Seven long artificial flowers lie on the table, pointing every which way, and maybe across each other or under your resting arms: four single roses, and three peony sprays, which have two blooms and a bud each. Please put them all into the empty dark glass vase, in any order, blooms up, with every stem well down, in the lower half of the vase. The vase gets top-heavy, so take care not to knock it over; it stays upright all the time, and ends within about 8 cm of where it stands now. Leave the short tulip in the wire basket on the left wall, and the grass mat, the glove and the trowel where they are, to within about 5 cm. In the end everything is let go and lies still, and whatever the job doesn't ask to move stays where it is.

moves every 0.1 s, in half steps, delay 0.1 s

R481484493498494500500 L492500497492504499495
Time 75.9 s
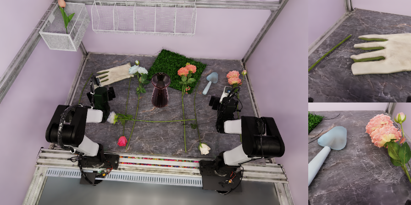C560 R599703371532535588595488470093 L418699386463535586593506537094

R463468489498488498500 L483502491486508497495
R446450480498482498491 L477500484478514496489
R432442475496478496491 L471494482473516494492
R434454471490476497495 L477496482471520494500
R435462467486476495494 L478504478467522492491
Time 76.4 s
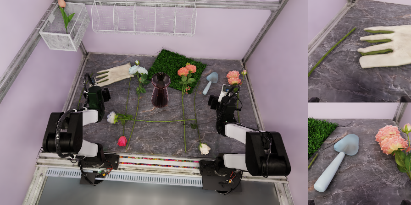C560 R592694369525534591597488478085 L413699383467544583594507534082

R435460467484476495494 L480512471463524493491
R434452469486474495500 L478514468463524493495
R436446469486472495494 L475506462463524493491
R439446464484472495495 L471502456465526491491
R439448462482472495500 L468500452465526491495
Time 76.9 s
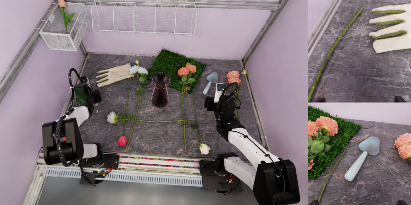C560 R580684363511538592599486494076 L405701378475562575596508525067

R439446458480470495495 L466500446465526491490
R440446454479470493495 L468500440465528491490
R442446450479470493500 L467500436465528489495
R446446444479470493494 L465502432465528487489
R449448438479468493494 L465506432465530485489
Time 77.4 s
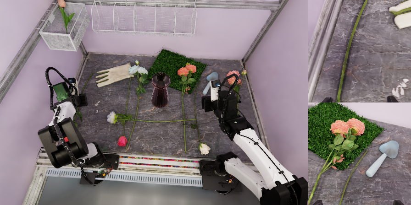C560 R568672356495547588598484514068 L392700368483576563598508517053

R453448433479468493500 L465512430465530485494
R455448429479468493495 L488510449475526486500
R454448425480468495495 L512508469485522489500
R458450425482468495500 L527504486493516490500
R460450423482468495495 L522498496497512492500
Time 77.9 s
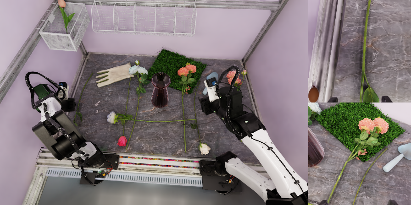C560 R560661347481555581593485532060 L384702358492586551600505508044

R462448423482468497495 L516496499499508492500
R462448425482468497500 L514494501500508494500
R462450425480470497495 L510494503502506496500
R462452425478470498495 L506496504
R467454428480472497500
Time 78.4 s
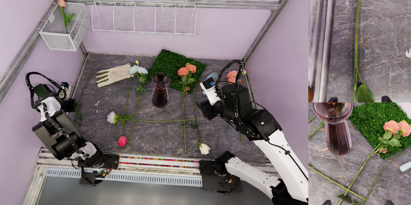C560 R551648333464562570584488553052 L386702358497586550600502503044

R478468445482480499500
R482478451484484499494
R487482457484486499494
R485474459488486501500
R487472465490490503500
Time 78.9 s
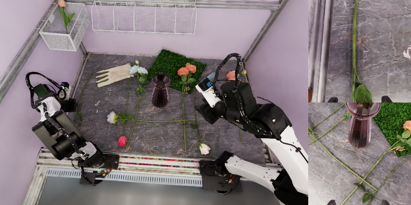C560 R546642325457568560576491564045 L387701358498586551600501502044

R488478467490490503500
R490480471492492503500
R492480475494494502500
R492480477494494502500
R492480478494494502500
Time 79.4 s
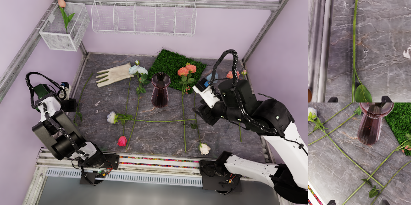C560 R543639321454572553572494569045 L387701358498586551600501502044

R495480480494494502500
R495484484496496504500
R497488486
R497492488
R499490490
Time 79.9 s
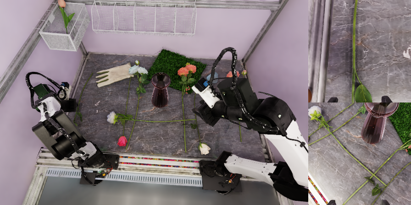C560 R542637319454573551570496571045 L387701358498586551600501502044

R499490490
R499490492
R499490492
R500490494
R500494496
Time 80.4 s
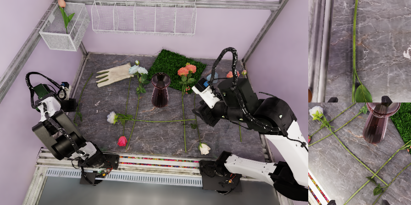C560 R542637319453573550570497571045 L387701358498586551600502502044

R502496498
hold
hold
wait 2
R509520513498500500500
R516540525496500500500
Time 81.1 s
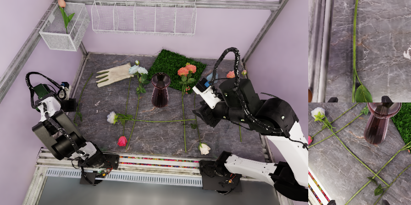C560 R542636318452572550570498572045 L387701358498586551600502502044

R523564536 L496522502499500512500
R517578541496494500500 L494544506498500522500
R511574541498490502500 L494562504498500530500
R509568543500488504500 L489574509496498528500
R509566545502486506500 L477572520500496526500
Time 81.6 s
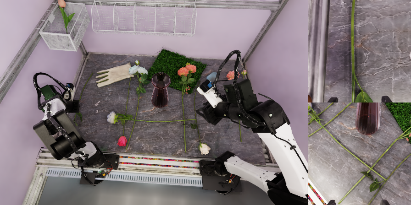C560 R549649324455576547574502567045 L388707359492586550599510499044

R509566545502486506500 L468570530502496524500
R511570545502486504500 L470560528503494518500
R511570545502484504500 L474548526505494514500
R515574547500486504500 L478536526505494510500
R506552534502488504500 L485524515504494506460
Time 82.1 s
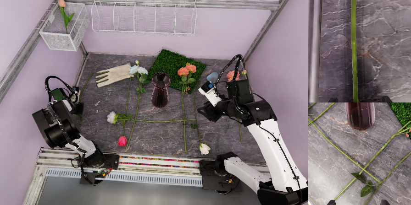C560 R554662331453576545573505568045 L385719364484586549598519498044

R497528518504488504500 L492516505502496504460
R490508507506488504500 L496506496500496502478
R492508503504490504500 L496504494
R494510500500492502500 L497504492
R496512500 L499504492
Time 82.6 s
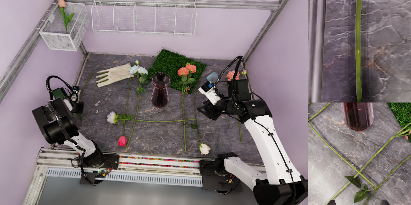C560 R555667335450574544571506570045 L383721367482584551598522499003

R498512500 L499478492
R500512500 L499452492
R500508500 L504424496498500504498
L506402500501504508498
L514400499499508510498
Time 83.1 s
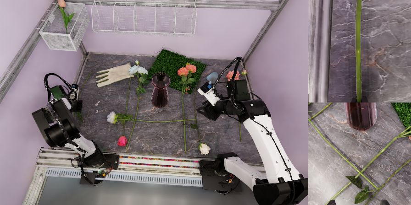C560 R555668335449574542569507572045 L383714367481584551597523499003

L513436489494506506498
L521446486491512509498
L529446488487518513498
L534430494489522519498
L534412501494526525498
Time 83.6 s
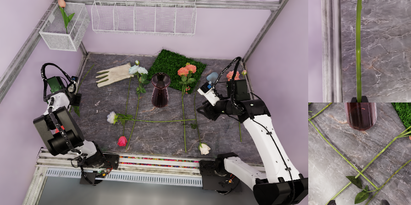C560 R555668335448575542569507572045 L387700370481583552596528490003

L534410498494528529498
L530428494492524525498
L531434490492526527498
L533432490492526527498
L529438488494522525498
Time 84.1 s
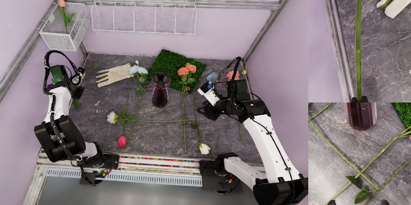C560 R555668335448575542569507572045 L395684374479581555587541473003

L531428490496524526498
L533426488496526528498
L529436488496522526498
L531432488498524528498
L531430486498524530498
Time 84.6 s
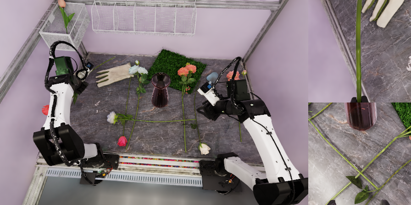C560 R555668335448575542569507572045 L403671376478578559573553457003

L527436486498522526498
L529428486500522528498
L531426484500524530498
L529434482500522528498
L531430482502522528498
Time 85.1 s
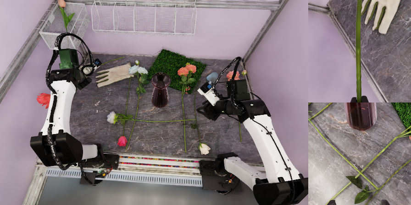C560 R555668335448575542569507572045 L412659378478574563556563446003

L529426480502522530498
L527432482502520528498
L529428482504522530498
L529430480502522530498
L527436480502520528498
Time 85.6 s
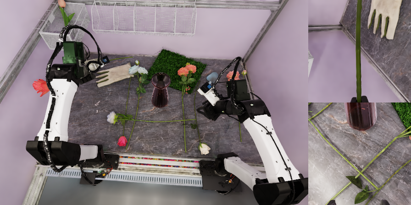C560 R555668335448575542569507572045 L422645378479569570535572440003

L529434482504520530498
L529438484502520532498
L525448484500518530498
L527444488502520530498
L529444486502520534498
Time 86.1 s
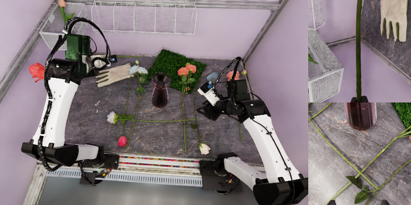C560 R555668335448575542569507572045 L432631376482562577513579440003

L523454488500518530498
L527452488502518532498
L529450486502520534498
L521460488502516530498
L527454486502518532498
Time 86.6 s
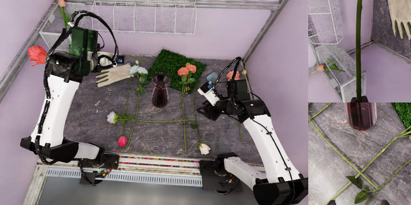C560 R555668335448575542569507572045 L442619375486556582489581443003

L529452486503520536498
L521462488502514532498
L527464486502518534498
L529462484503518538498
L539452483505524544498
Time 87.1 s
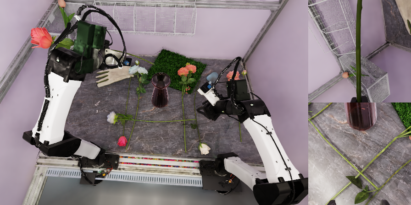C560 R555668335448575542569507572045 L452610373491551586467580449003

L545454481507526546498
L519474485503514536498
L515480487503512536498
L513482489502510534498
L517480487504512534498
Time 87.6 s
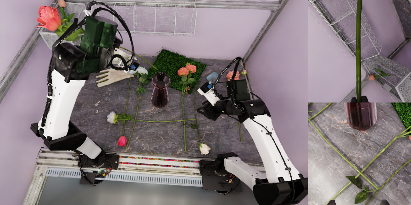C560 R555668335449575542569507572045 L463602370497545589444573461003

L509488489502508526498
L503490492502504524498
L501492492502502522498
L505492492503504520498
L504496494501502518498
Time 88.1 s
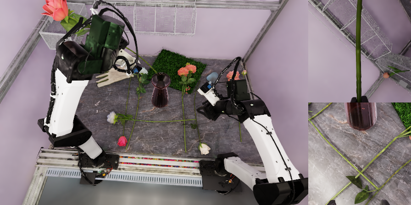C560 R555668335449575542569507572045 L469599368500543590432566468003

L500494494503502518498
L502494496503502516498
L504496494503502516498
L500496496503500514498
L494496498501498510498
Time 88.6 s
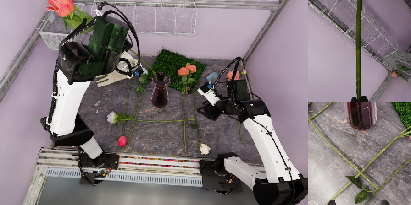C560 R555668335449575542569507572045 L472598367502542591426562473003

L490498501501496508498
L488500503500494506498
L488504501501494508498
L488504501500494506498
L490504503500496506498
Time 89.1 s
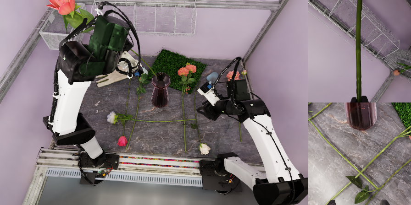C560 R555668335449575542569507572045 L472597366501541591425560474003

L492502501
L494498498
L494492496
L494490496
L496492496
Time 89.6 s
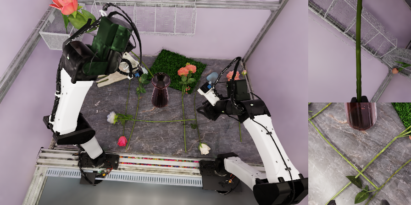C560 R555668335449575542569507572045 L472598367499542591423557472003

L498494498
hold
L504500502
L504502502
L504502502
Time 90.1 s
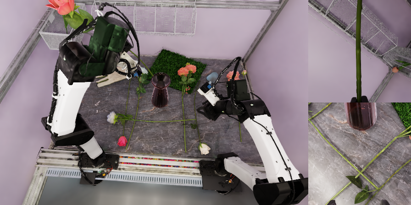C560 R555668335449575542569507572045 L471597366499541591423558473003

hold
hold
hold
L506508500
L512518501
L524538502
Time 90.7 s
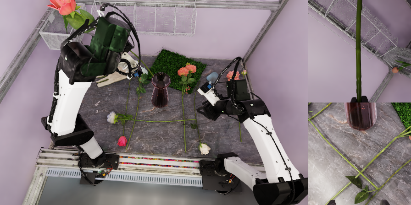C560 R555668335449575542569507572045 L471599367499542591423557473003

L534548505502502498498
L547550519502502500498
L555544532500500500498
L547526533500500498498
L551536540494500504498
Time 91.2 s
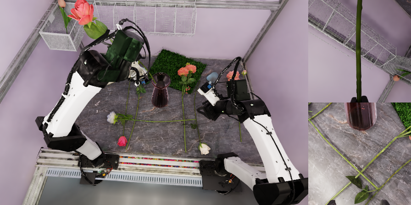C560 R555668335449575542569507572045 L478609369499544590420553473003

L555552544489500511498
L553550540487500511498
L553554540485502513498
L549556537483502513498
L538552527483502513498
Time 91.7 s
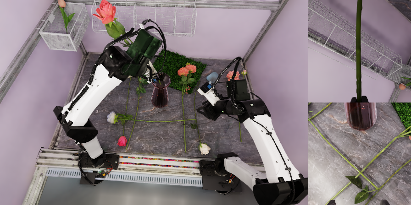C560 R555668335449575542569507572045 L488618377496549587417546470003

L540566525479504516498
L542578525475504518498
L538570519477504518498
L535580517477504518498
L531588512475504518498
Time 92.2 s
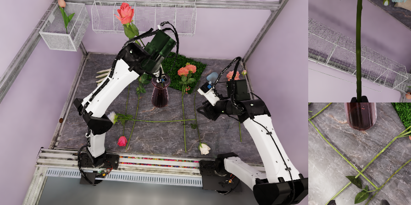C560 R555668335449575542569507572045 L497628383493555583413536468003

L525580508477504516498
L524584504479504516498
L520580501481504513498
L516574499483502511498
L516560499486502507498
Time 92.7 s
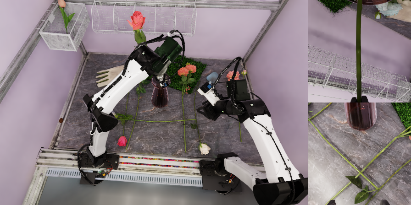C560 R555668335449575542569507572045 L500641385488562577409525466003

L514544499490500505498
L512544497492500505498
L512544495492500503498
L512546493492502503498
L508534493
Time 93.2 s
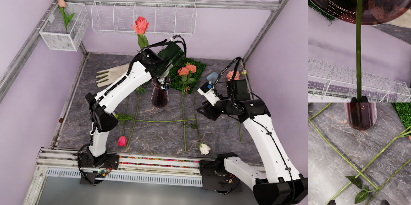C560 R555668335449575542569507572045 L501647385487564576409522465003

L505524492
L503514488
L501502486
L499496486500500496532
L499496488498500496532
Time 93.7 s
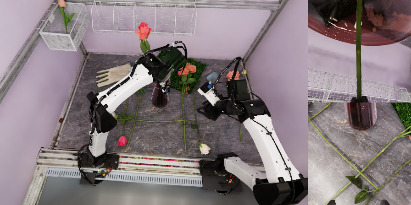C560 R555668335449575542569507572045 L503653385486565575409521465008

L497498488498500498521
L497498488
L497498488
L495498488
L493500490
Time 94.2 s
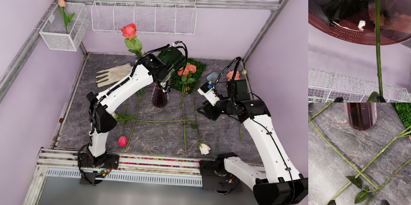C560 R555668335449575542569507572045 L503653385487564575409522465034

L493502492
L498504496
L500506498
L502506500
L502504502
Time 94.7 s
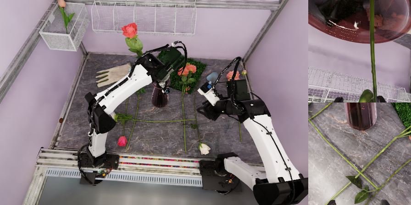C560 R555668335449575542569507572045 L502652384487565575409522465034

L502502502
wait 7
L505484482
L509468461
L512448445500496494500
L510444441501492488500
L497468458500488494500
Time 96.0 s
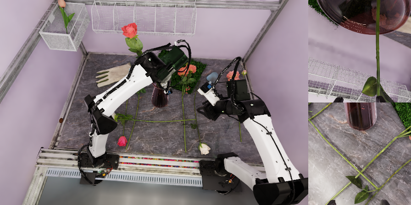C560 R555668335449575542569507572045 L506644377492565576410527467034

R485518493502494496500 L485486481497482488500
R471534486501488490500 L480492499498478478500
R453556481503480486500 L485492509500476470500
R446572478503478482500 L487488513501476466500
R453568483503480484500 L489482513501478466500
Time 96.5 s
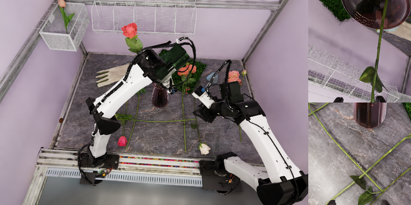C560 R550673333449577538563504578045 L505638374494565575417539460034

R451564492505482482500 L491476513503480464500
R448566498505482482500 L491476513503482464500
R444570498503482480500 L491480513501482464500
R444572502502484478500 L491472515503482462500
R440568504502484478500 L489464513505480458500
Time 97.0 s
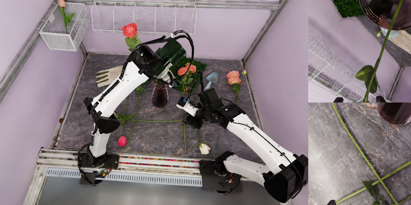C560 R540684329452583530550498587045 L504636376497566575429552452034

R440564506501484480500 L491458513507482457500
R436560509500484478500 L489460513507482457500
R431552515501484480500 L489456513509482455500
R425540522503484482500 L487450513509482453500
R422530526501482482500 L485448511509482453500
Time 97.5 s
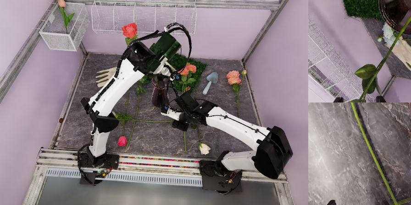C560 R526698329465592519535494593045 L503632378503565576448566445034

R420526526499480482500 L487452513507480453500
R425522522497480482500 L489454513507482455500
R431514517494476478500 L487448513508482451500
R435506513492472475500 L485452515506480451500
R448502508492474478500 L487454511507484455500
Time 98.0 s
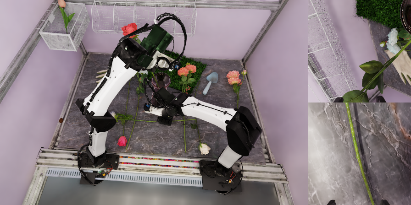C560 R509701337472595514524493597045 L500626380509563577471576442034

R456502503488472479500 L485448511508482451500
R464504501484470475500 L483440511508480447500
R476508496486474479500 L477436514508478441500
R495514482489480483500 L475434516509476437500
R517518465489486485500 L475434514507478437500
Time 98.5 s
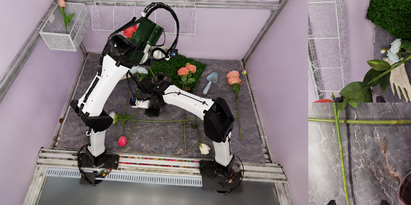C560 R496699344477597509510494599045 L496620383514559579498580441034

R516514469489490489500 L477432512507478435500
R508512477493492492500 L477430510507480435500
R505512480494494494500 L475430510507480435500
R501510484496496496500 L472424506509480435500
R501510488 L470422504509480433500
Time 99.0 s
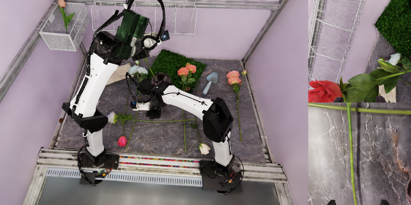C560 R498700341481598505506497600045 L490612385520554582532575443034

R501510492 L468424502507480433500
R504508496 L468428502507482433500
R504508496 L468434500505482435500
R504508496 L468434498505484435500
R504508498 L466434497503484436500
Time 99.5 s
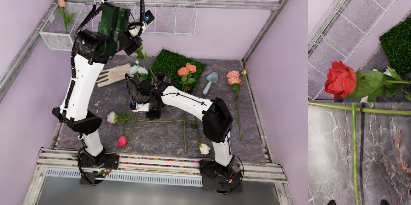C560 R498700340482598504505497600045 L482604386525547585561561449034

R502504500 L464438497503484436500
L464442495501484436505
L463444491501484438505
L463446487499484438500
L461452487497486438500
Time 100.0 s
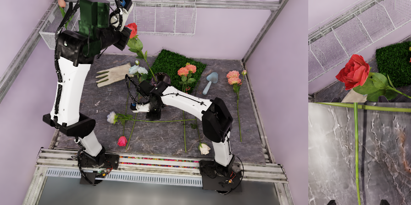C560 R499701340482598503505498600045 L473597385528540587584534457038

L461462485493486438500
L461468483492484440500
L464474481492486444500
L471480482492488450500
L475486486493490458500
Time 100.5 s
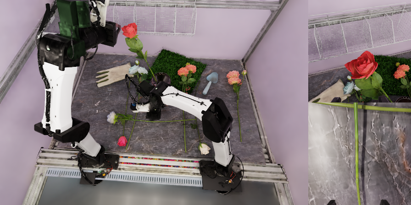C560 R499701340482598503505498600045 L464594382529537588595501468038

L487482491498494470500
L490484495498496476500
L490490495499496480500
L485492493499494480500
L485494489497494480500
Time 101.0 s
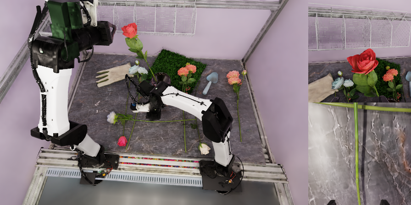C560 R499701340482598503505498600045 L460594380531537588595482475038

L483492489499494480500
L485490491499494482500
L489492493501496488500
L496488496503500492500
L496490498504500496500
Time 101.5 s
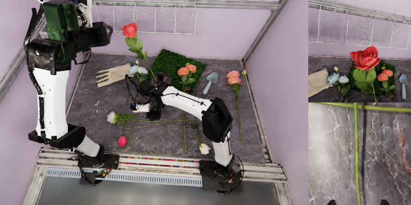C560 R499701340482598503505498600045 L457596378531539587594471480038

L496488498
L496488498
L496488498
L498488498
L500490500
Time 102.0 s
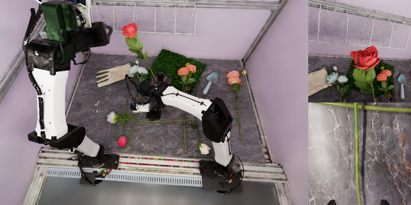C560 R499701340482598503505498600045 L457596378531539587593470480038

L500492502
L500496504
hold
hold
hold
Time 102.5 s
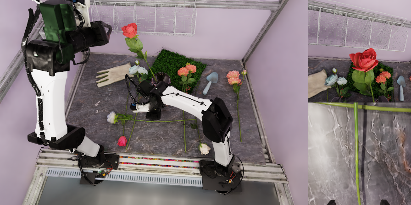C560 R499701340482598503505498600045 L457594378531537588593469480038

hold
hold
L487512493491494487500
L475522484482488475500
L466532476473482466500
L466534470471482460500
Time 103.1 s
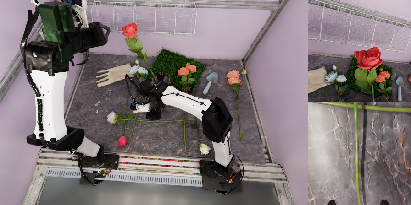C560 R499701340482598503505498600045 L454597377530539587592463485038

L471546466467482458500
L474556468463482459500
L478560468461482459500
L478562470459480461500
L480566467459478461500
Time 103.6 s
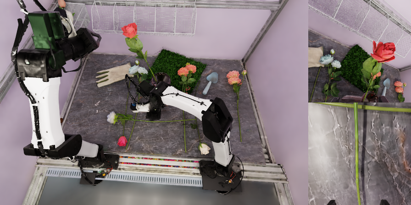C560 R499701340482598503505498600045 L446604372527547584581441506038

L481568465459478461500
L481568463459478461500
L481564465459476461500
L483564465459476461500
L487568465459476461500
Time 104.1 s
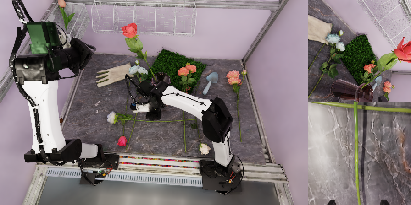C560 R498701340482598503505498600045 L440616367526558577562429533038

L487570465457476463500
L489568463459474463500
L489566463459474463500
L491568461459474463500
L491564461459472463500
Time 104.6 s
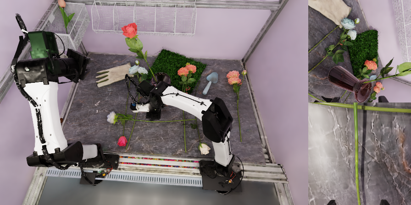C560 R498701340482598503505498600045 L436629361527568568538428558038

L493564462459472463500
L495564462459472463500
L497564460459472463500
L499564460459470463500
L499560460459470463500
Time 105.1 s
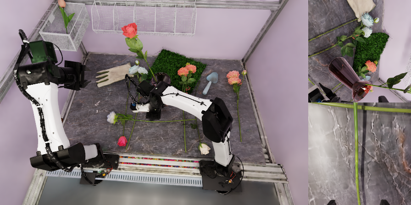C560 R498701340482598503505498600045 L433639356529575559513436575038

L501560460459470461500
L501558460459470461500
L503558458459468461500
L505556458461468461500
L509554455461468461500
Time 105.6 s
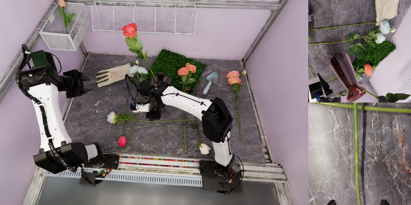C560 R498701340482598503505498600045 L431651351534580549482454587038

L509552457461468461500
L511550459461468461505
L511550459459468459505
L513550457459468459500
L515548459461466459500
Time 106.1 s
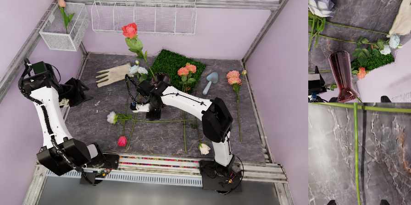C560 R498701340482598503505498600045 L430661346541581542456476587043

L517546459461466457500
L519544458461466457500
L519540460461466457500
L521540460461466457500
L521538460461466457500
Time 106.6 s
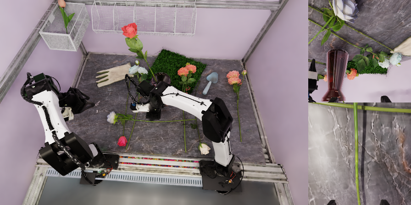C560 R498701340482598503505498600045 L430670341548579537436503577043

L523538460461466457500
L522522468469476466500
L524518470471476466500
L524516474474478468500
L524520470471478466500
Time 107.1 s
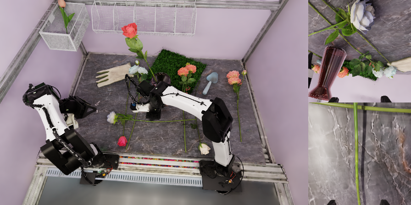C560 R498701340482598503505498600045 L430677337554576535426524562043

L522512474478484472500
L522506478480486473500
L524508478480486473500
L524510476478484472500
L524510476476484472500
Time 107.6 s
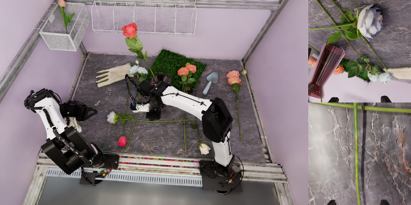C560 R498701340482598503505498600045 L431680336558574536423535553043

L522508476478484472500
L523502480480488475500
L523498480482492477500
L523494484485496481500
L523494484487498481500
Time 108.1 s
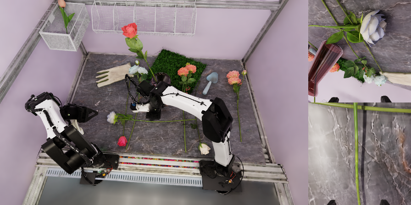C560 R498701340482598503505498600045 L431682335559572536421542546043

L523494482487498481500
L523494482487498483500
L523496482487498483500
L521496482487498485500
L517496485489500489500
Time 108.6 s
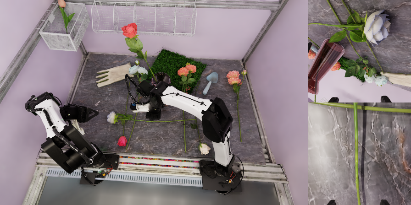C560 R498701340482598503505498600045 L433681334562570535423546544043

L511498489493500492500
L508498493
L504500498
hold
hold
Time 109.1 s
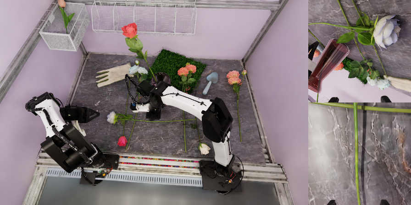C560 R498701340482598503505498600045 L434681333565569533425551542043

hold
R492530499500498500500
R486558497
R488560497498496498500
R491584491496496496500
R487596489496496496500
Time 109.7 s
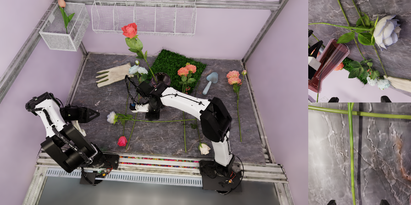C560 R497703341480598505505496600045 L435681333565569533425551542043

R489594487496496496500
R487586487496496496500
R491558489496498498460
R495536488498498498460
R501526486496498498477
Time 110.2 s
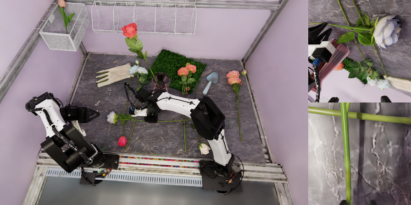C560 R494716342481598504504497600013 L435681333565569533425551542043

R505524484
R505524484496498496500
R507524481496498496500
R505494484496498496498
R503462488
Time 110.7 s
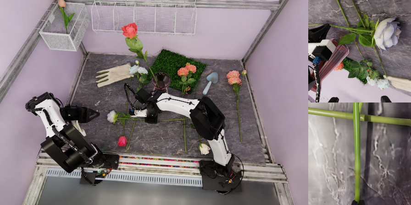C560 R494717341481598504504497600003 L434681333565569533425551542043

R502410494498504502498
R498364498503508508498
R496332502509518519498
R498356502509516519498
R500350502512520525498
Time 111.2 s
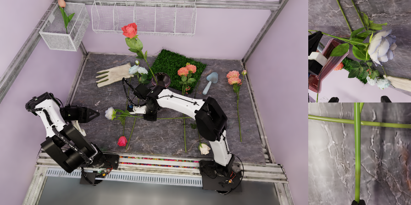C560 R493704341479598505507497600003 L434681333565569533425550542043

R499354508514524529498
R497344512517528537498
R495328518521530545498
R494318525524532550498
R494358525521524541498
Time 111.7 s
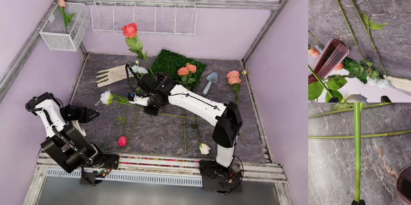C560 R493682341464592516521491597003 L434681333565569533425550542043

R496362530521524541498
R500358532523524542498
R507336536528524550498
R508352533527520544498
R513338537532522548498
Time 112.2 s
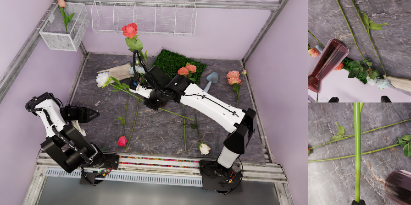C560 R492664343449581529534489593003 L434681333565569533425550542043

R517334537534522548498
R523320540536524552498
R523348536531520544498
R529334536533522546498
R533328534536522550498
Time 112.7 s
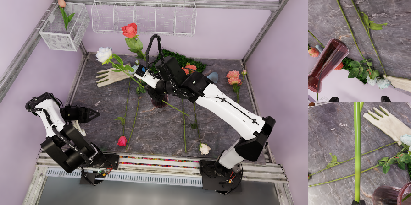C560 R493644346436564542544486589003 L434681333565569533425550542043

R528356530531520540498
R536340531535520546498
R542328531538522549498
R538352529533520542498
R544340527536522548498
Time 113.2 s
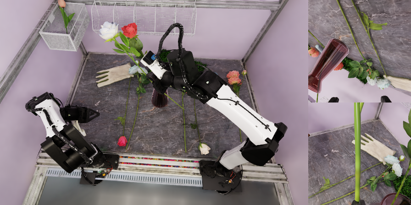C560 R495627350429545554553485583003 L434681333565569533425550542043

R548330529538522551498
R544354525531520544498
R548348531534522548498
R549344533534522552498
R544364527529520544498
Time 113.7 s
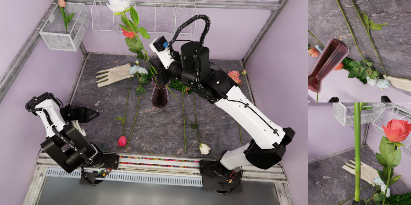C560 R498612355426524563562486577003 L434681333565569533425550542043

R545364535530522550498
R543364543532522556498
R538382551528522554498
R532412550523518546498
R519440545517514537498
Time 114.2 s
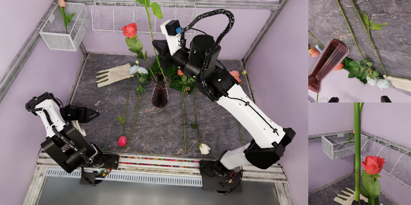C560 R501597362429499571570492571003 L434681333565569533425550542043

R515456539512512529498
R516460533512512525498
R520460529512512523498
R524460526510512523498
R524460526510512521498
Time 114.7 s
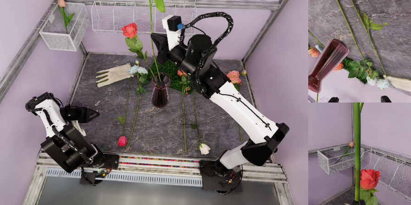C560 R499595368431489572573498569003 L434681333565569533425550542043

R522466528510512521498
R524468522507510518498
R523472518507510514498
R525470512507510512498
R525468508507510512498
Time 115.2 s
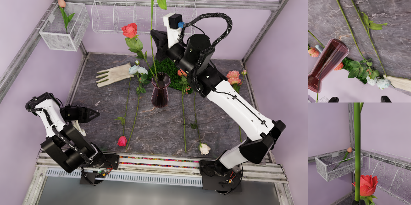C560 R499595371433485573573501568003 L434681333565569533425550542043

R525470508507510512498
R525472508507510510498
R523476506505508508498
R516482505504506506498
R510488499
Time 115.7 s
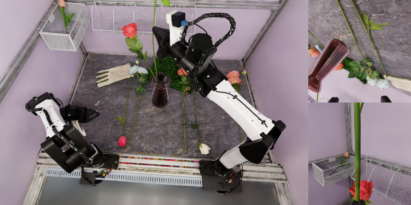C560 R501592372436481574575502566003 L434681333565569533425550542043

R506490496
R504494496
R502498496
R502498496
R502498496
R502496496
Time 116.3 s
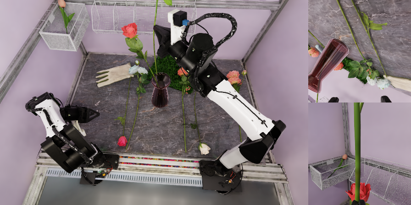C560 R501591372437479575576502565003 L434681333565569533425550542043

R502496496
R502496496
R502496496
R502496496
hold
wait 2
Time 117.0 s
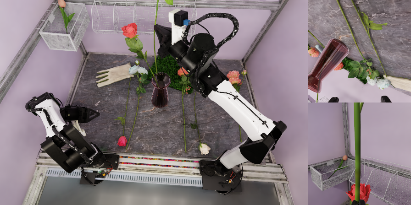C560 R502590372437479575576502565003 L434681333565569533425550542043

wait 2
R504520500498500498498
R510536499500502496498
R516562505498504496498
R523568508500506498498
R519548509504506502498
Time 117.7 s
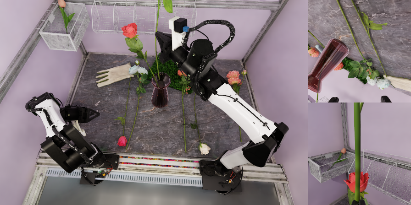C560 R504599372437484576577502564003 L434681333565569533425550542043

R517544513502508506498
R519540517503510510498
R521538516503510512498
R524544522499514514498
R524548524497516514498
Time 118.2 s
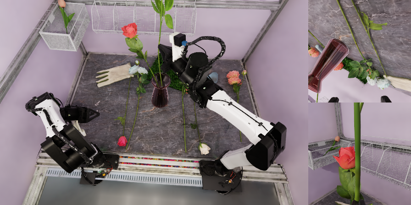C560 R506614374440487579579504561003 L434681333565569533425550542043

R522542522497514514498
R524550524497516514498
R522558524495518516498
R518558523495518514498
R514568521493518513498
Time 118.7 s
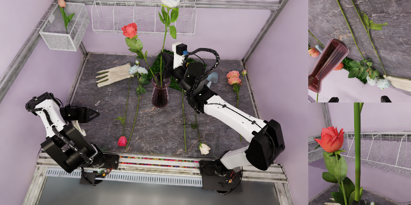C560 R510627377447488584584511554003 L434681333565569533425550542043

R508574522493518513498
R505576520491516511498
R501576516493514509498
R497562508495510508498
R494552504497508508498
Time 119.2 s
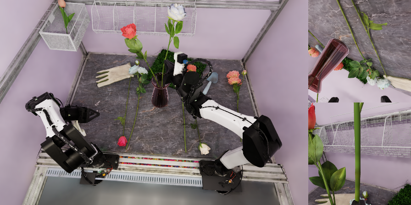C560 R513641380457492590588517544003 L434681333565569533425550542043

R492546503496506506498
R492532505498504506498
R490530503
R488530501
R488534499
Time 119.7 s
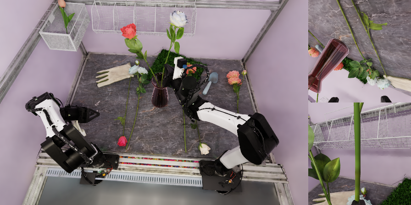C560 R514647380459491591589520541003 L434681333565569533425550542043

R486536499
R486534501
R486534501
R488532501
R488528499498500500532
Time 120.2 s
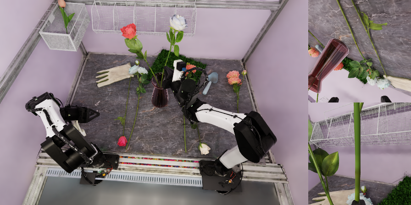C560 R513650379460491591589521541003 L434681333565569533425550542043

R488520499498500500532
R488518501498500500521
R488520501
R490520501
R490520501
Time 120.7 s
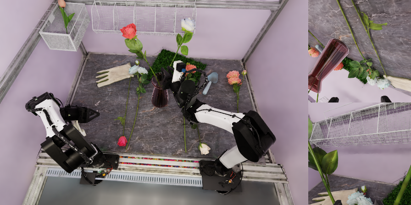C560 R513651379460491591589521541034 L434681333565569533425550542043

R494514500
R498508502
hold
hold
hold
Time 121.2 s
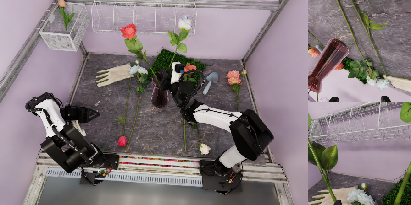C560 R512653379460492591589521541034 L434681333565569533425550542043

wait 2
R510504475 L510506499500508504500
R523506452 L518512499503518508500
R541506433502498496500 L528520500505526512500
R555482428508498497500 L528524500507530514500
R561472431512498497500 L524526500507530516500
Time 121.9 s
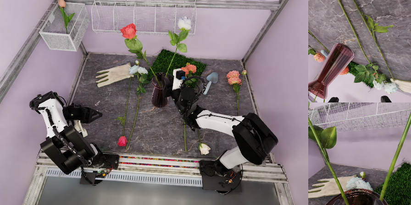C560 R516659372459496591589520541034 L438682332566570528428549549043

R567486457513494485500 L524528502509532517500
R575504480512490475500 L524530502511534519500
R572512497510488469500 L522528502511532519500
R568520497507482463500 L520526505513534519500
R559524490507476459500 L522528504515534519500
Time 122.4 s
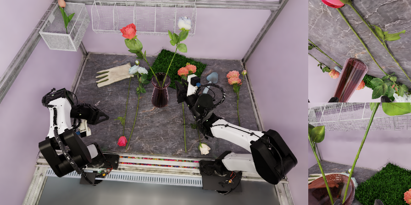C560 R532660367459495591590510542034 L445687331566573516437542565043

R551522488507474461500 L520526505515532517500
R551520486505472460505 L520526505515532517500
R553514486505468460505 L521524507517534517500
R553510486505470462500 L521524507517532517500
R549492490505470464500 L521524507517532515500
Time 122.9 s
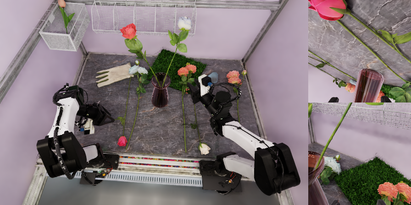C560 R546663368452502588588492548038 L451691329564577507449535579043

R544472497505468464500 L519522507517530515500
R548448504509468463500 L521522507519532515500
R551434510511468463500 L523522506519532515500
R541440511505468462500 L525522508519532515500
R537452511501468464500 L525520510521532514500
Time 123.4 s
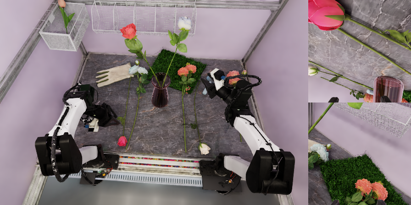C560 R563656373445510583578470555038 L457695328559581499467526591043

R535454511501468462506 L527520510523534514500
R537456509501466462506 L529522512523536512500
R526462502500470468500 L525520512521532510500
R509482487499476480500 L531520514525534512500
R494502474495482490500 L539522513525540512500
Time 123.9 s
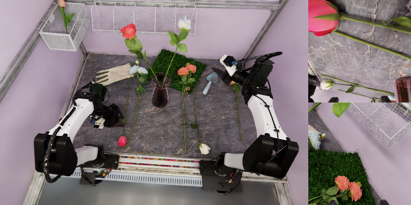C560 R573645380439520576562452562044 L463698326554584494487515598043

R490506475494486496500 L549522510529544512500
R495498482496490500500 L553522514531546512500
R497490486498492500500 L557520518533546512500
R497486488500492502500 L560518520533544510500
R497484490 L566512521537544507500
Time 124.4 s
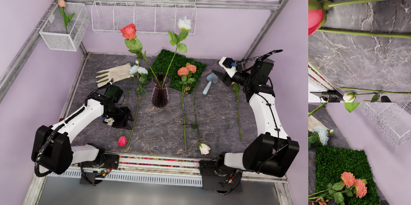C560 R573647378435524572557452567044 L473702323546588488517504598043

R498490494 L574504527538544505500
R498494496 L584498530542544503500
L593494533542544501500
L597492531542542499500
L601490531542540499500
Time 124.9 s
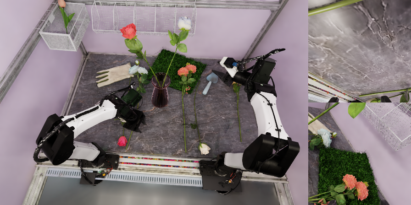C560 R572645377433523571555452568044 L487705321539591488547491588043

L581488532536530497500
L583488532536526495500
L586486530536528495500
L586488530534526496500
L598486529534528496500
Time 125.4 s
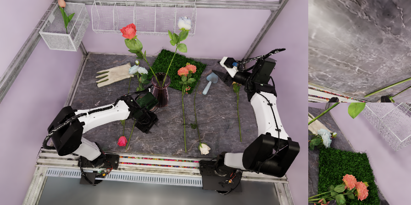C560 R572645377433523571555452568044 L501705321536593493565481573043

L601488531536526495500
L605488530536528495500
L607488532536528495500
L607490538536526497500
L609490542536526497500
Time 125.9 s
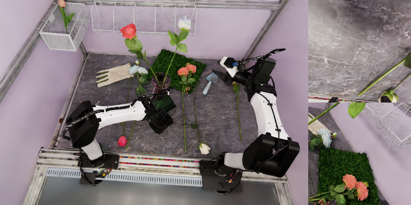C560 R572645377433523571555452568044 L518705322535594498577472557043

L581492536530520498500
L575494543530522500500
L578496550532524504500
L586496554534526505500
L579500564535530509500
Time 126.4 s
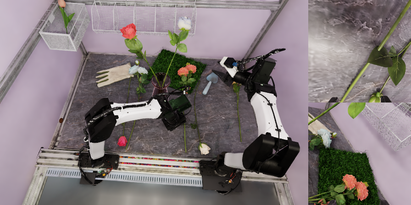C560 R572645377433523571555452568044 L533704328534594506585466542043

L564502576533532516500
L548502577531530516500
L526502586527530518500
L501504596526528522500
L492504605524526522500
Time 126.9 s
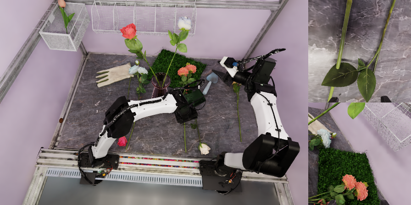C560 R572645377433523571555452568044 L545704338530595512592468521043

L490506583519522519500
L485514567515520517500
L484516553513518515500
L486516555511516513500
L490514555511512511500
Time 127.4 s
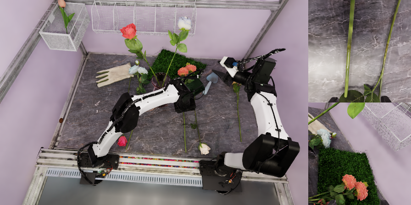C560 R572645377433523571556452568044 L542703350523596514596475510043

L492512553513510507500
L493512545511508507500
L497512540510508505500
L499512540510508505500
L499512542510506505500
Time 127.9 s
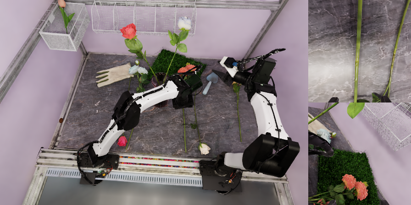C560 R572645377433523571556452568044 L539704356520597514598479505043

L499512544510506505500
L503510538510504503500
L502510532510504503500
L504510528510504501500
L506508526510502501500
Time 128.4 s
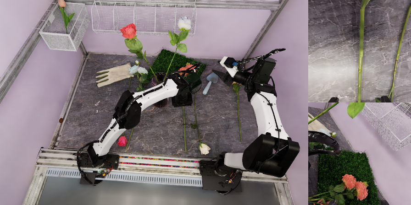C560 R572645377433523571556452568044 L538705358518597514598481502043

L508508527510502501500
L508508525510502501500
L506508524510502501500
L503506518506500500500
L505500512
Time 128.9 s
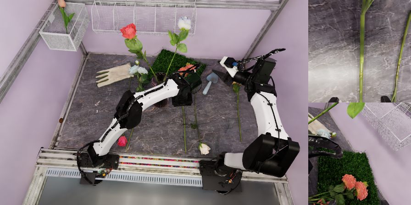C560 R572645377433523571556452568044 L538706360517597516598483501043

L505500508
L504500502
hold
hold
hold
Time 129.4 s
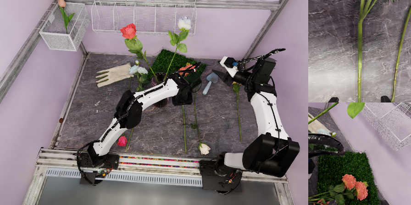C560 R572645377433523571556452568044 L539706362518597518598481501043

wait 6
L504530500
L510560503500498502500
L510554505
L517562509
L519566515
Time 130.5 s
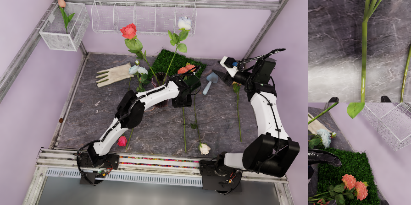C560 R572645377433523571556452568044 L539713362517597517599483501043

L519562515
L517560515
L513538511502498498460
L509516507502498498460
L506502506502498498479
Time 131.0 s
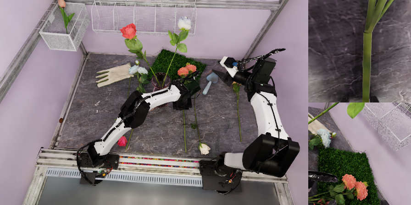C560 R572645377433523571556452568044 L541722363516597517599483501012

L504504506
L504504502
L504504502
L502476502
L502450502
L504406494508504501498
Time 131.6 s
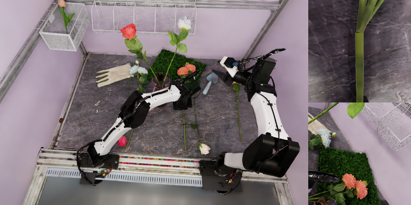C560 R572645377433523571556452568044 L542722364517597518599483500003

L503372484516510503498
L498356474527520506498
L495340462537528507498
L496360470532524504498
L495344482538522499498
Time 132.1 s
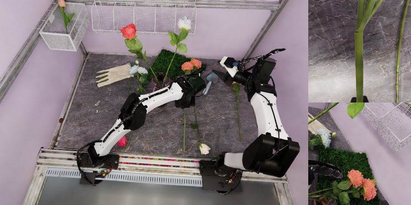C560 R572645377433523571556452568044 L542707360514596524599488491003

L491338493544522497498
L484326497552524494498
L486354501542518493498
L486344499545518491498
L486342505547516488498
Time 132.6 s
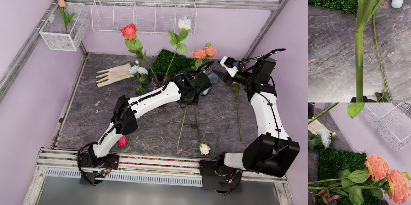C560 R572645377433523571556452568044 L542684358520589541596491474003

L480330507553516486498
L484358507543512485498
L479344512545508481498
L475336518546506477498
L467324520550506474498
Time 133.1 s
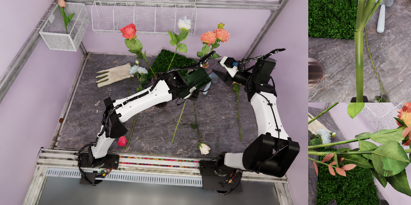C560 R572645377433523571556452568044 L540664359527578556593493464003

L473354516540504477498
L469342518542502473498
L462338523544500469498
L450328524546498467498
L457354519538498471498
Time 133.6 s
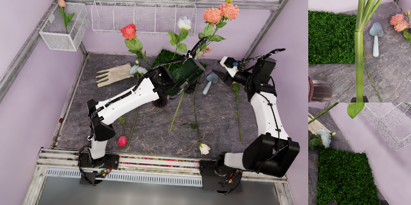C560 R572645377433523571556452568044 L536641362538560570591492458003

L448340524542494467498
L442338524544494467498
L428330525550492464498
L441354518540494469498
L435344517544494467498
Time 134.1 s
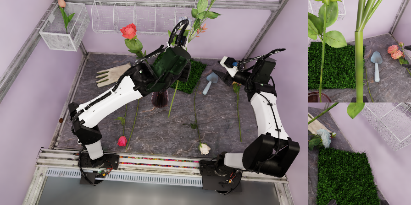C560 R572645377433523571556452568044 L527621366543540581590489458003

L429340517550494466498
L417336522556492466498
L431362513544494471498
L433360513550494470498
L435368513554496472498
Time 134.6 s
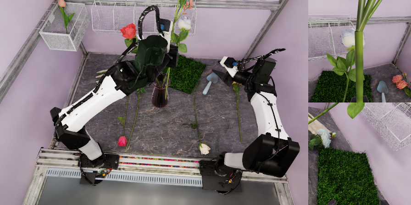C560 R572645377433523571556452568044 L516602372542516589591488459003

L443398516551496480498
L457408511545498483498
L472416500541504485498
L477424494537506487498
L475430494533504488498
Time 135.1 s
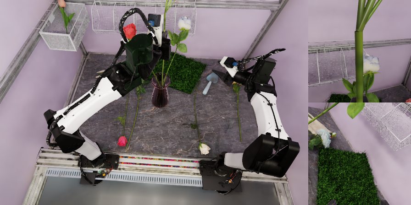C560 R572645377433523571556452568044 L510596379538498592592493462003

L473428492533504488498
L473428488531504488498
L475430484527504486498
L476430478521506486498
L478430476519506487498
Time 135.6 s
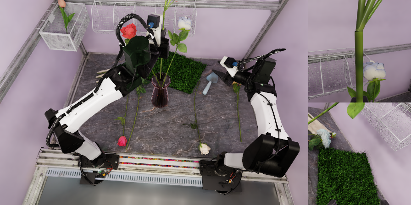C560 R572645377433523571556452568044 L509596382538491592592498462003

L478434476517506487498
L478436476517504487498
L478436476515504487498
L478444478513504487498
L485460485509504491498
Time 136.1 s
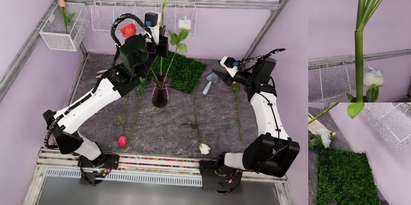C560 R572645377433523571556452568044 L508592381539486591592497460003

L496480494506502496498
L504498502
L508508503
L508510503
L506510504
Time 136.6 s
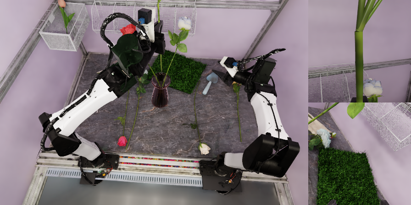C560 R572645377433523571556452568044 L505585378539479590591495459003

L506510506
L506510504
L506510504
L506508504
L504506502
L502504502
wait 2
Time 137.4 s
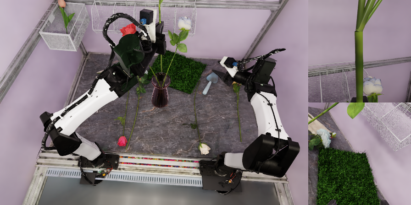C560 R572645377433523571556452568044 L506587379540481590591495459003

hold
L500516496498500500498
L499534492
L502562494494498502498
L500582496492498503498
L496556494
L492546501498496494498
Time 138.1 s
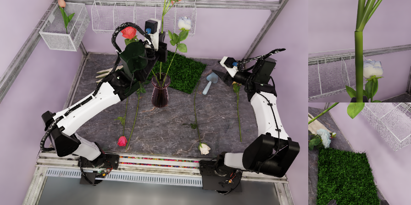C560 R572645377433523571556452568044 L508600380541488590591499459003

L490540507499494492498
L491538509499494490498
L493552515495494492498
L497560520493494492498
L500562522492494495498
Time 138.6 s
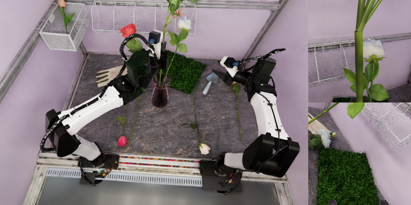C560 R572645377433523571556452568044 L510610381541492591591500459003

L502576528490492497498
L500588530488490499498
L498582526488490499498
L496586522488490499498
L491584519490490497498
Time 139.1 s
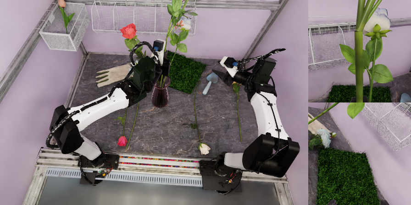C560 R572645377433523571556452568044 L512626385540500592592499460003

L489578517492492497498
L489574513492492497498
L489562511496492494498
L488552507498492494498
L488544505497492492498
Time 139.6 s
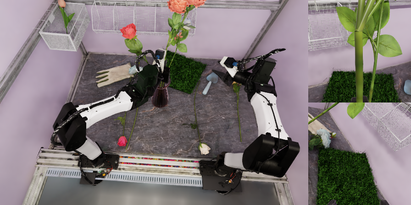C560 R572645377433523571556452568044 L513640386538507592592500462003

L488530505499492492498
L488524503499494492498
L488522503501494492498
L488526501500494494498
L488530501500494494498
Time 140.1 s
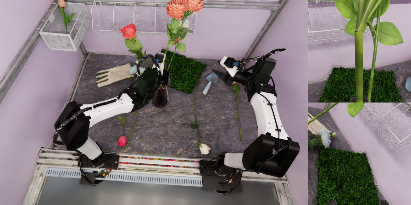C560 R572645377433523571556452568044 L512645387537508593593499463003

L488530501500494494498
L490530501500496494498
L490526501500496494498
L490518501500496494532
L490512501500496494532
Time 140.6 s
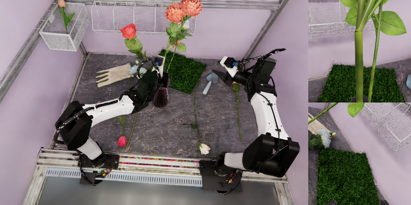C560 R572645377433523571556452568044 L512649386537508593593499463008

L490510501500496496522
L490514501
L490514501
L492514501
L492508503
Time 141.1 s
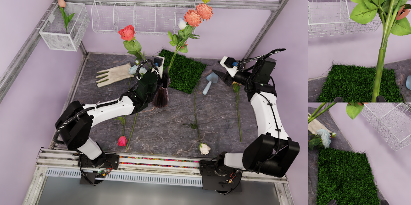C560 R572645377433523571556452568044 L511650386537507593593497464034

L494502502
L496502502
hold
hold
hold
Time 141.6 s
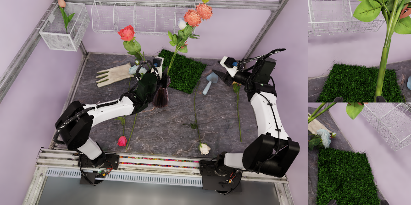C560 R572645377433523571556452568044 L511650386535507593594496465034

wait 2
R481518493504496494500 L490500475
R463534487505490486500 L480498449
R448554480507484479500 L466494426
R436566475508480477500 L458474415
R436574475508480475500 L452466413504500494500
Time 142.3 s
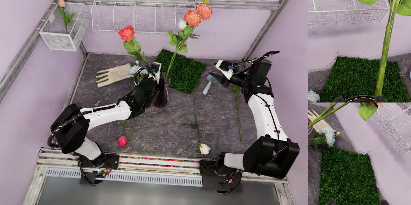C560 R567648375431525568549447569044 L507654380535509593594498465034

R455556481507486479500 L463476439
R457550483510486479500 L451500461494496498500
R454552479512486477500 L438522480490496499500
R442566472510482475500 L422538482484498501500
R454554479509486479500 L437526487488500499500
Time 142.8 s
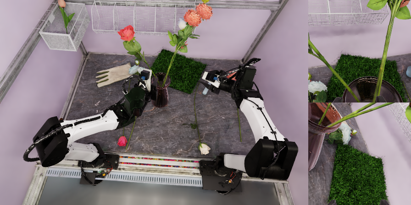C560 R556658371426531560534439572044 L496653370533509594594495468034

R456552479510486479500 L443522490488502497500
R456552477510484479500 L445530494484506495500
R444562470510480477500 L434542497480504495500
R456552477509484481500 L451532494484506495500
R458552477510486479500 L455526491481510491505
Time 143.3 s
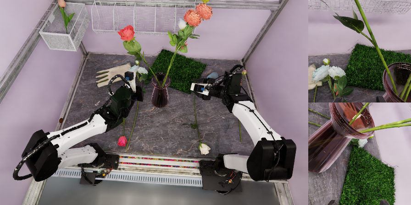C560 R547666366424536553519433572044 L481658371528515595596491473034

R456554475510484479500 L449524494479510490505
R445562468510480475500 L432526497477508486500
R458552475509484481500 L453522491481510487500
R460552477509486479500 L465502491481516489500
R456558475508484477500 L468482496479518491500
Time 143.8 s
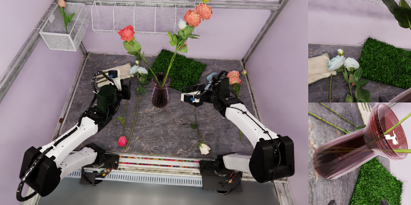C560 R537673361422542546502428570044 L465662374525522594596481479039

R444566468508480475500 L456460501479518490500
R458560475505486480500 L474446498489516489500
R462564477505488480500 L484438495490522495500
R460562477506486477500 L485440493488524501500
R446566470508482475500 L472426500486522507500
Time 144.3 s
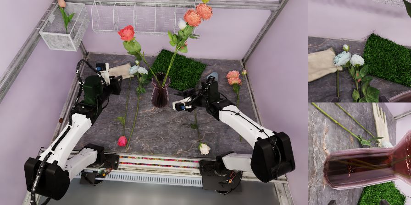C560 R527680355422549539485424564044 L454658377529531591594474479039

R458560477506486477500 L482440497490520507500
R458558477506488477500 L485450491487524511506
R454556477508486477500 L479456488483526515506
R442560470510482473500 L463444491481524517500
R456550479509488479500 L479450486487524513500
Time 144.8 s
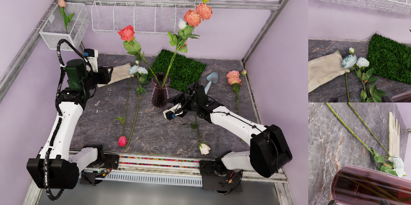C560 R516687349424556532468424557044 L444646380531538587594476477044

R451540486510488479500 L504476478491522509500
R441532488514488479500 L522502472490520505500
R423532484516482475500 L522504476492516503500
R416532482516482475500 L519494483498512500500
R419530488518484473500 L517486487502512500500
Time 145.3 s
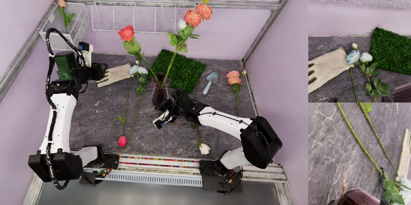C560 R503693344428564527452426547044 L441643380533545583594479474044

R421532488516484471500 L517482489504510500500
R451530492512490477500 L513482489504508500500
R451532494512490475500 L510484493504506502500
R447534494512486469500 L506488494
R433532493512484469500 L502492496
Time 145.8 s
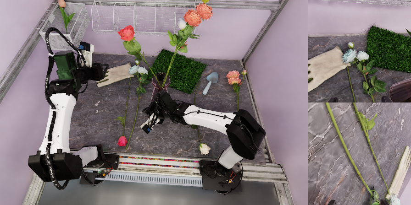C560 R489695342433570526439429534044 L442642379537545582593479470044

R429534495511478465500 L502496496
R438540499511476459500 L500496498
R456540501509482463500
R468542502507480461500
R480546503505478460500
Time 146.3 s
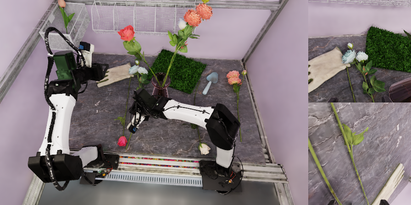C560 R472695343440576525426436519044 L442641378537544582593480469044

R477544510503478462500
R486550507501480464500
R500558500498482466500
R506558498498484468500
R508554499496486472500
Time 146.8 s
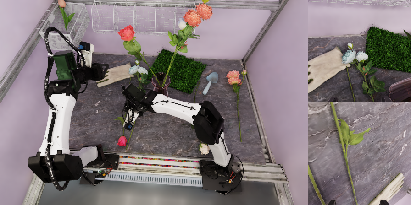C560 R466696348449583522416446509044 L442641378537544582593480469044

R508550501496488476500
R506548504496490478500
R506546504496490478500
R506546504497492480500
R510544501497494482500
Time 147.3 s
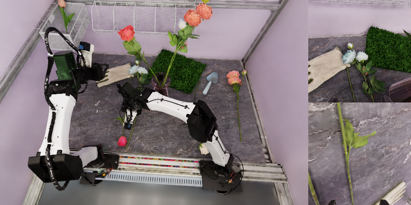C560 R463698349454587519412452503044 L442641378537544582593480469044

R514542497495496484500
R514540497495498486500
R512538499497498486500
R512538499497498488500
R510538499497498488500
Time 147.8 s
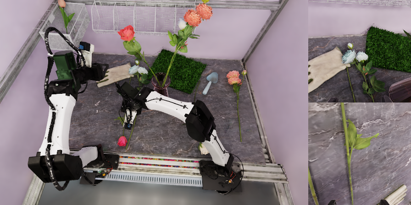C560 R464699349455588517411455501044 L442641378537544582593480469044

R512534499497500490500
R510524499497500492500
R506508502
hold
hold
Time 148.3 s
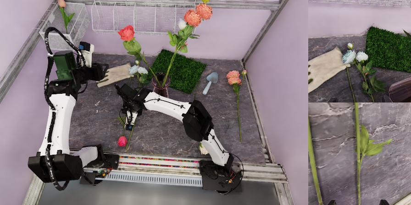C560 R465704349460590516409459501044 L442641378537544582593480469044

hold
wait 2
R484518507496502494491
R473538514489504487491
R477540512489504489495
R492554501489504487491
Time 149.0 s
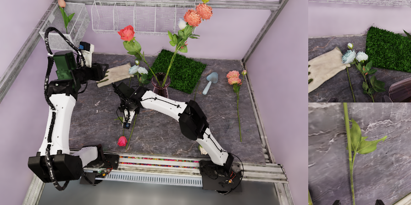C560 R460705352461591515408460502035 L442641378537544582593480469044

R506550494489504487491
R494538500491504493495
R490534503494504496500
R496528498494504496500
R498524496494504496500
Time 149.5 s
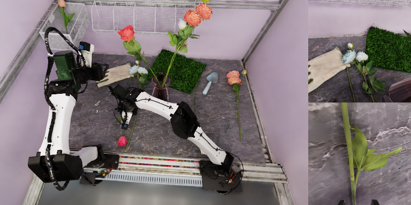C560 R459714352466593512406465503027 L442641378537544582593480469044

R496520498
R494518498
R496522496
R496522496
R494520496
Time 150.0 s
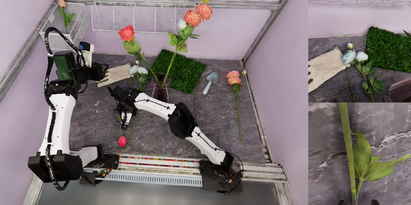C560 R458717353468594511406467504027 L442641378537544582593480469044

R494514498498502502473
R494510498498502502473
R496508496498502502491
R498508496
R498510496
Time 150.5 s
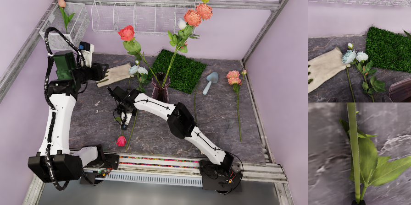C560 R458719353468594511406467504003 L442641378537544582593480469044

R500510494
R500510494
R502510494
R500504494
R500504494
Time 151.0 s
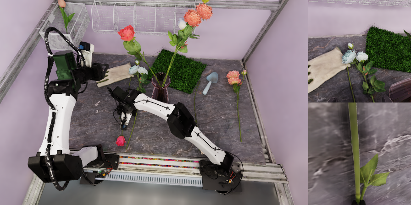C560 R457720353467594511406466505003 L442641378537544582593480469044

R500502494
R502502496
R502502496
R502502496
R502502496
R502502496
R502502498
R502502496
R502502498
R502502498
R504476498
R504452496
R508406499494504504498
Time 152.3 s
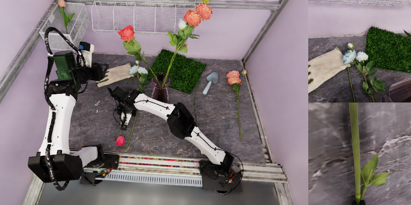C560 R457720353467594511406466506003 L442641378537544582593480469044

R512368505493508513498
R521346507488514523498
R535336507482520527498
R527354508490516525498
R518332503492518533498
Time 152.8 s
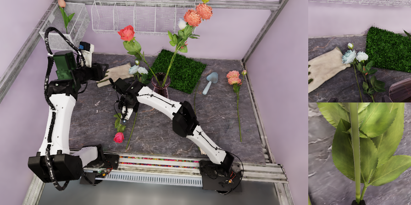C560 R462705352464593502408464516003 L442641378537544582593480469044

R516324493491518539498
R509354489494514533498
R511344481493516537498
R513336483489520541498
R516324475485522547498
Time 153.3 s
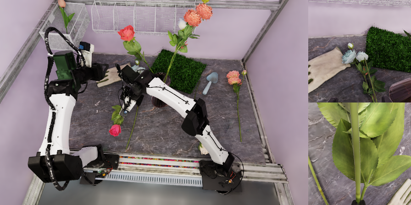C560 R465684350450587498417453529003 L442641378537544582593480469044

R507350485493518541498
R505340480495518544498
R498336470493518547498
R499326458490520551498
R496348470497514544498
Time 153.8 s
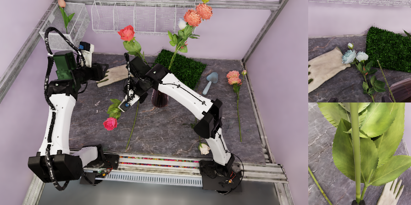C560 R468665345435576496431443545003 L442641378537544582593480469044

R495338464497514546498
R493336456496514548498
R496326444490516553498
R496352452495512544498
R498336452496514548498
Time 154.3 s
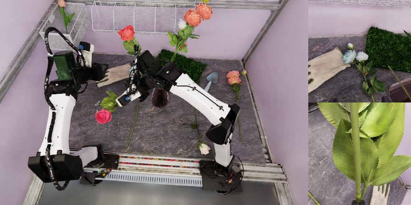C560 R469645338421562498449436558003 L442641378537544582593480469044

R505334456494518551498
R511328453488522555498
R511354465493516547498
R518346475494520549498
R525346484492524551498
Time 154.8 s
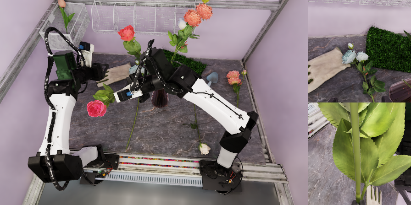C560 R470627330411545502468435569003 L442641378537544582593480469044

R535350489488530551498
R544344495486534553498
R553342510488538555498
R558348522488542553498
R565362535488544551498
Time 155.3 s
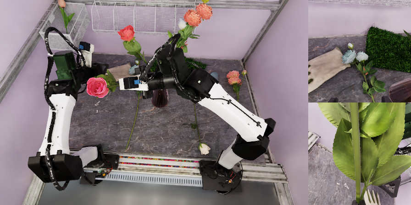C560 R474614328405530510489441580003 L442641378537544582593480469044

R569372545488548549498
R580384558488550549498
R587386564490552549498
R589390562491550547498
R584394554495546544498
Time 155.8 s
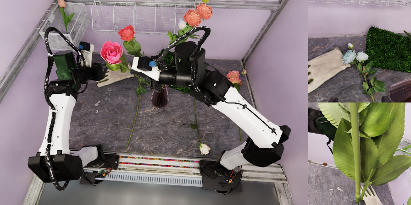C560 R485604336406516531521456587003 L442641378537544582593480469044

R575400545499542542498
R569410535503536536498
R562414530506532534498
R560416524510528529498
R555418518512526527498
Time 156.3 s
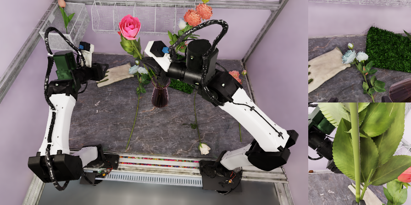C560 R492601344412511547541467585003 L442641378537544582593480469044

R553416514514524527498
R553418512514522527498
R553420512514522525498
R553418510514522525498
R549418506516520525498
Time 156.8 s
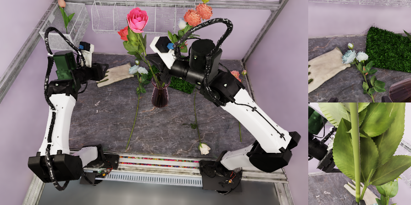C560 R496600347416509553549471583003 L442641378537544582593480469044

R544418503518516523498
R542420499518514521498
R538420497520514521498
R538422495520512521498
R536420495520512521498
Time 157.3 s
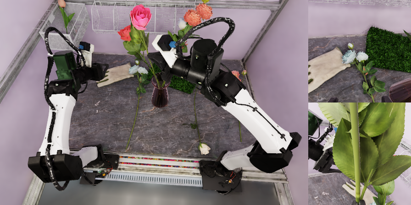C560 R497600348417508555551473581003 L442641378537544582593480469044

R532428496517510519498
R524444498515508513498
R512466501509506507498
R502486502
R498494502
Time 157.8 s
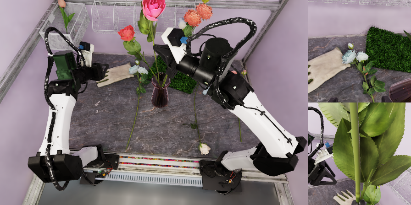C560 R502590347420497560558471576003 L442641378537544582593480469044

R496500500
R494504500
R492508501
R492510501
R492510503
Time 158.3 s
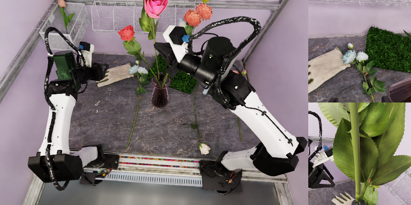C560 R502589347420495560559471575003 L442641378537544582593480469044

R494512502
R496510500
R498506498
R500506500
R500504500
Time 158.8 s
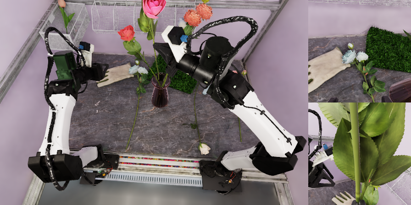C560 R502590348420496560559471576003 L442641378537544582593480469044

hold
hold
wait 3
R504516506
R507532514
R510558529498502502498
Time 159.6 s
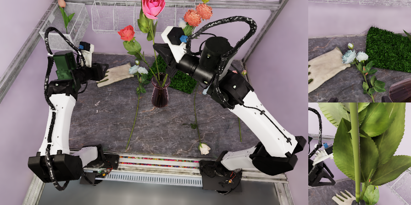C560 R502591348420498560558471576003 L442641378537544582593480469044

R515566539498504504498
R516542531501504508498
R514528533499506512498
R515520537495508516498
R513524539493510517498
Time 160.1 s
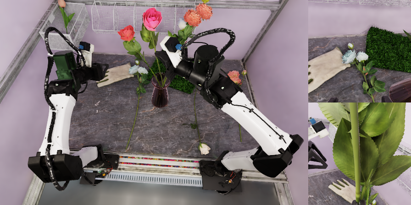C560 R503606357424503564561473574003 L442641378537544582593480469044

R512540547487514515498
R506552554483516513498
R504558558481518511498
R507570564479522510498
R511574561477526508498
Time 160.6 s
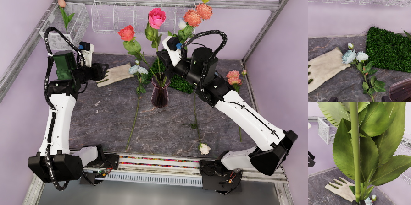C560 R505615365428505570568482571003 L442641378537544582593480469044

R512568557478526508498
R514574553478526508498
R516582549478526508498
R515582545480526507498
R515578537482524507498
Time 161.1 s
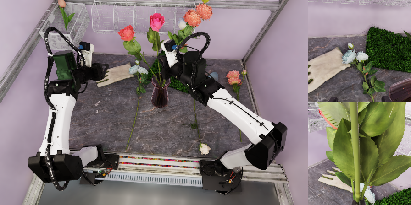C560 R505629374438515577577492563003 L442641378537544582593480469044

R514570529486520507498
R514560521488518505498
R511550517490514505498
R509536513494512504498
R507536508496508504498
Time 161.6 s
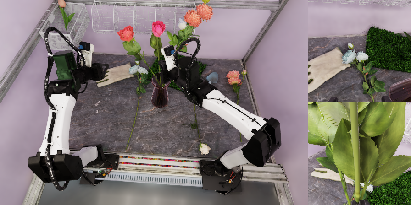C560 R507639377445521581582497556003 L442641378537544582593480469044

R504536506496506504498
R504536504498506502498
R504532502498506502498
R504530502498506502498
R506530504
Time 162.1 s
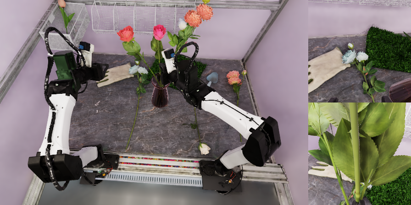C560 R508644378447522582584498555003 L442641378537544582593480469044

R504528502
R504522502498504504532
R504516502498504504532
R504512502500502504521
R504512502
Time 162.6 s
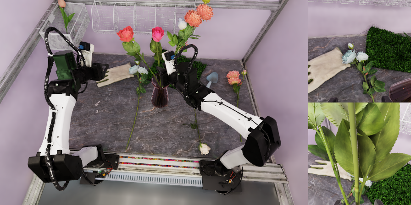C560 R508646378448522582584498554034 L442641378537544582593480469044

R502514502
R502512500
R502510500
R502506502
hold
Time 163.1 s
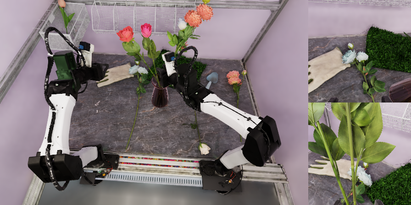C560 R508648377448521582584499554034 L442641378537544582593480469044

hold
hold
hold
hold
R514498479 L516522497500506504500
R527492458 L530542494499514510500
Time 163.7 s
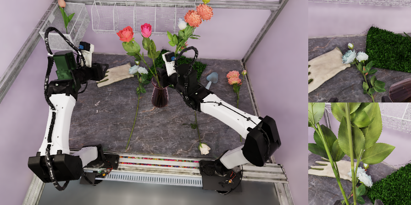C560 R508648377447521583584500554034 L443641378537544582593480469044

R546488442498502498500 L543568489499520518500
R559472433500504500500 L547582485500524524500
R561472433498504500500 L547580483502524526500
R565508455491506493500 L545570481506524528500
R568542475483508487500 L543566481510526527500
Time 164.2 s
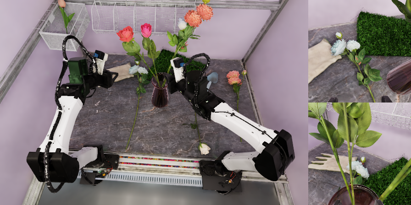C560 R517646368449521583585500552034 L453654376544550574589487456044

R572568491477508484500 L543566479510526527500
R576576494473510482500 L541566479510526527500
R574568491475508484500 L543566479510526527500
R569560485477506486500 L540564477510526525500
R569558481475504488500 L540562477512526525500
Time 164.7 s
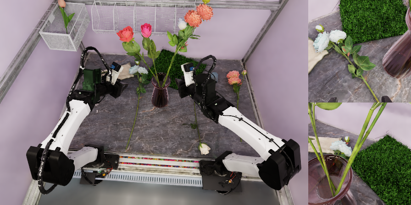C560 R532657367460535584590499543034 L464667372550555567580501440044

R569560481475504490500 L538560475512526525500
R569560479475504490500 L538558475512526527500
R568560475473504490505 L538558475512526527500
R568556473473504492505 L538558475510526527500
R568552471473506492500 L536560475510524525500
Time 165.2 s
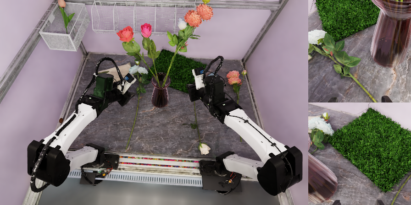C560 R547668366470550581594500534037 L474676366554559561566516427044

R570548467473506494500 L534560475508524525500
R570546465474506496500 L534560475510524527500
R571544463474508498500 L534556475510524527500
R573538461474508498500 L534554475510524527500
R573532461474508500500 L532552476510524525500
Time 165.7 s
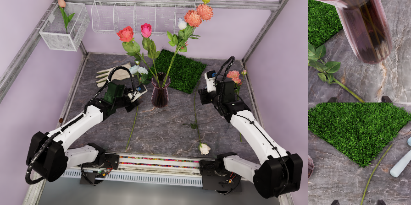C560 R562676364480561577597502524038 L483684362555562555551527418044

R573526461476508500500 L532550476512524525500
R574518465476508502500 L532548476512526525500
R572510467478506502500 L534546475512526527500
R570504471480506501500 L534542477512524525500
R568500477480504503500 L536538477514524525500
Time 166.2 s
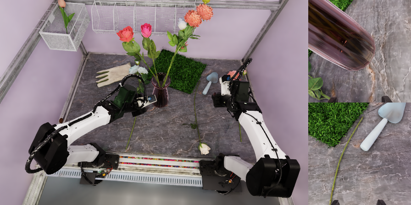C560 R583683359492573568600504507038 L494691356556567549529540413044

R567504479478500504500 L537530481514524525500
R569508481478500506500 L539526483516524525500
R565512477478496508506 L541518487516524523500
R560514474479496510506 L545512489518526521500
R558516474479494512500 L545508491518526521500
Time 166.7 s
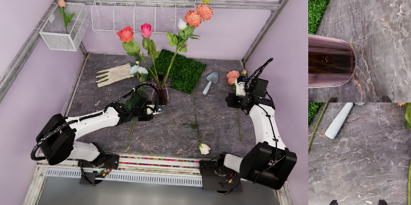C560 R600686356498580560600506496041 L502696351555571544509548413044

R531506480487490511500 L555510486520530523500
R503496488493488509500 L565510483522534526500
R481488491498486506500 L571512481524538528500
R478482498500488506500 L571512481524538530500
R480482499500490506500 L565514483522540532500
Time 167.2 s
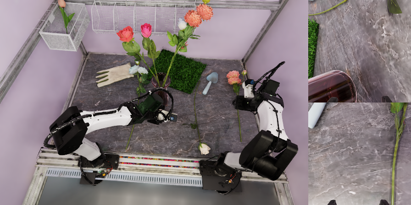C560 R610690353497585552599508493044 L518697346555573541481559421044

R480482499500490506500 L563516483521540535500
R484484499502492504500 L557518486521540537500
R488492497500494504500 L553522484519542537500
R492498497 L549524484517544539500
R496496498 L545526485517544539500
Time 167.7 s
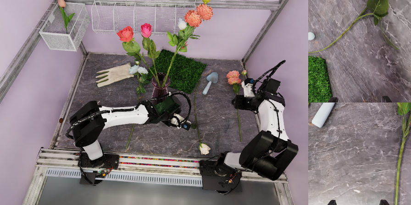C560 R608688353493585552599511497044 L534697343555575537456564437044

R500496502 L541526487515546539500
R502496502 L537528487515546541500
R502496502 L533530492513548541500
L531534492511550541500
L524536494507550542500
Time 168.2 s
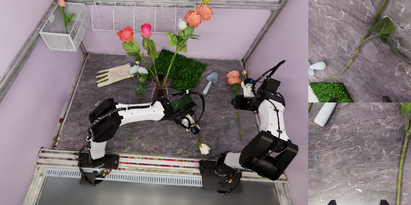C560 R607688352491585552599512498044 L550697342552579532430561463044

L516540493503548540500
L503540488501540534500
L493542488496534530500
L489544489494528527500
L491542493494524523500
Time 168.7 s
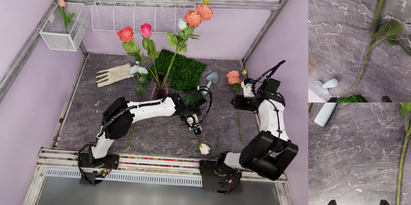C560 R607687352491585552599512498044 L557699343547584526416552485044

L491542493493522521500
L490542495493520521500
L492540499493518519500
L490538499491514517500
L484536497491510517500
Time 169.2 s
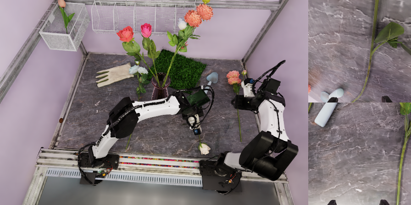C560 R607687352491585552599511498044 L560701343545586522412547495044

L479534493491508515500
L477530492491506513500
L479530491491504513500
L479530493491502513500
L479528493491502511500
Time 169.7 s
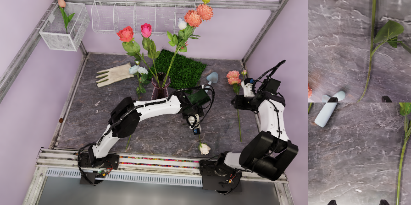C560 R607687353492585552599511498044 L560702343544587521411545498044

L481526493491502511500
L488518495494502506500
L492512495
L498504496
hold
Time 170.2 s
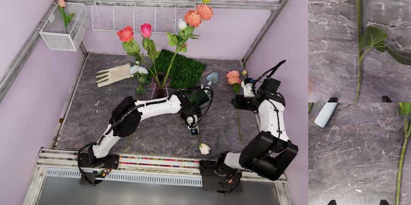C560 R607687353492585552599511498044 L558705342540590517409541497044

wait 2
L511520511495502510491
L524536522489506519491
L532552528490506521486
L516560521490506521490
L499552508489504519495
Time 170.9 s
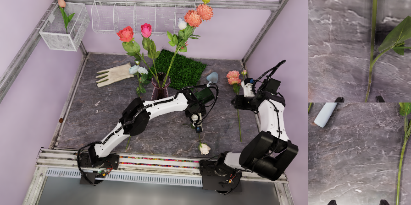C560 R607687353492585552599511498044 L564711346536592514407537498029

L498534502493504515500
L502524502495502508500
L502518502
L502518502
L502518502
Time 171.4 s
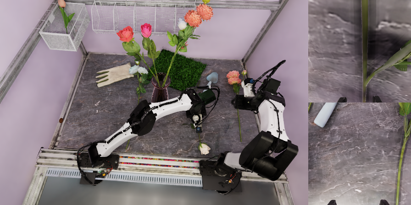C560 R607687353492585552599511498044 L565719347529595510405530498027

L504516504
L506514506
L508514505
L508510505
L506510506500500500474
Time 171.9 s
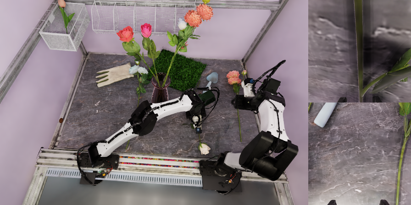C560 R607687353492585552599511498044 L565721347528596509404528498027

L504512504500500500474
L504508504500500500490
L502506502
L500506502
L502506502
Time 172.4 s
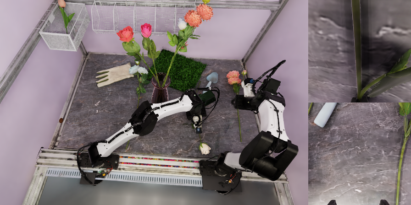C560 R607687353492585552599511498044 L565722347529595509404529498003

L502506502
L500506502
L498506502
L498506500
L498506500
L498506500
L498506500
L498504500
L498504500
L498504500
L498504500
L498504500
L498504500
L496478500
L494450502498498498498
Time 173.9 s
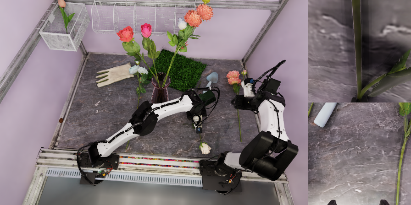C560 R607687353492585552599511498044 L566722348529595509404529498003

L482408507489488491498
L475368512483478481498
L471338510478470470498
L482344503484476471498
L486324497483472465498
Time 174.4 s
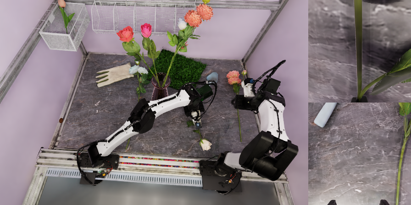C560 R607687353492585552599511498044 L562718350529596504405529489003

L498358494490480471498
L491356487486476469498
L485344483481472465498
L489360485486478469498
L491336485485476461498
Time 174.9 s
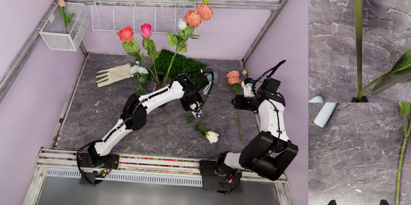C560 R607687353492585552599511498044 L559702351539592499412537472003

L490324479485472455498
L492352477487478463498
L496332474487476457498
L500320470486474451498
L498350472489480461498
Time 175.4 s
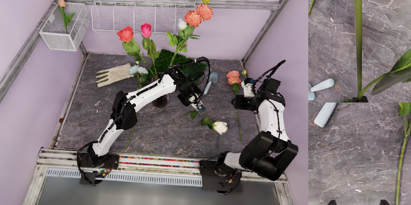C560 R607687353492585552599511498044 L557684350552585497423545455003

L497330464487478457498
L502358474493484462498
L497340464489482457498
L490320453486478451498
L491338457491484457498
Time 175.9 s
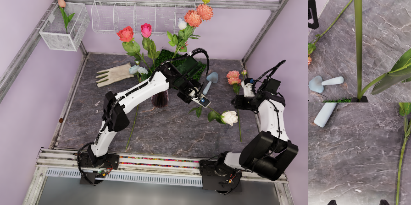C560 R607687353492585552599511498044 L557669347564577497437550441003

L490318449488482453498
L495352460493488460498
L490344453489484457498
L484328443485480453498
L484346447489484457498
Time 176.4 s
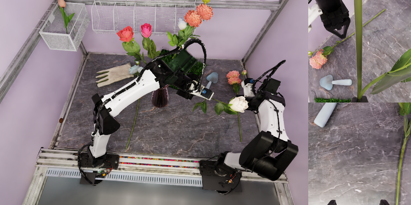C560 R607687353492585552599511498044 L555650344576564500455552427003

L487364459497492462498
L479358459493488460498
L471348458485482457498
L471360460489484461498
L461338457489480455498
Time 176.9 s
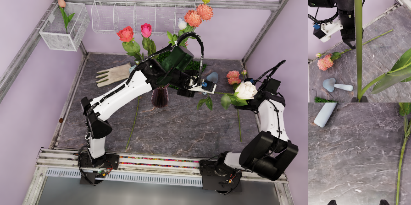C560 R607687353492585552599511498044 L554636340584554502470549418003

L467362464495486460498
L461358467489480459498
L452354475487474455498
L442346480480468451498
L449362482489474457498
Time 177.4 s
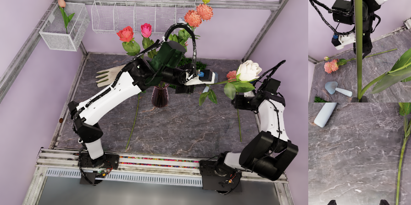C560 R607687353492585552599511498044 L549622337590543507487542410003

L441360490489470455498
L436366499487466455498
L426372507483460453498
L419368514482458451498
L409368523482454449498
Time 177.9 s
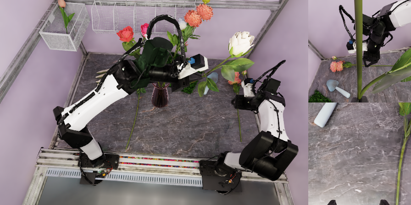C560 R607687353492585552599511498044 L542610338593531519509530405003

L406372531482452449498
L402384533482452449498
L402392535484452449498
L402404533486454451498
L408406527490458453498
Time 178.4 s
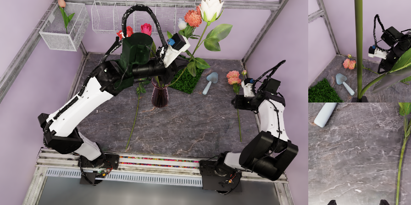C560 R607687353492585552599511498044 L530602347589521540538511408003

L413408520495462456498
L432414507501472464498
L438420503504476468498
L440424498506480469498
L438426499506480469498
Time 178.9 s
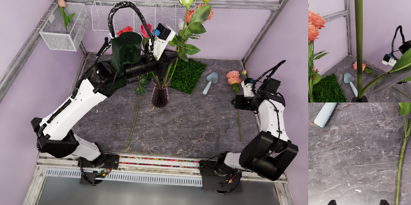C560 R607687353492585552599511498044 L522599354583517553554499416003

L437424495508480469498
L441426490508482471498
L443426490510482473498
L443424492510484473498
L443424490512484473498
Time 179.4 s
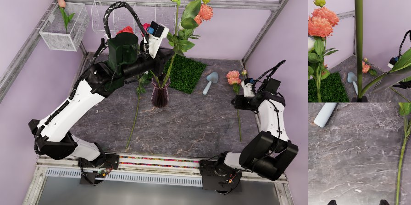C560 R607687353492585552599511498044 L518600357579516559561492421003

L447424486512486473498
L453424481514490475498
L456424479514492477498
L458424479516492479498
L460426477516492479498
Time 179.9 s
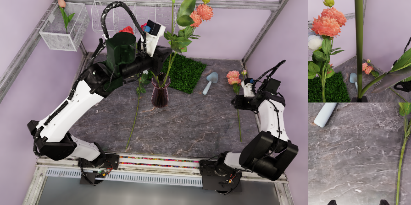C560 R607687353492585552599511498044 L516599359577515562563490423003

L460426477516494479498
L464430477514494479498
L474444480511498485498
L487470491505498492498
hold
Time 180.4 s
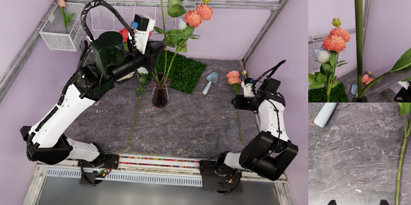C560 R607687353492585552599511498044 L510589356576503565565489425003

L506508504
L506508504
L506508504
L506508504
L504504500
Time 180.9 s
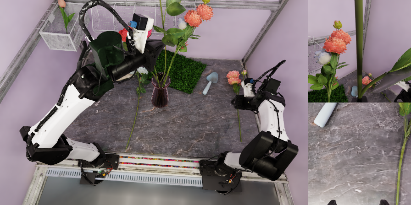C560 R607687353492585552599511498044 L510589356575503566566489425003

hold
hold
hold
hold
hold
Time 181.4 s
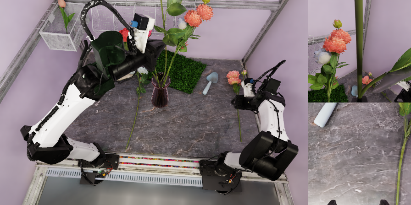C560 R607687353492585552599511498044 L510589357575503566566489425003

hold
hold
hold
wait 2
L499516508502498496498
L497532516502496494498
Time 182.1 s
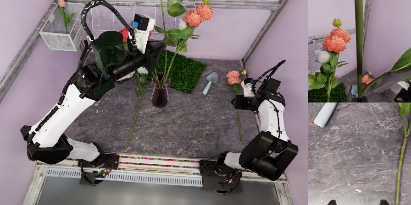C560 R607687353492585552599511498044 L510590356575504565565489425003

L497556534497492490498
L493562545497490488498
L489542545499490486498
L485534547497486484498
L484528549497484484498
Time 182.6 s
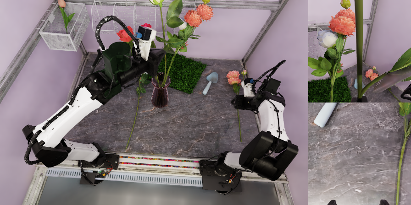C560 R607687353492585552599511498044 L511603362573507568568486428003

L482530551495484484498
L480546560491480489498
L483556563487478489498
L487562563485478491498
L487576563483476493498
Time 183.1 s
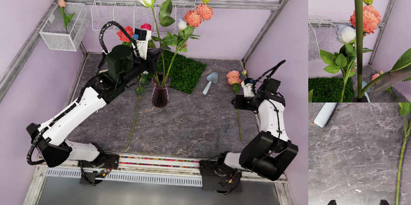C560 R607687353492585552599511498044 L507610371566506575574477436003

L484580561481476493498
L484576555483476493498
L482580551481474493498
L481586547482474495498
L481584544484474495498
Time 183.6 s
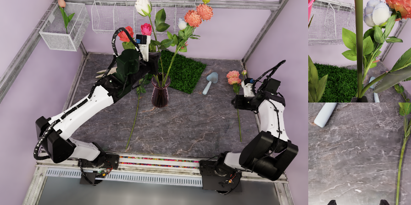C560 R607687353492585552599511498044 L505626380555515582581468451003

L483582537486476497498
L484576529488480497498
L486566521492482497498
L489556517494486496498
L491542515496490498498
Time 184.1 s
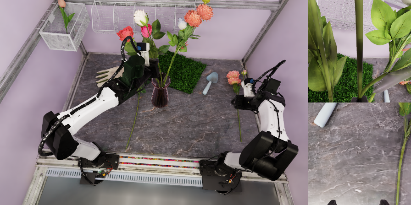C560 R607687353492585552599511498044 L503638384546522586586464463003

L495536510498492498498
L496536506498494498498
L496540504
L496540504
L498538504
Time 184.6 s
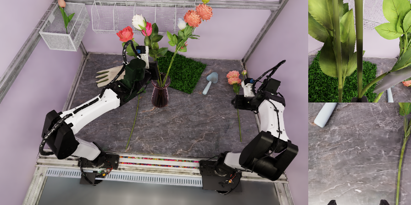C560 R607687353492585552599511498044 L502643385543523587587463467003

L498536504
L500534502
L500528502500498500532
L500524504500498500532
L498520504500498500522
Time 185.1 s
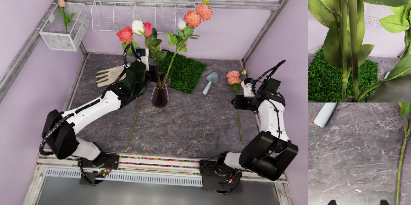C560 R607687353492585552599511498044 L502646385542523588587463468012

L498522504
L498526502
L498526502
L498524502
L500514502
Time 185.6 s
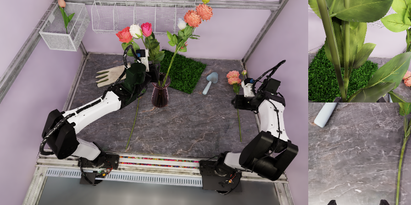C560 R607687353492585552599511498044 L502648386542523588587462468034

hold
hold
hold
hold
hold
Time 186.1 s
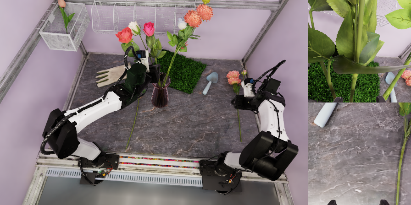C560 R607687353492585552599511498044 L502649386542523588587462468034

hold
R511506507492502499500 L488494477
R523512516484504499500 L477488454
R540526529476506498500 L459492431496500502500
R551540534470508496500 L448488420494500502500
R550548526467508494500 L444492426492498503500
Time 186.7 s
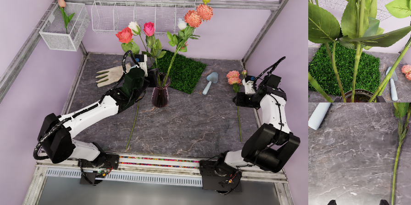C560 R611689357493588547599510496044 L499650379542524587587463468034

R548544523466508495500 L448530446485498509500
R546536521466508495500 L451568463475496514500
R546532521466508497500 L452596473469496516500
R533528510472508498500 L462580479473498514500
R524526500470508498500 L460570479473498512505
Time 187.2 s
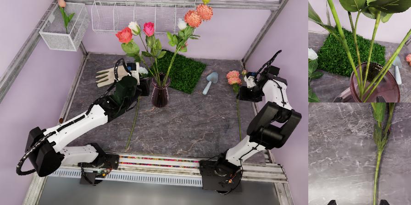C560 R620694364497594533599507491044 L491655370540532586589464472034

R522524494466508499500 L460562477473500508505
R526522502464510497500 L456572475471500508500
R520522497468508498500 L464562477475502508500
R515534487466508499500 L464564473473504508500
R513540483464508499500 L462564469470504506500
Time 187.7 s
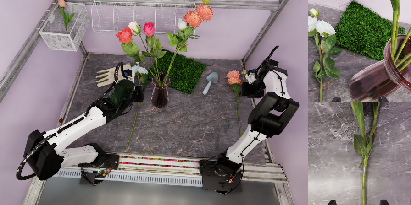C560 R626696369500598520599503486044 L483670368534548581592466481039

R517546491462508497500 L451574463464504507500
R511540489468506498500 L464556469472504504500
R505530482476504500500 L466558472468512506500
R500516476482504499500 L468558478466518506500
R501510480486504501500 L468556480469518508500
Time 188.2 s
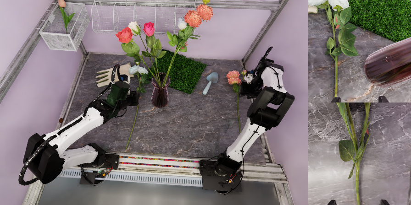C560 R628702370502600506599499483044 L474683364532563570594467487039

R501508484490502501500 L481558483469518508506
R499510488490502501500 L493552482473518508506
R499512490492502501500 L493544488476516506500
R499510492494502500500 L493530492482514503500
R500506496 L496518494488512503500
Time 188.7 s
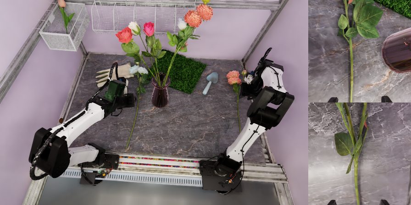C560 R628702368502600502598498482044 L469694363531576557595470488044

L498512496490510501500
L498510496490510501500
L496510498490508501500
L496510498490508501500
L498504498492508501500
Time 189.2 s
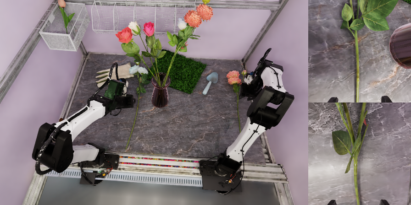C560 R628702367502600501598498482044 L468699363532579552595470488044

L500498498494506500500
L502492498496506500500
L504488500
L504486500
L504486500
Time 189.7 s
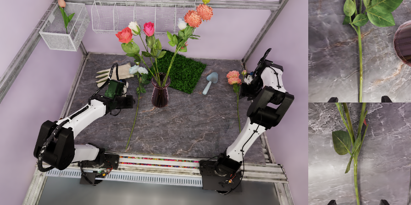C560 R628702367502600501598498482044 L467701363531581549595471487044

L504486500
L502488500
L502494498
hold
hold
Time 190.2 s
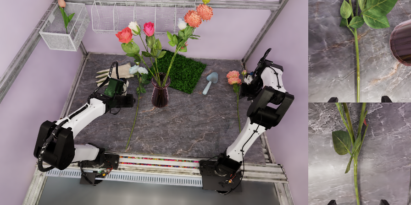C560 R628702367502600501598498482044 L468699363533581548594470486044

hold
hold
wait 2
R496530496500498500500
R491560493
R491558491
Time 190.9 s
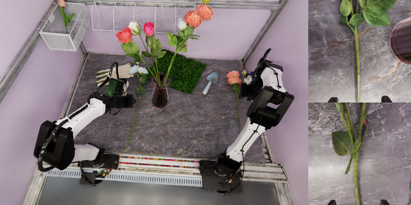C560 R628703367502600501598498482044 L468699363533582547594470486044

R494560496500496500500
R501562508504496498500
R502568506
R500568500
R502542502502498500460
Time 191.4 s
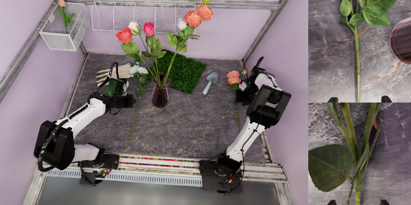C560 R627716366502600500598498483044 L468699363533582547594470486044

R502518504504498498460
R502506502504498498477
R498504498
R498504494
R498504494
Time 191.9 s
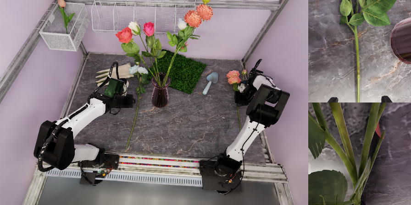C560 R627720366502600500598498483003 L468699363533582547594470486044

R498478494
R496452494
R488408499504500500498
R482366507512502497498
R469330520523504492498
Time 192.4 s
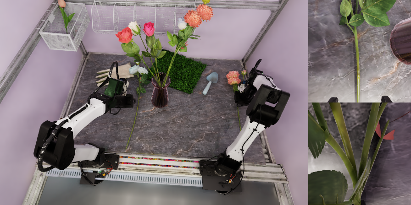C560 R626718365502600498599498483003 L468699363533582548594470486044

R475356518523506492498
R465360517525508492498
R455368511528510494498
R441356514536512493498
R431338517545512491498
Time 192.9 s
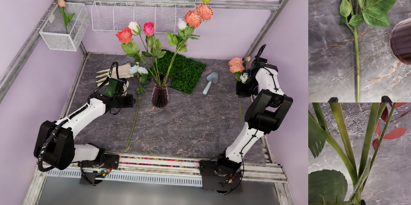C560 R619696369506599511598496482003 L468699363533582548594470486044

R429332515552512492498
R426340509552512496498
R426354507550514498498
R424362506552512502498
R422362506554510502498
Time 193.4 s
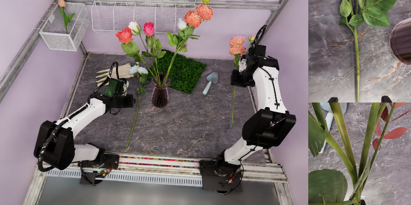C560 R602670371510592538598498480003 L468699363533582548594470486044

R424360504559508506498
R426358501561508508498
R426358501561506510498
R424356502561506512498
R422356502561502514498
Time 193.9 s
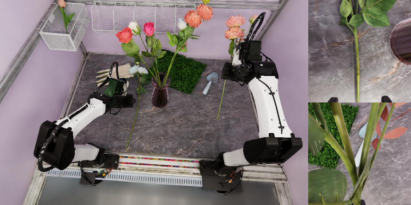C560 R584649371505577564598507484003 L468699363533582548594470486044

R422352502563502515498
R424348502565500517498
R422344502568498519498
R422342502567498517498
R420342504567498517498
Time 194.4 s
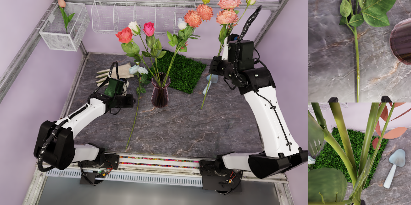C560 R563630370494555583599517496003 L468699363533582548594470486044

R414346506565498515498
R414344508565500515498
R424356510561504512498
R435370515555508510498
R443382514551510506498
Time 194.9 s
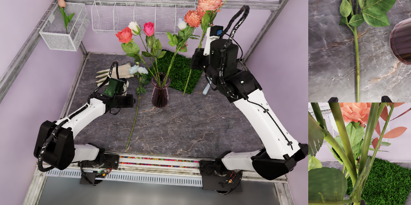C560 R540615371483529594598518512003 L468699363533582548594470486044

R473396510541510509498
R470402504541510507498
R464404501540512505498
R446408498540510503498
R460420501533510506498
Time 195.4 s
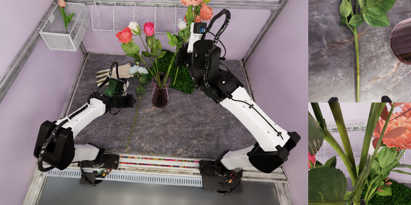C560 R527609373483514598598512515003 L468699363533582548594470486044

R474428502529512506498
R488426497527514506498
R485426491527512508498
R487430491525510508498
R494438494521510509498
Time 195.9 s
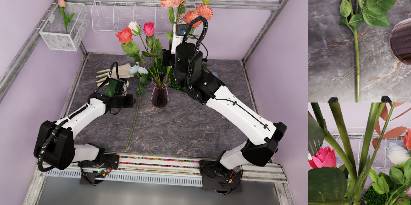C560 R516607373485507599599505515003 L468699363533582548594470486044

R500440496519510511498
R502440496517510511498
R502440494517508511498
R502440494517508511498
R502444494517506511498
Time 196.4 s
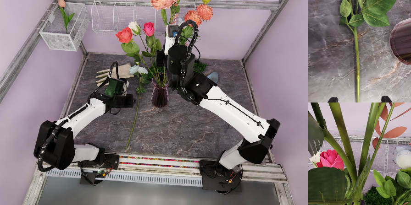C560 R512607373487503599599501513003 L468699363533582548594470486044

R506444496515506513498
R512444495513506513498
R514446495513506513498
R516444495513504515498
R514446495511504515498
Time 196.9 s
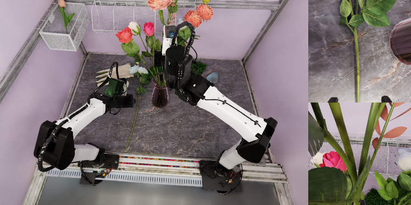C560 R510607373488502599599499512003 L468699363533582548594470486044

R514448495511504513498
R514456495509504511498
R510472497507502508498
R504490498
R502496498
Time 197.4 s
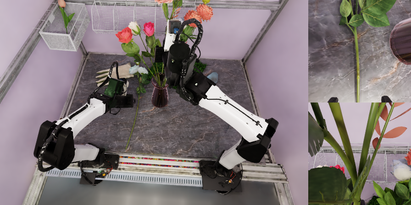C560 R512600373490496599599505510003 L468699363533582548594470486044

hold
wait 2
R499516492
R499532488498500500498
R497562488494500500498
R499582492492500503498
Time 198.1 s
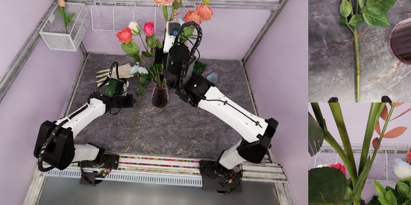C560 R511603372490496599599504511003 L468699363533582548594470486044

R504562496494500504498
R506560506494502506498
R509558513495502510498
R511558517493502511498
R510570521491502509498
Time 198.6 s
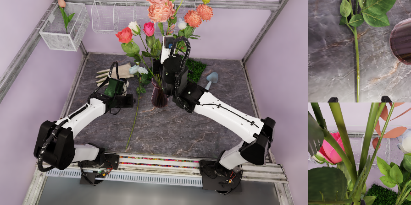C560 R510616372489501599599503511003 L468699363533582548594470486044

R510574527489502509498
R508576527488500507498
R502588528486500505498
R498600528484498503498
R496598526484498501498
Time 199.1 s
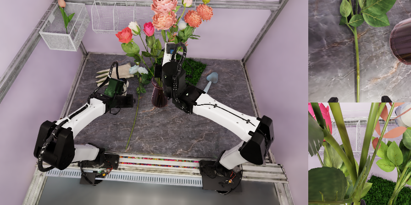C560 R512627375492506599600506508003 L468699363533582548594470486044

R496608524484498501498
R496610522484500501498
R497600518486500503498
R499594514486500503498
R503584510488500503498
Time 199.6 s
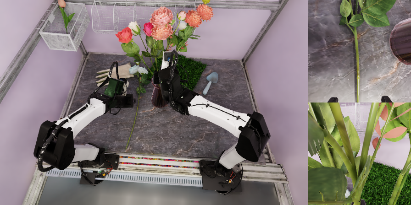C560 R511644378491515598600506508003 L468699363533582548594470486044

R505574508490500503498
R503568510492500503498
R503558510492500501498
R505554508494500500498
R504550506
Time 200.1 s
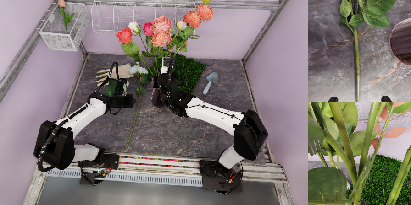C560 R510652378491518598599507508003 L468699363533582548594470486044

R506550504
R506548506
R504548506
R504548504
R504546504
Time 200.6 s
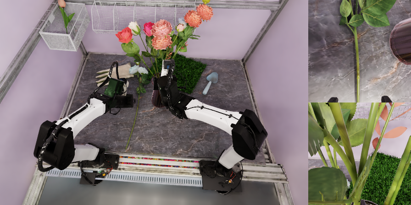C560 R510655378491518598599507508003 L468699363533582548594470486044

R504540504494502500532
R504536504494502500532
R504534504494502500521
R506534506
R506534506494502498500
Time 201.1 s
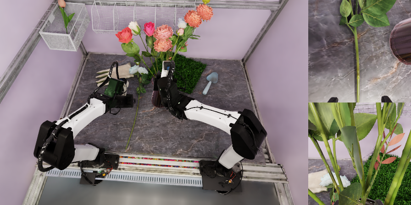C560 R510657378491517598599508508034 L468699363533582548594470486044

R506534504494502498500
R506532504494500496500
R506524504
R504512502
R500504500
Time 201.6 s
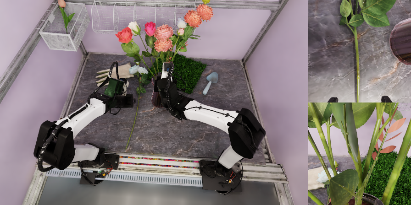C560 R511661379492520598599508507034 L468699363533582548594470486044

hold
hold
hold
hold
hold
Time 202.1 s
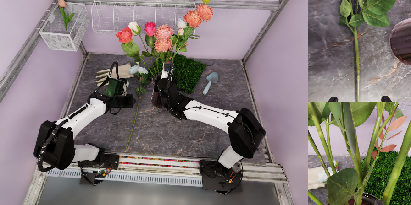C560 R511661379491520598599508507034 L468699363533582548594470486044

R502496476 L507512510494500502500
R507492453 L511524517488502505500
R513482429 L514526521480502507500
R515460411504502504500 L511526515475502510500
R518454416504504506500 L506518506475502512500
R541468427503502508500 L502516496473502512500
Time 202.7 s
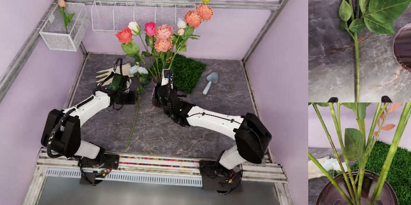C560 R511662369489522597599506510034 L470702368530586542595472488044

R561484433499498508500 L499516486467502514500
R566496441497496508500 L497518482467502516500
R567500461497490512506 L496526478465504517500
R567508483495486516506 L496534474465504517500
R568520495493482517500 L494538472465504517500
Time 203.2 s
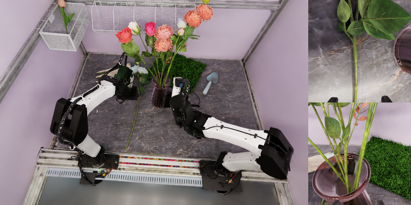C560 R520661358485522596599511513036 L471701370526591531596476490044

R567518509495482514500 L494530472473504514500
R555512512497480514500 L494522474481502509500
R545508515499480512500 L492514477486502507500
R523496506503482508500 L493512480490502505500
R511488509504480504505 L495512484490502505500
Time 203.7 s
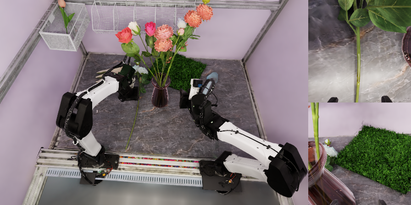C560 R539670361480529594597519515039 L471705369522596520598479492044

R507484514504482502505 L495512484490502505500
R511486519504484500500 L495512486492502505500
R511488517504486500500 L497508490494502502500
R503488514504486500500 L498504494
R499490512504488500500 L500504498
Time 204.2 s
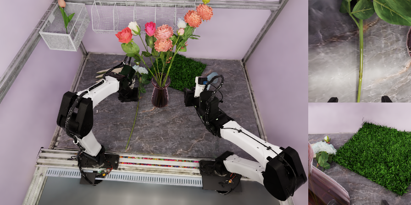C560 R544672364474531591596520520044 L471706367520597516598481492044

R501488512506490498500
R501484512506490498500
R505482514508492499500
R503482512508492499500
R499478510508494499500
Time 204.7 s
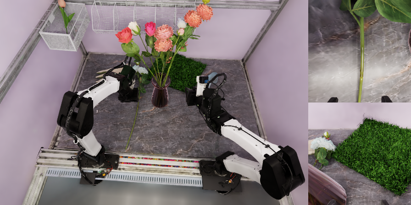C560 R546674366471534590595520523044 L470706366520597515598481492044

R494478506508494499500
R494476504508496499500
R496474504510498499500
R496474506510498499500
R496474506510498499500
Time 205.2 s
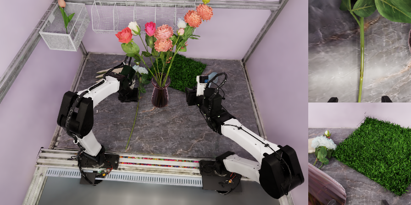C560 R546674366469534589595520525044 L470706366520597515598481492044

R496476504508498501500
R498478504506500502500
R498482504
R498482502
R498484502
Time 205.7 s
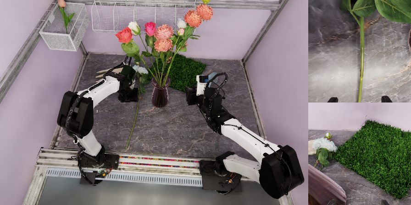C560 R545673366469532589595519526044 L470706366520597515598481492044

R500490502
R502496500
hold
hold
L508528503
L514556505
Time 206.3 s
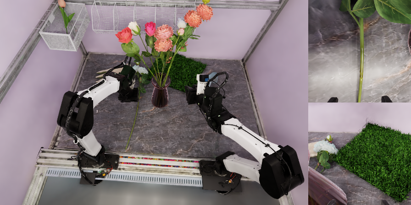C560 R545671367469531590595519526044 L471706367520597516598481492044

L512556503
L510570499
L510572503
L512572505
L510568503
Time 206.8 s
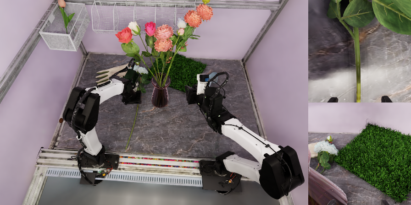C560 R545671367469530590595519526044 L474717369521597516598481490044

L504544502500494502460
L498522500502494500460
L496512496502494500477
L493512490
L491510491
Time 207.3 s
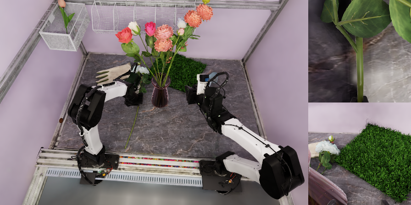C560 R545671367469530590595519526044 L476723370521596517598481491003

L491510491
L491482491
L491456491
L481414483500492502498
L472374480506484498498
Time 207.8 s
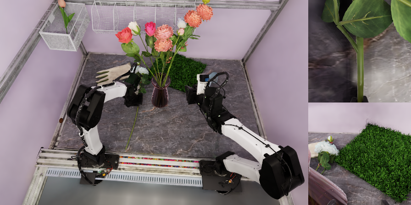C560 R545671367469530590595519526044 L475722369520597516598481492003

L460346479518472493498
L454340473523464490498
L448352470527460488498
L443372464527460488498
L449388464529464490498
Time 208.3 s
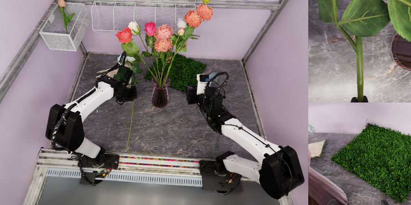C560 R545671367469530590595519526044 L470693365523591535597475503003

L456392469533466490498
L468386480539474489498
L477382488543478489498
L489378493545486491498
L496370500549490490498
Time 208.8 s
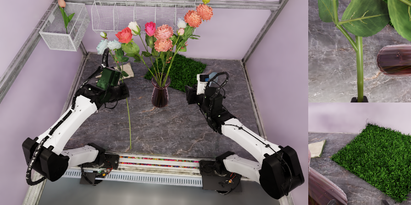C560 R545671367469530590595519526044 L463672360522577559593466510003

L505356508553494490498
L509336511559496488498
L515322513563498485498
L517316509565500487498
L519314507565502487498
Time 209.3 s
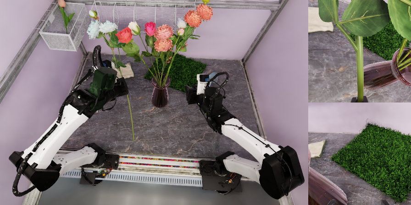C560 R545671367469530590595519526044 L466652360525560576592461501003

L520312505565502489498
L508356505549500490498
L512352503549500490498
L518346501551502490498
L534326499560504492498
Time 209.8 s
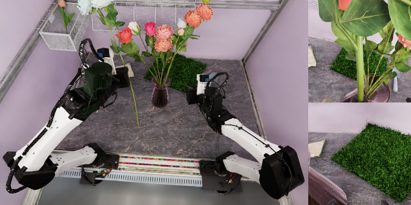C560 R545671367469530590595519526044 L471628361530534589590459485003

L526358500547502490498
L526358502549502490498
L541360509552502494498
L561346512558504496498
L573360515558506500498
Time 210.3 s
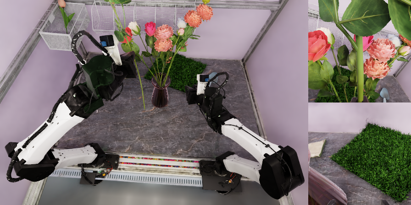C560 R545671367469530590595519526044 L482605363535508593589465469003

L567380517554504502498
L555398516548502500498
L535410507540502497498
L526422504536502495498
L522430502532502496498
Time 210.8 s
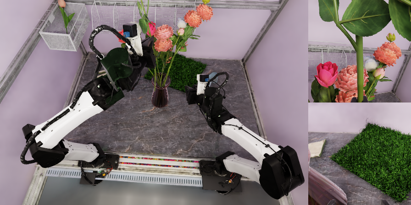C560 R545671367469530590595519526044 L497595368539491591589479460003

L524438502528504496498
L524448502524504498498
L522450498522504498498
L518448495522506496498
L516446493522506494498
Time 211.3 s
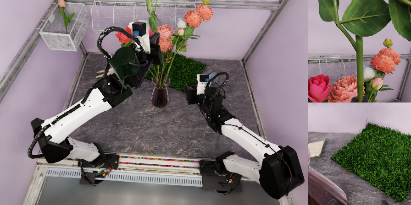C560 R545671367469530590595519526044 L503592372539483590590487459003

L514448493520506495498
L516450493518508495498
L516454493518508495498
L511452491516508495498
L505454490514506493498
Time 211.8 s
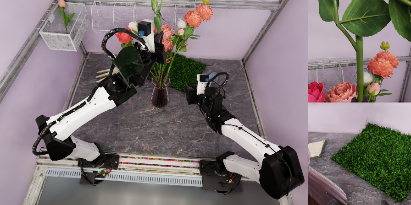C560 R545671367469530590595519526044 L506591373540479589590491458003

L503454488512506493498
L501454486512506493498
L501456486512506493498
L499458488510506493498
L499464490510506493498
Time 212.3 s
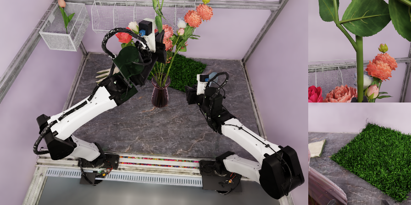C560 R545671367469530590595519526044 L507589373541477588590492457003

L499476492506504496498
L502492496
hold
hold
hold
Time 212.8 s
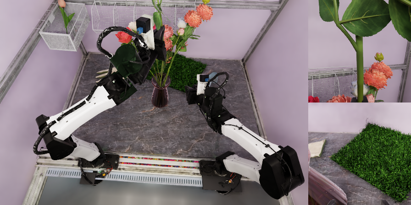C560 R545671367469530590595519526044 L507585371542473587589491454003

hold
L502520500
L504536498
L502566504498500498498
L499590508
L492568505
L485552509497496492498
L475542514497496486498
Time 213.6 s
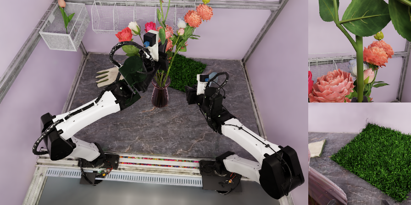C560 R545671367469530590595519526044 L510601373544478587588493454003

L473544516497494486498
L472562524493494488498
L474568526491494489498
L476564526491494489498
L480572526489494489498
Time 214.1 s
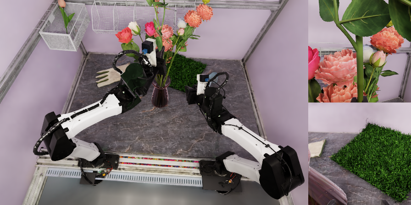C560 R545671367469530590595519526044 L508610376541479589589489456003

L484582527487494491498
L486584527487494493498
L488594527486492495498
L488596523485492493498
L485586519487492493498
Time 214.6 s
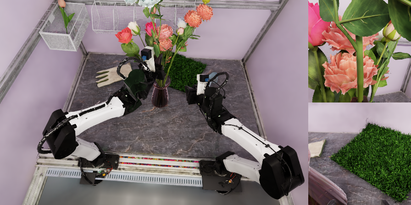C560 R545671367469530590595519526044 L506624380539483591590484459003

L483580515489490493498
L481570511493490492498
L481560509493490492498
L483554509495490492498
L482538507495492492498
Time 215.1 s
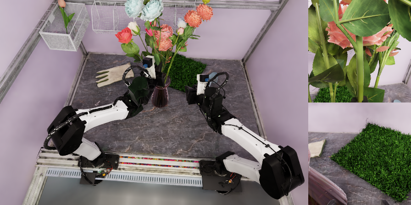C560 R545671367469530590595519526044 L507639381537488592590481461003

L484534505498492494498
L484532503498494494498
L486536503498494496498
L486540503496494498498
L488540503496494498498
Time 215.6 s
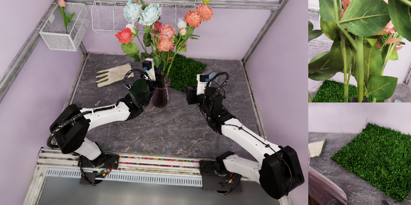C560 R545671367469530590595519526044 L506642382536487592590480462003

L488538501496494498498
L486536501496494498498
L486530503496494498532
L484526503496494498532
L486522503496494498522
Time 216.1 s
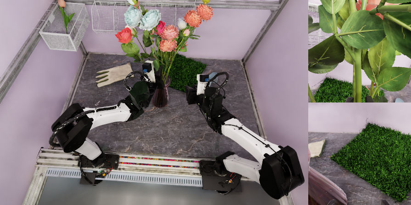C560 R545671367469530590595519526044 L506645382536487592590479462023

L486526503494494498500
L486528503494494500500
L486528503494494500500
L490526503494494500500
L494518502
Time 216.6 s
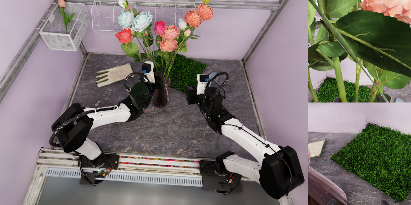C560 R545671367469530590595519526044 L505646382535488593591478463034

L496508502
L498504502
L500500500
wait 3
L492504477
L483506453
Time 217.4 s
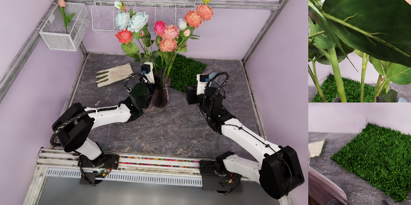C560 R545671367469530590595519526044 L504648382533489594591478466034

L469508432
L460492421504500496500
L457482427507500491500
L442496454505500492500
L430514481503500492500
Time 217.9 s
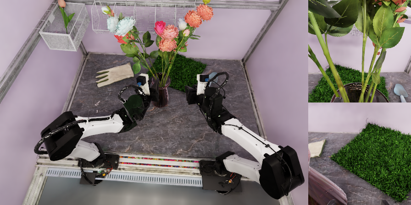C560 R545671367469530590595519526044 L499653369535491593591478464034

L425524495501500492500
L420508504501504490505
L424488502503508486505
L426472499505512486500
L434464497503514490500
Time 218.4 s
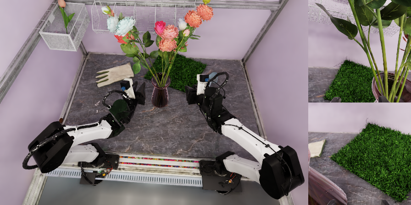C560 R545671367469530590595519526044 L481658369530491595591474468039

L442466496500514496500
L452468496498516500500
L473482494496516502500
L462474499490516505506
L442456502488516505506
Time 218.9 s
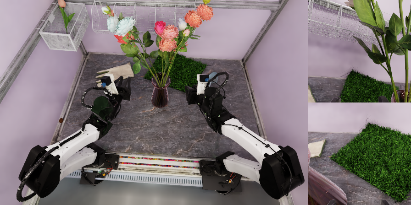C560 R545671367469530590595519526044 L466651370531487594590471467040

L450452502492514503500
L487462493496516500500
L525494488494520502500
L523504492492516503500
L516494493498510500500
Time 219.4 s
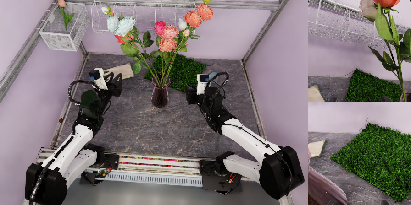C560 R545671367469530590595519526044 L457647372533491594589470466044

L512486493500508500500
L508480495
L504480496
L502482496
L500490496
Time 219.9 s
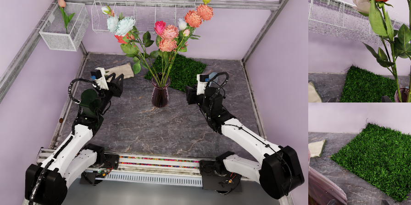C560 R545671367469530590595519526044 L459646371537493593588470463044

L500496500
hold
hold
hold
hold
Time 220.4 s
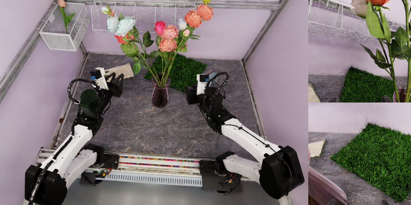C560 R545671367469530590595519526044 L459646371537492592588470462044

hold
hold
hold
hold
hold
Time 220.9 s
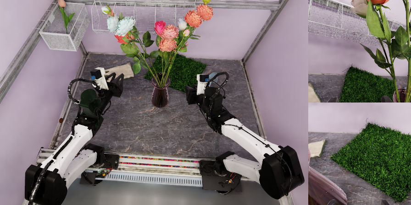C560 R545671367469531590595519526044 L459646371537492592588470462044

hold
hold
hold
hold
hold
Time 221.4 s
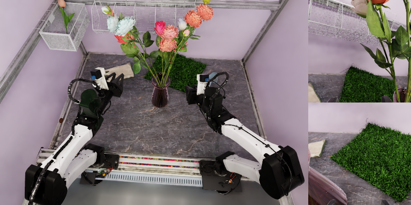C560 R545671367469531590595519526044 L459646371537492592588470462044

done
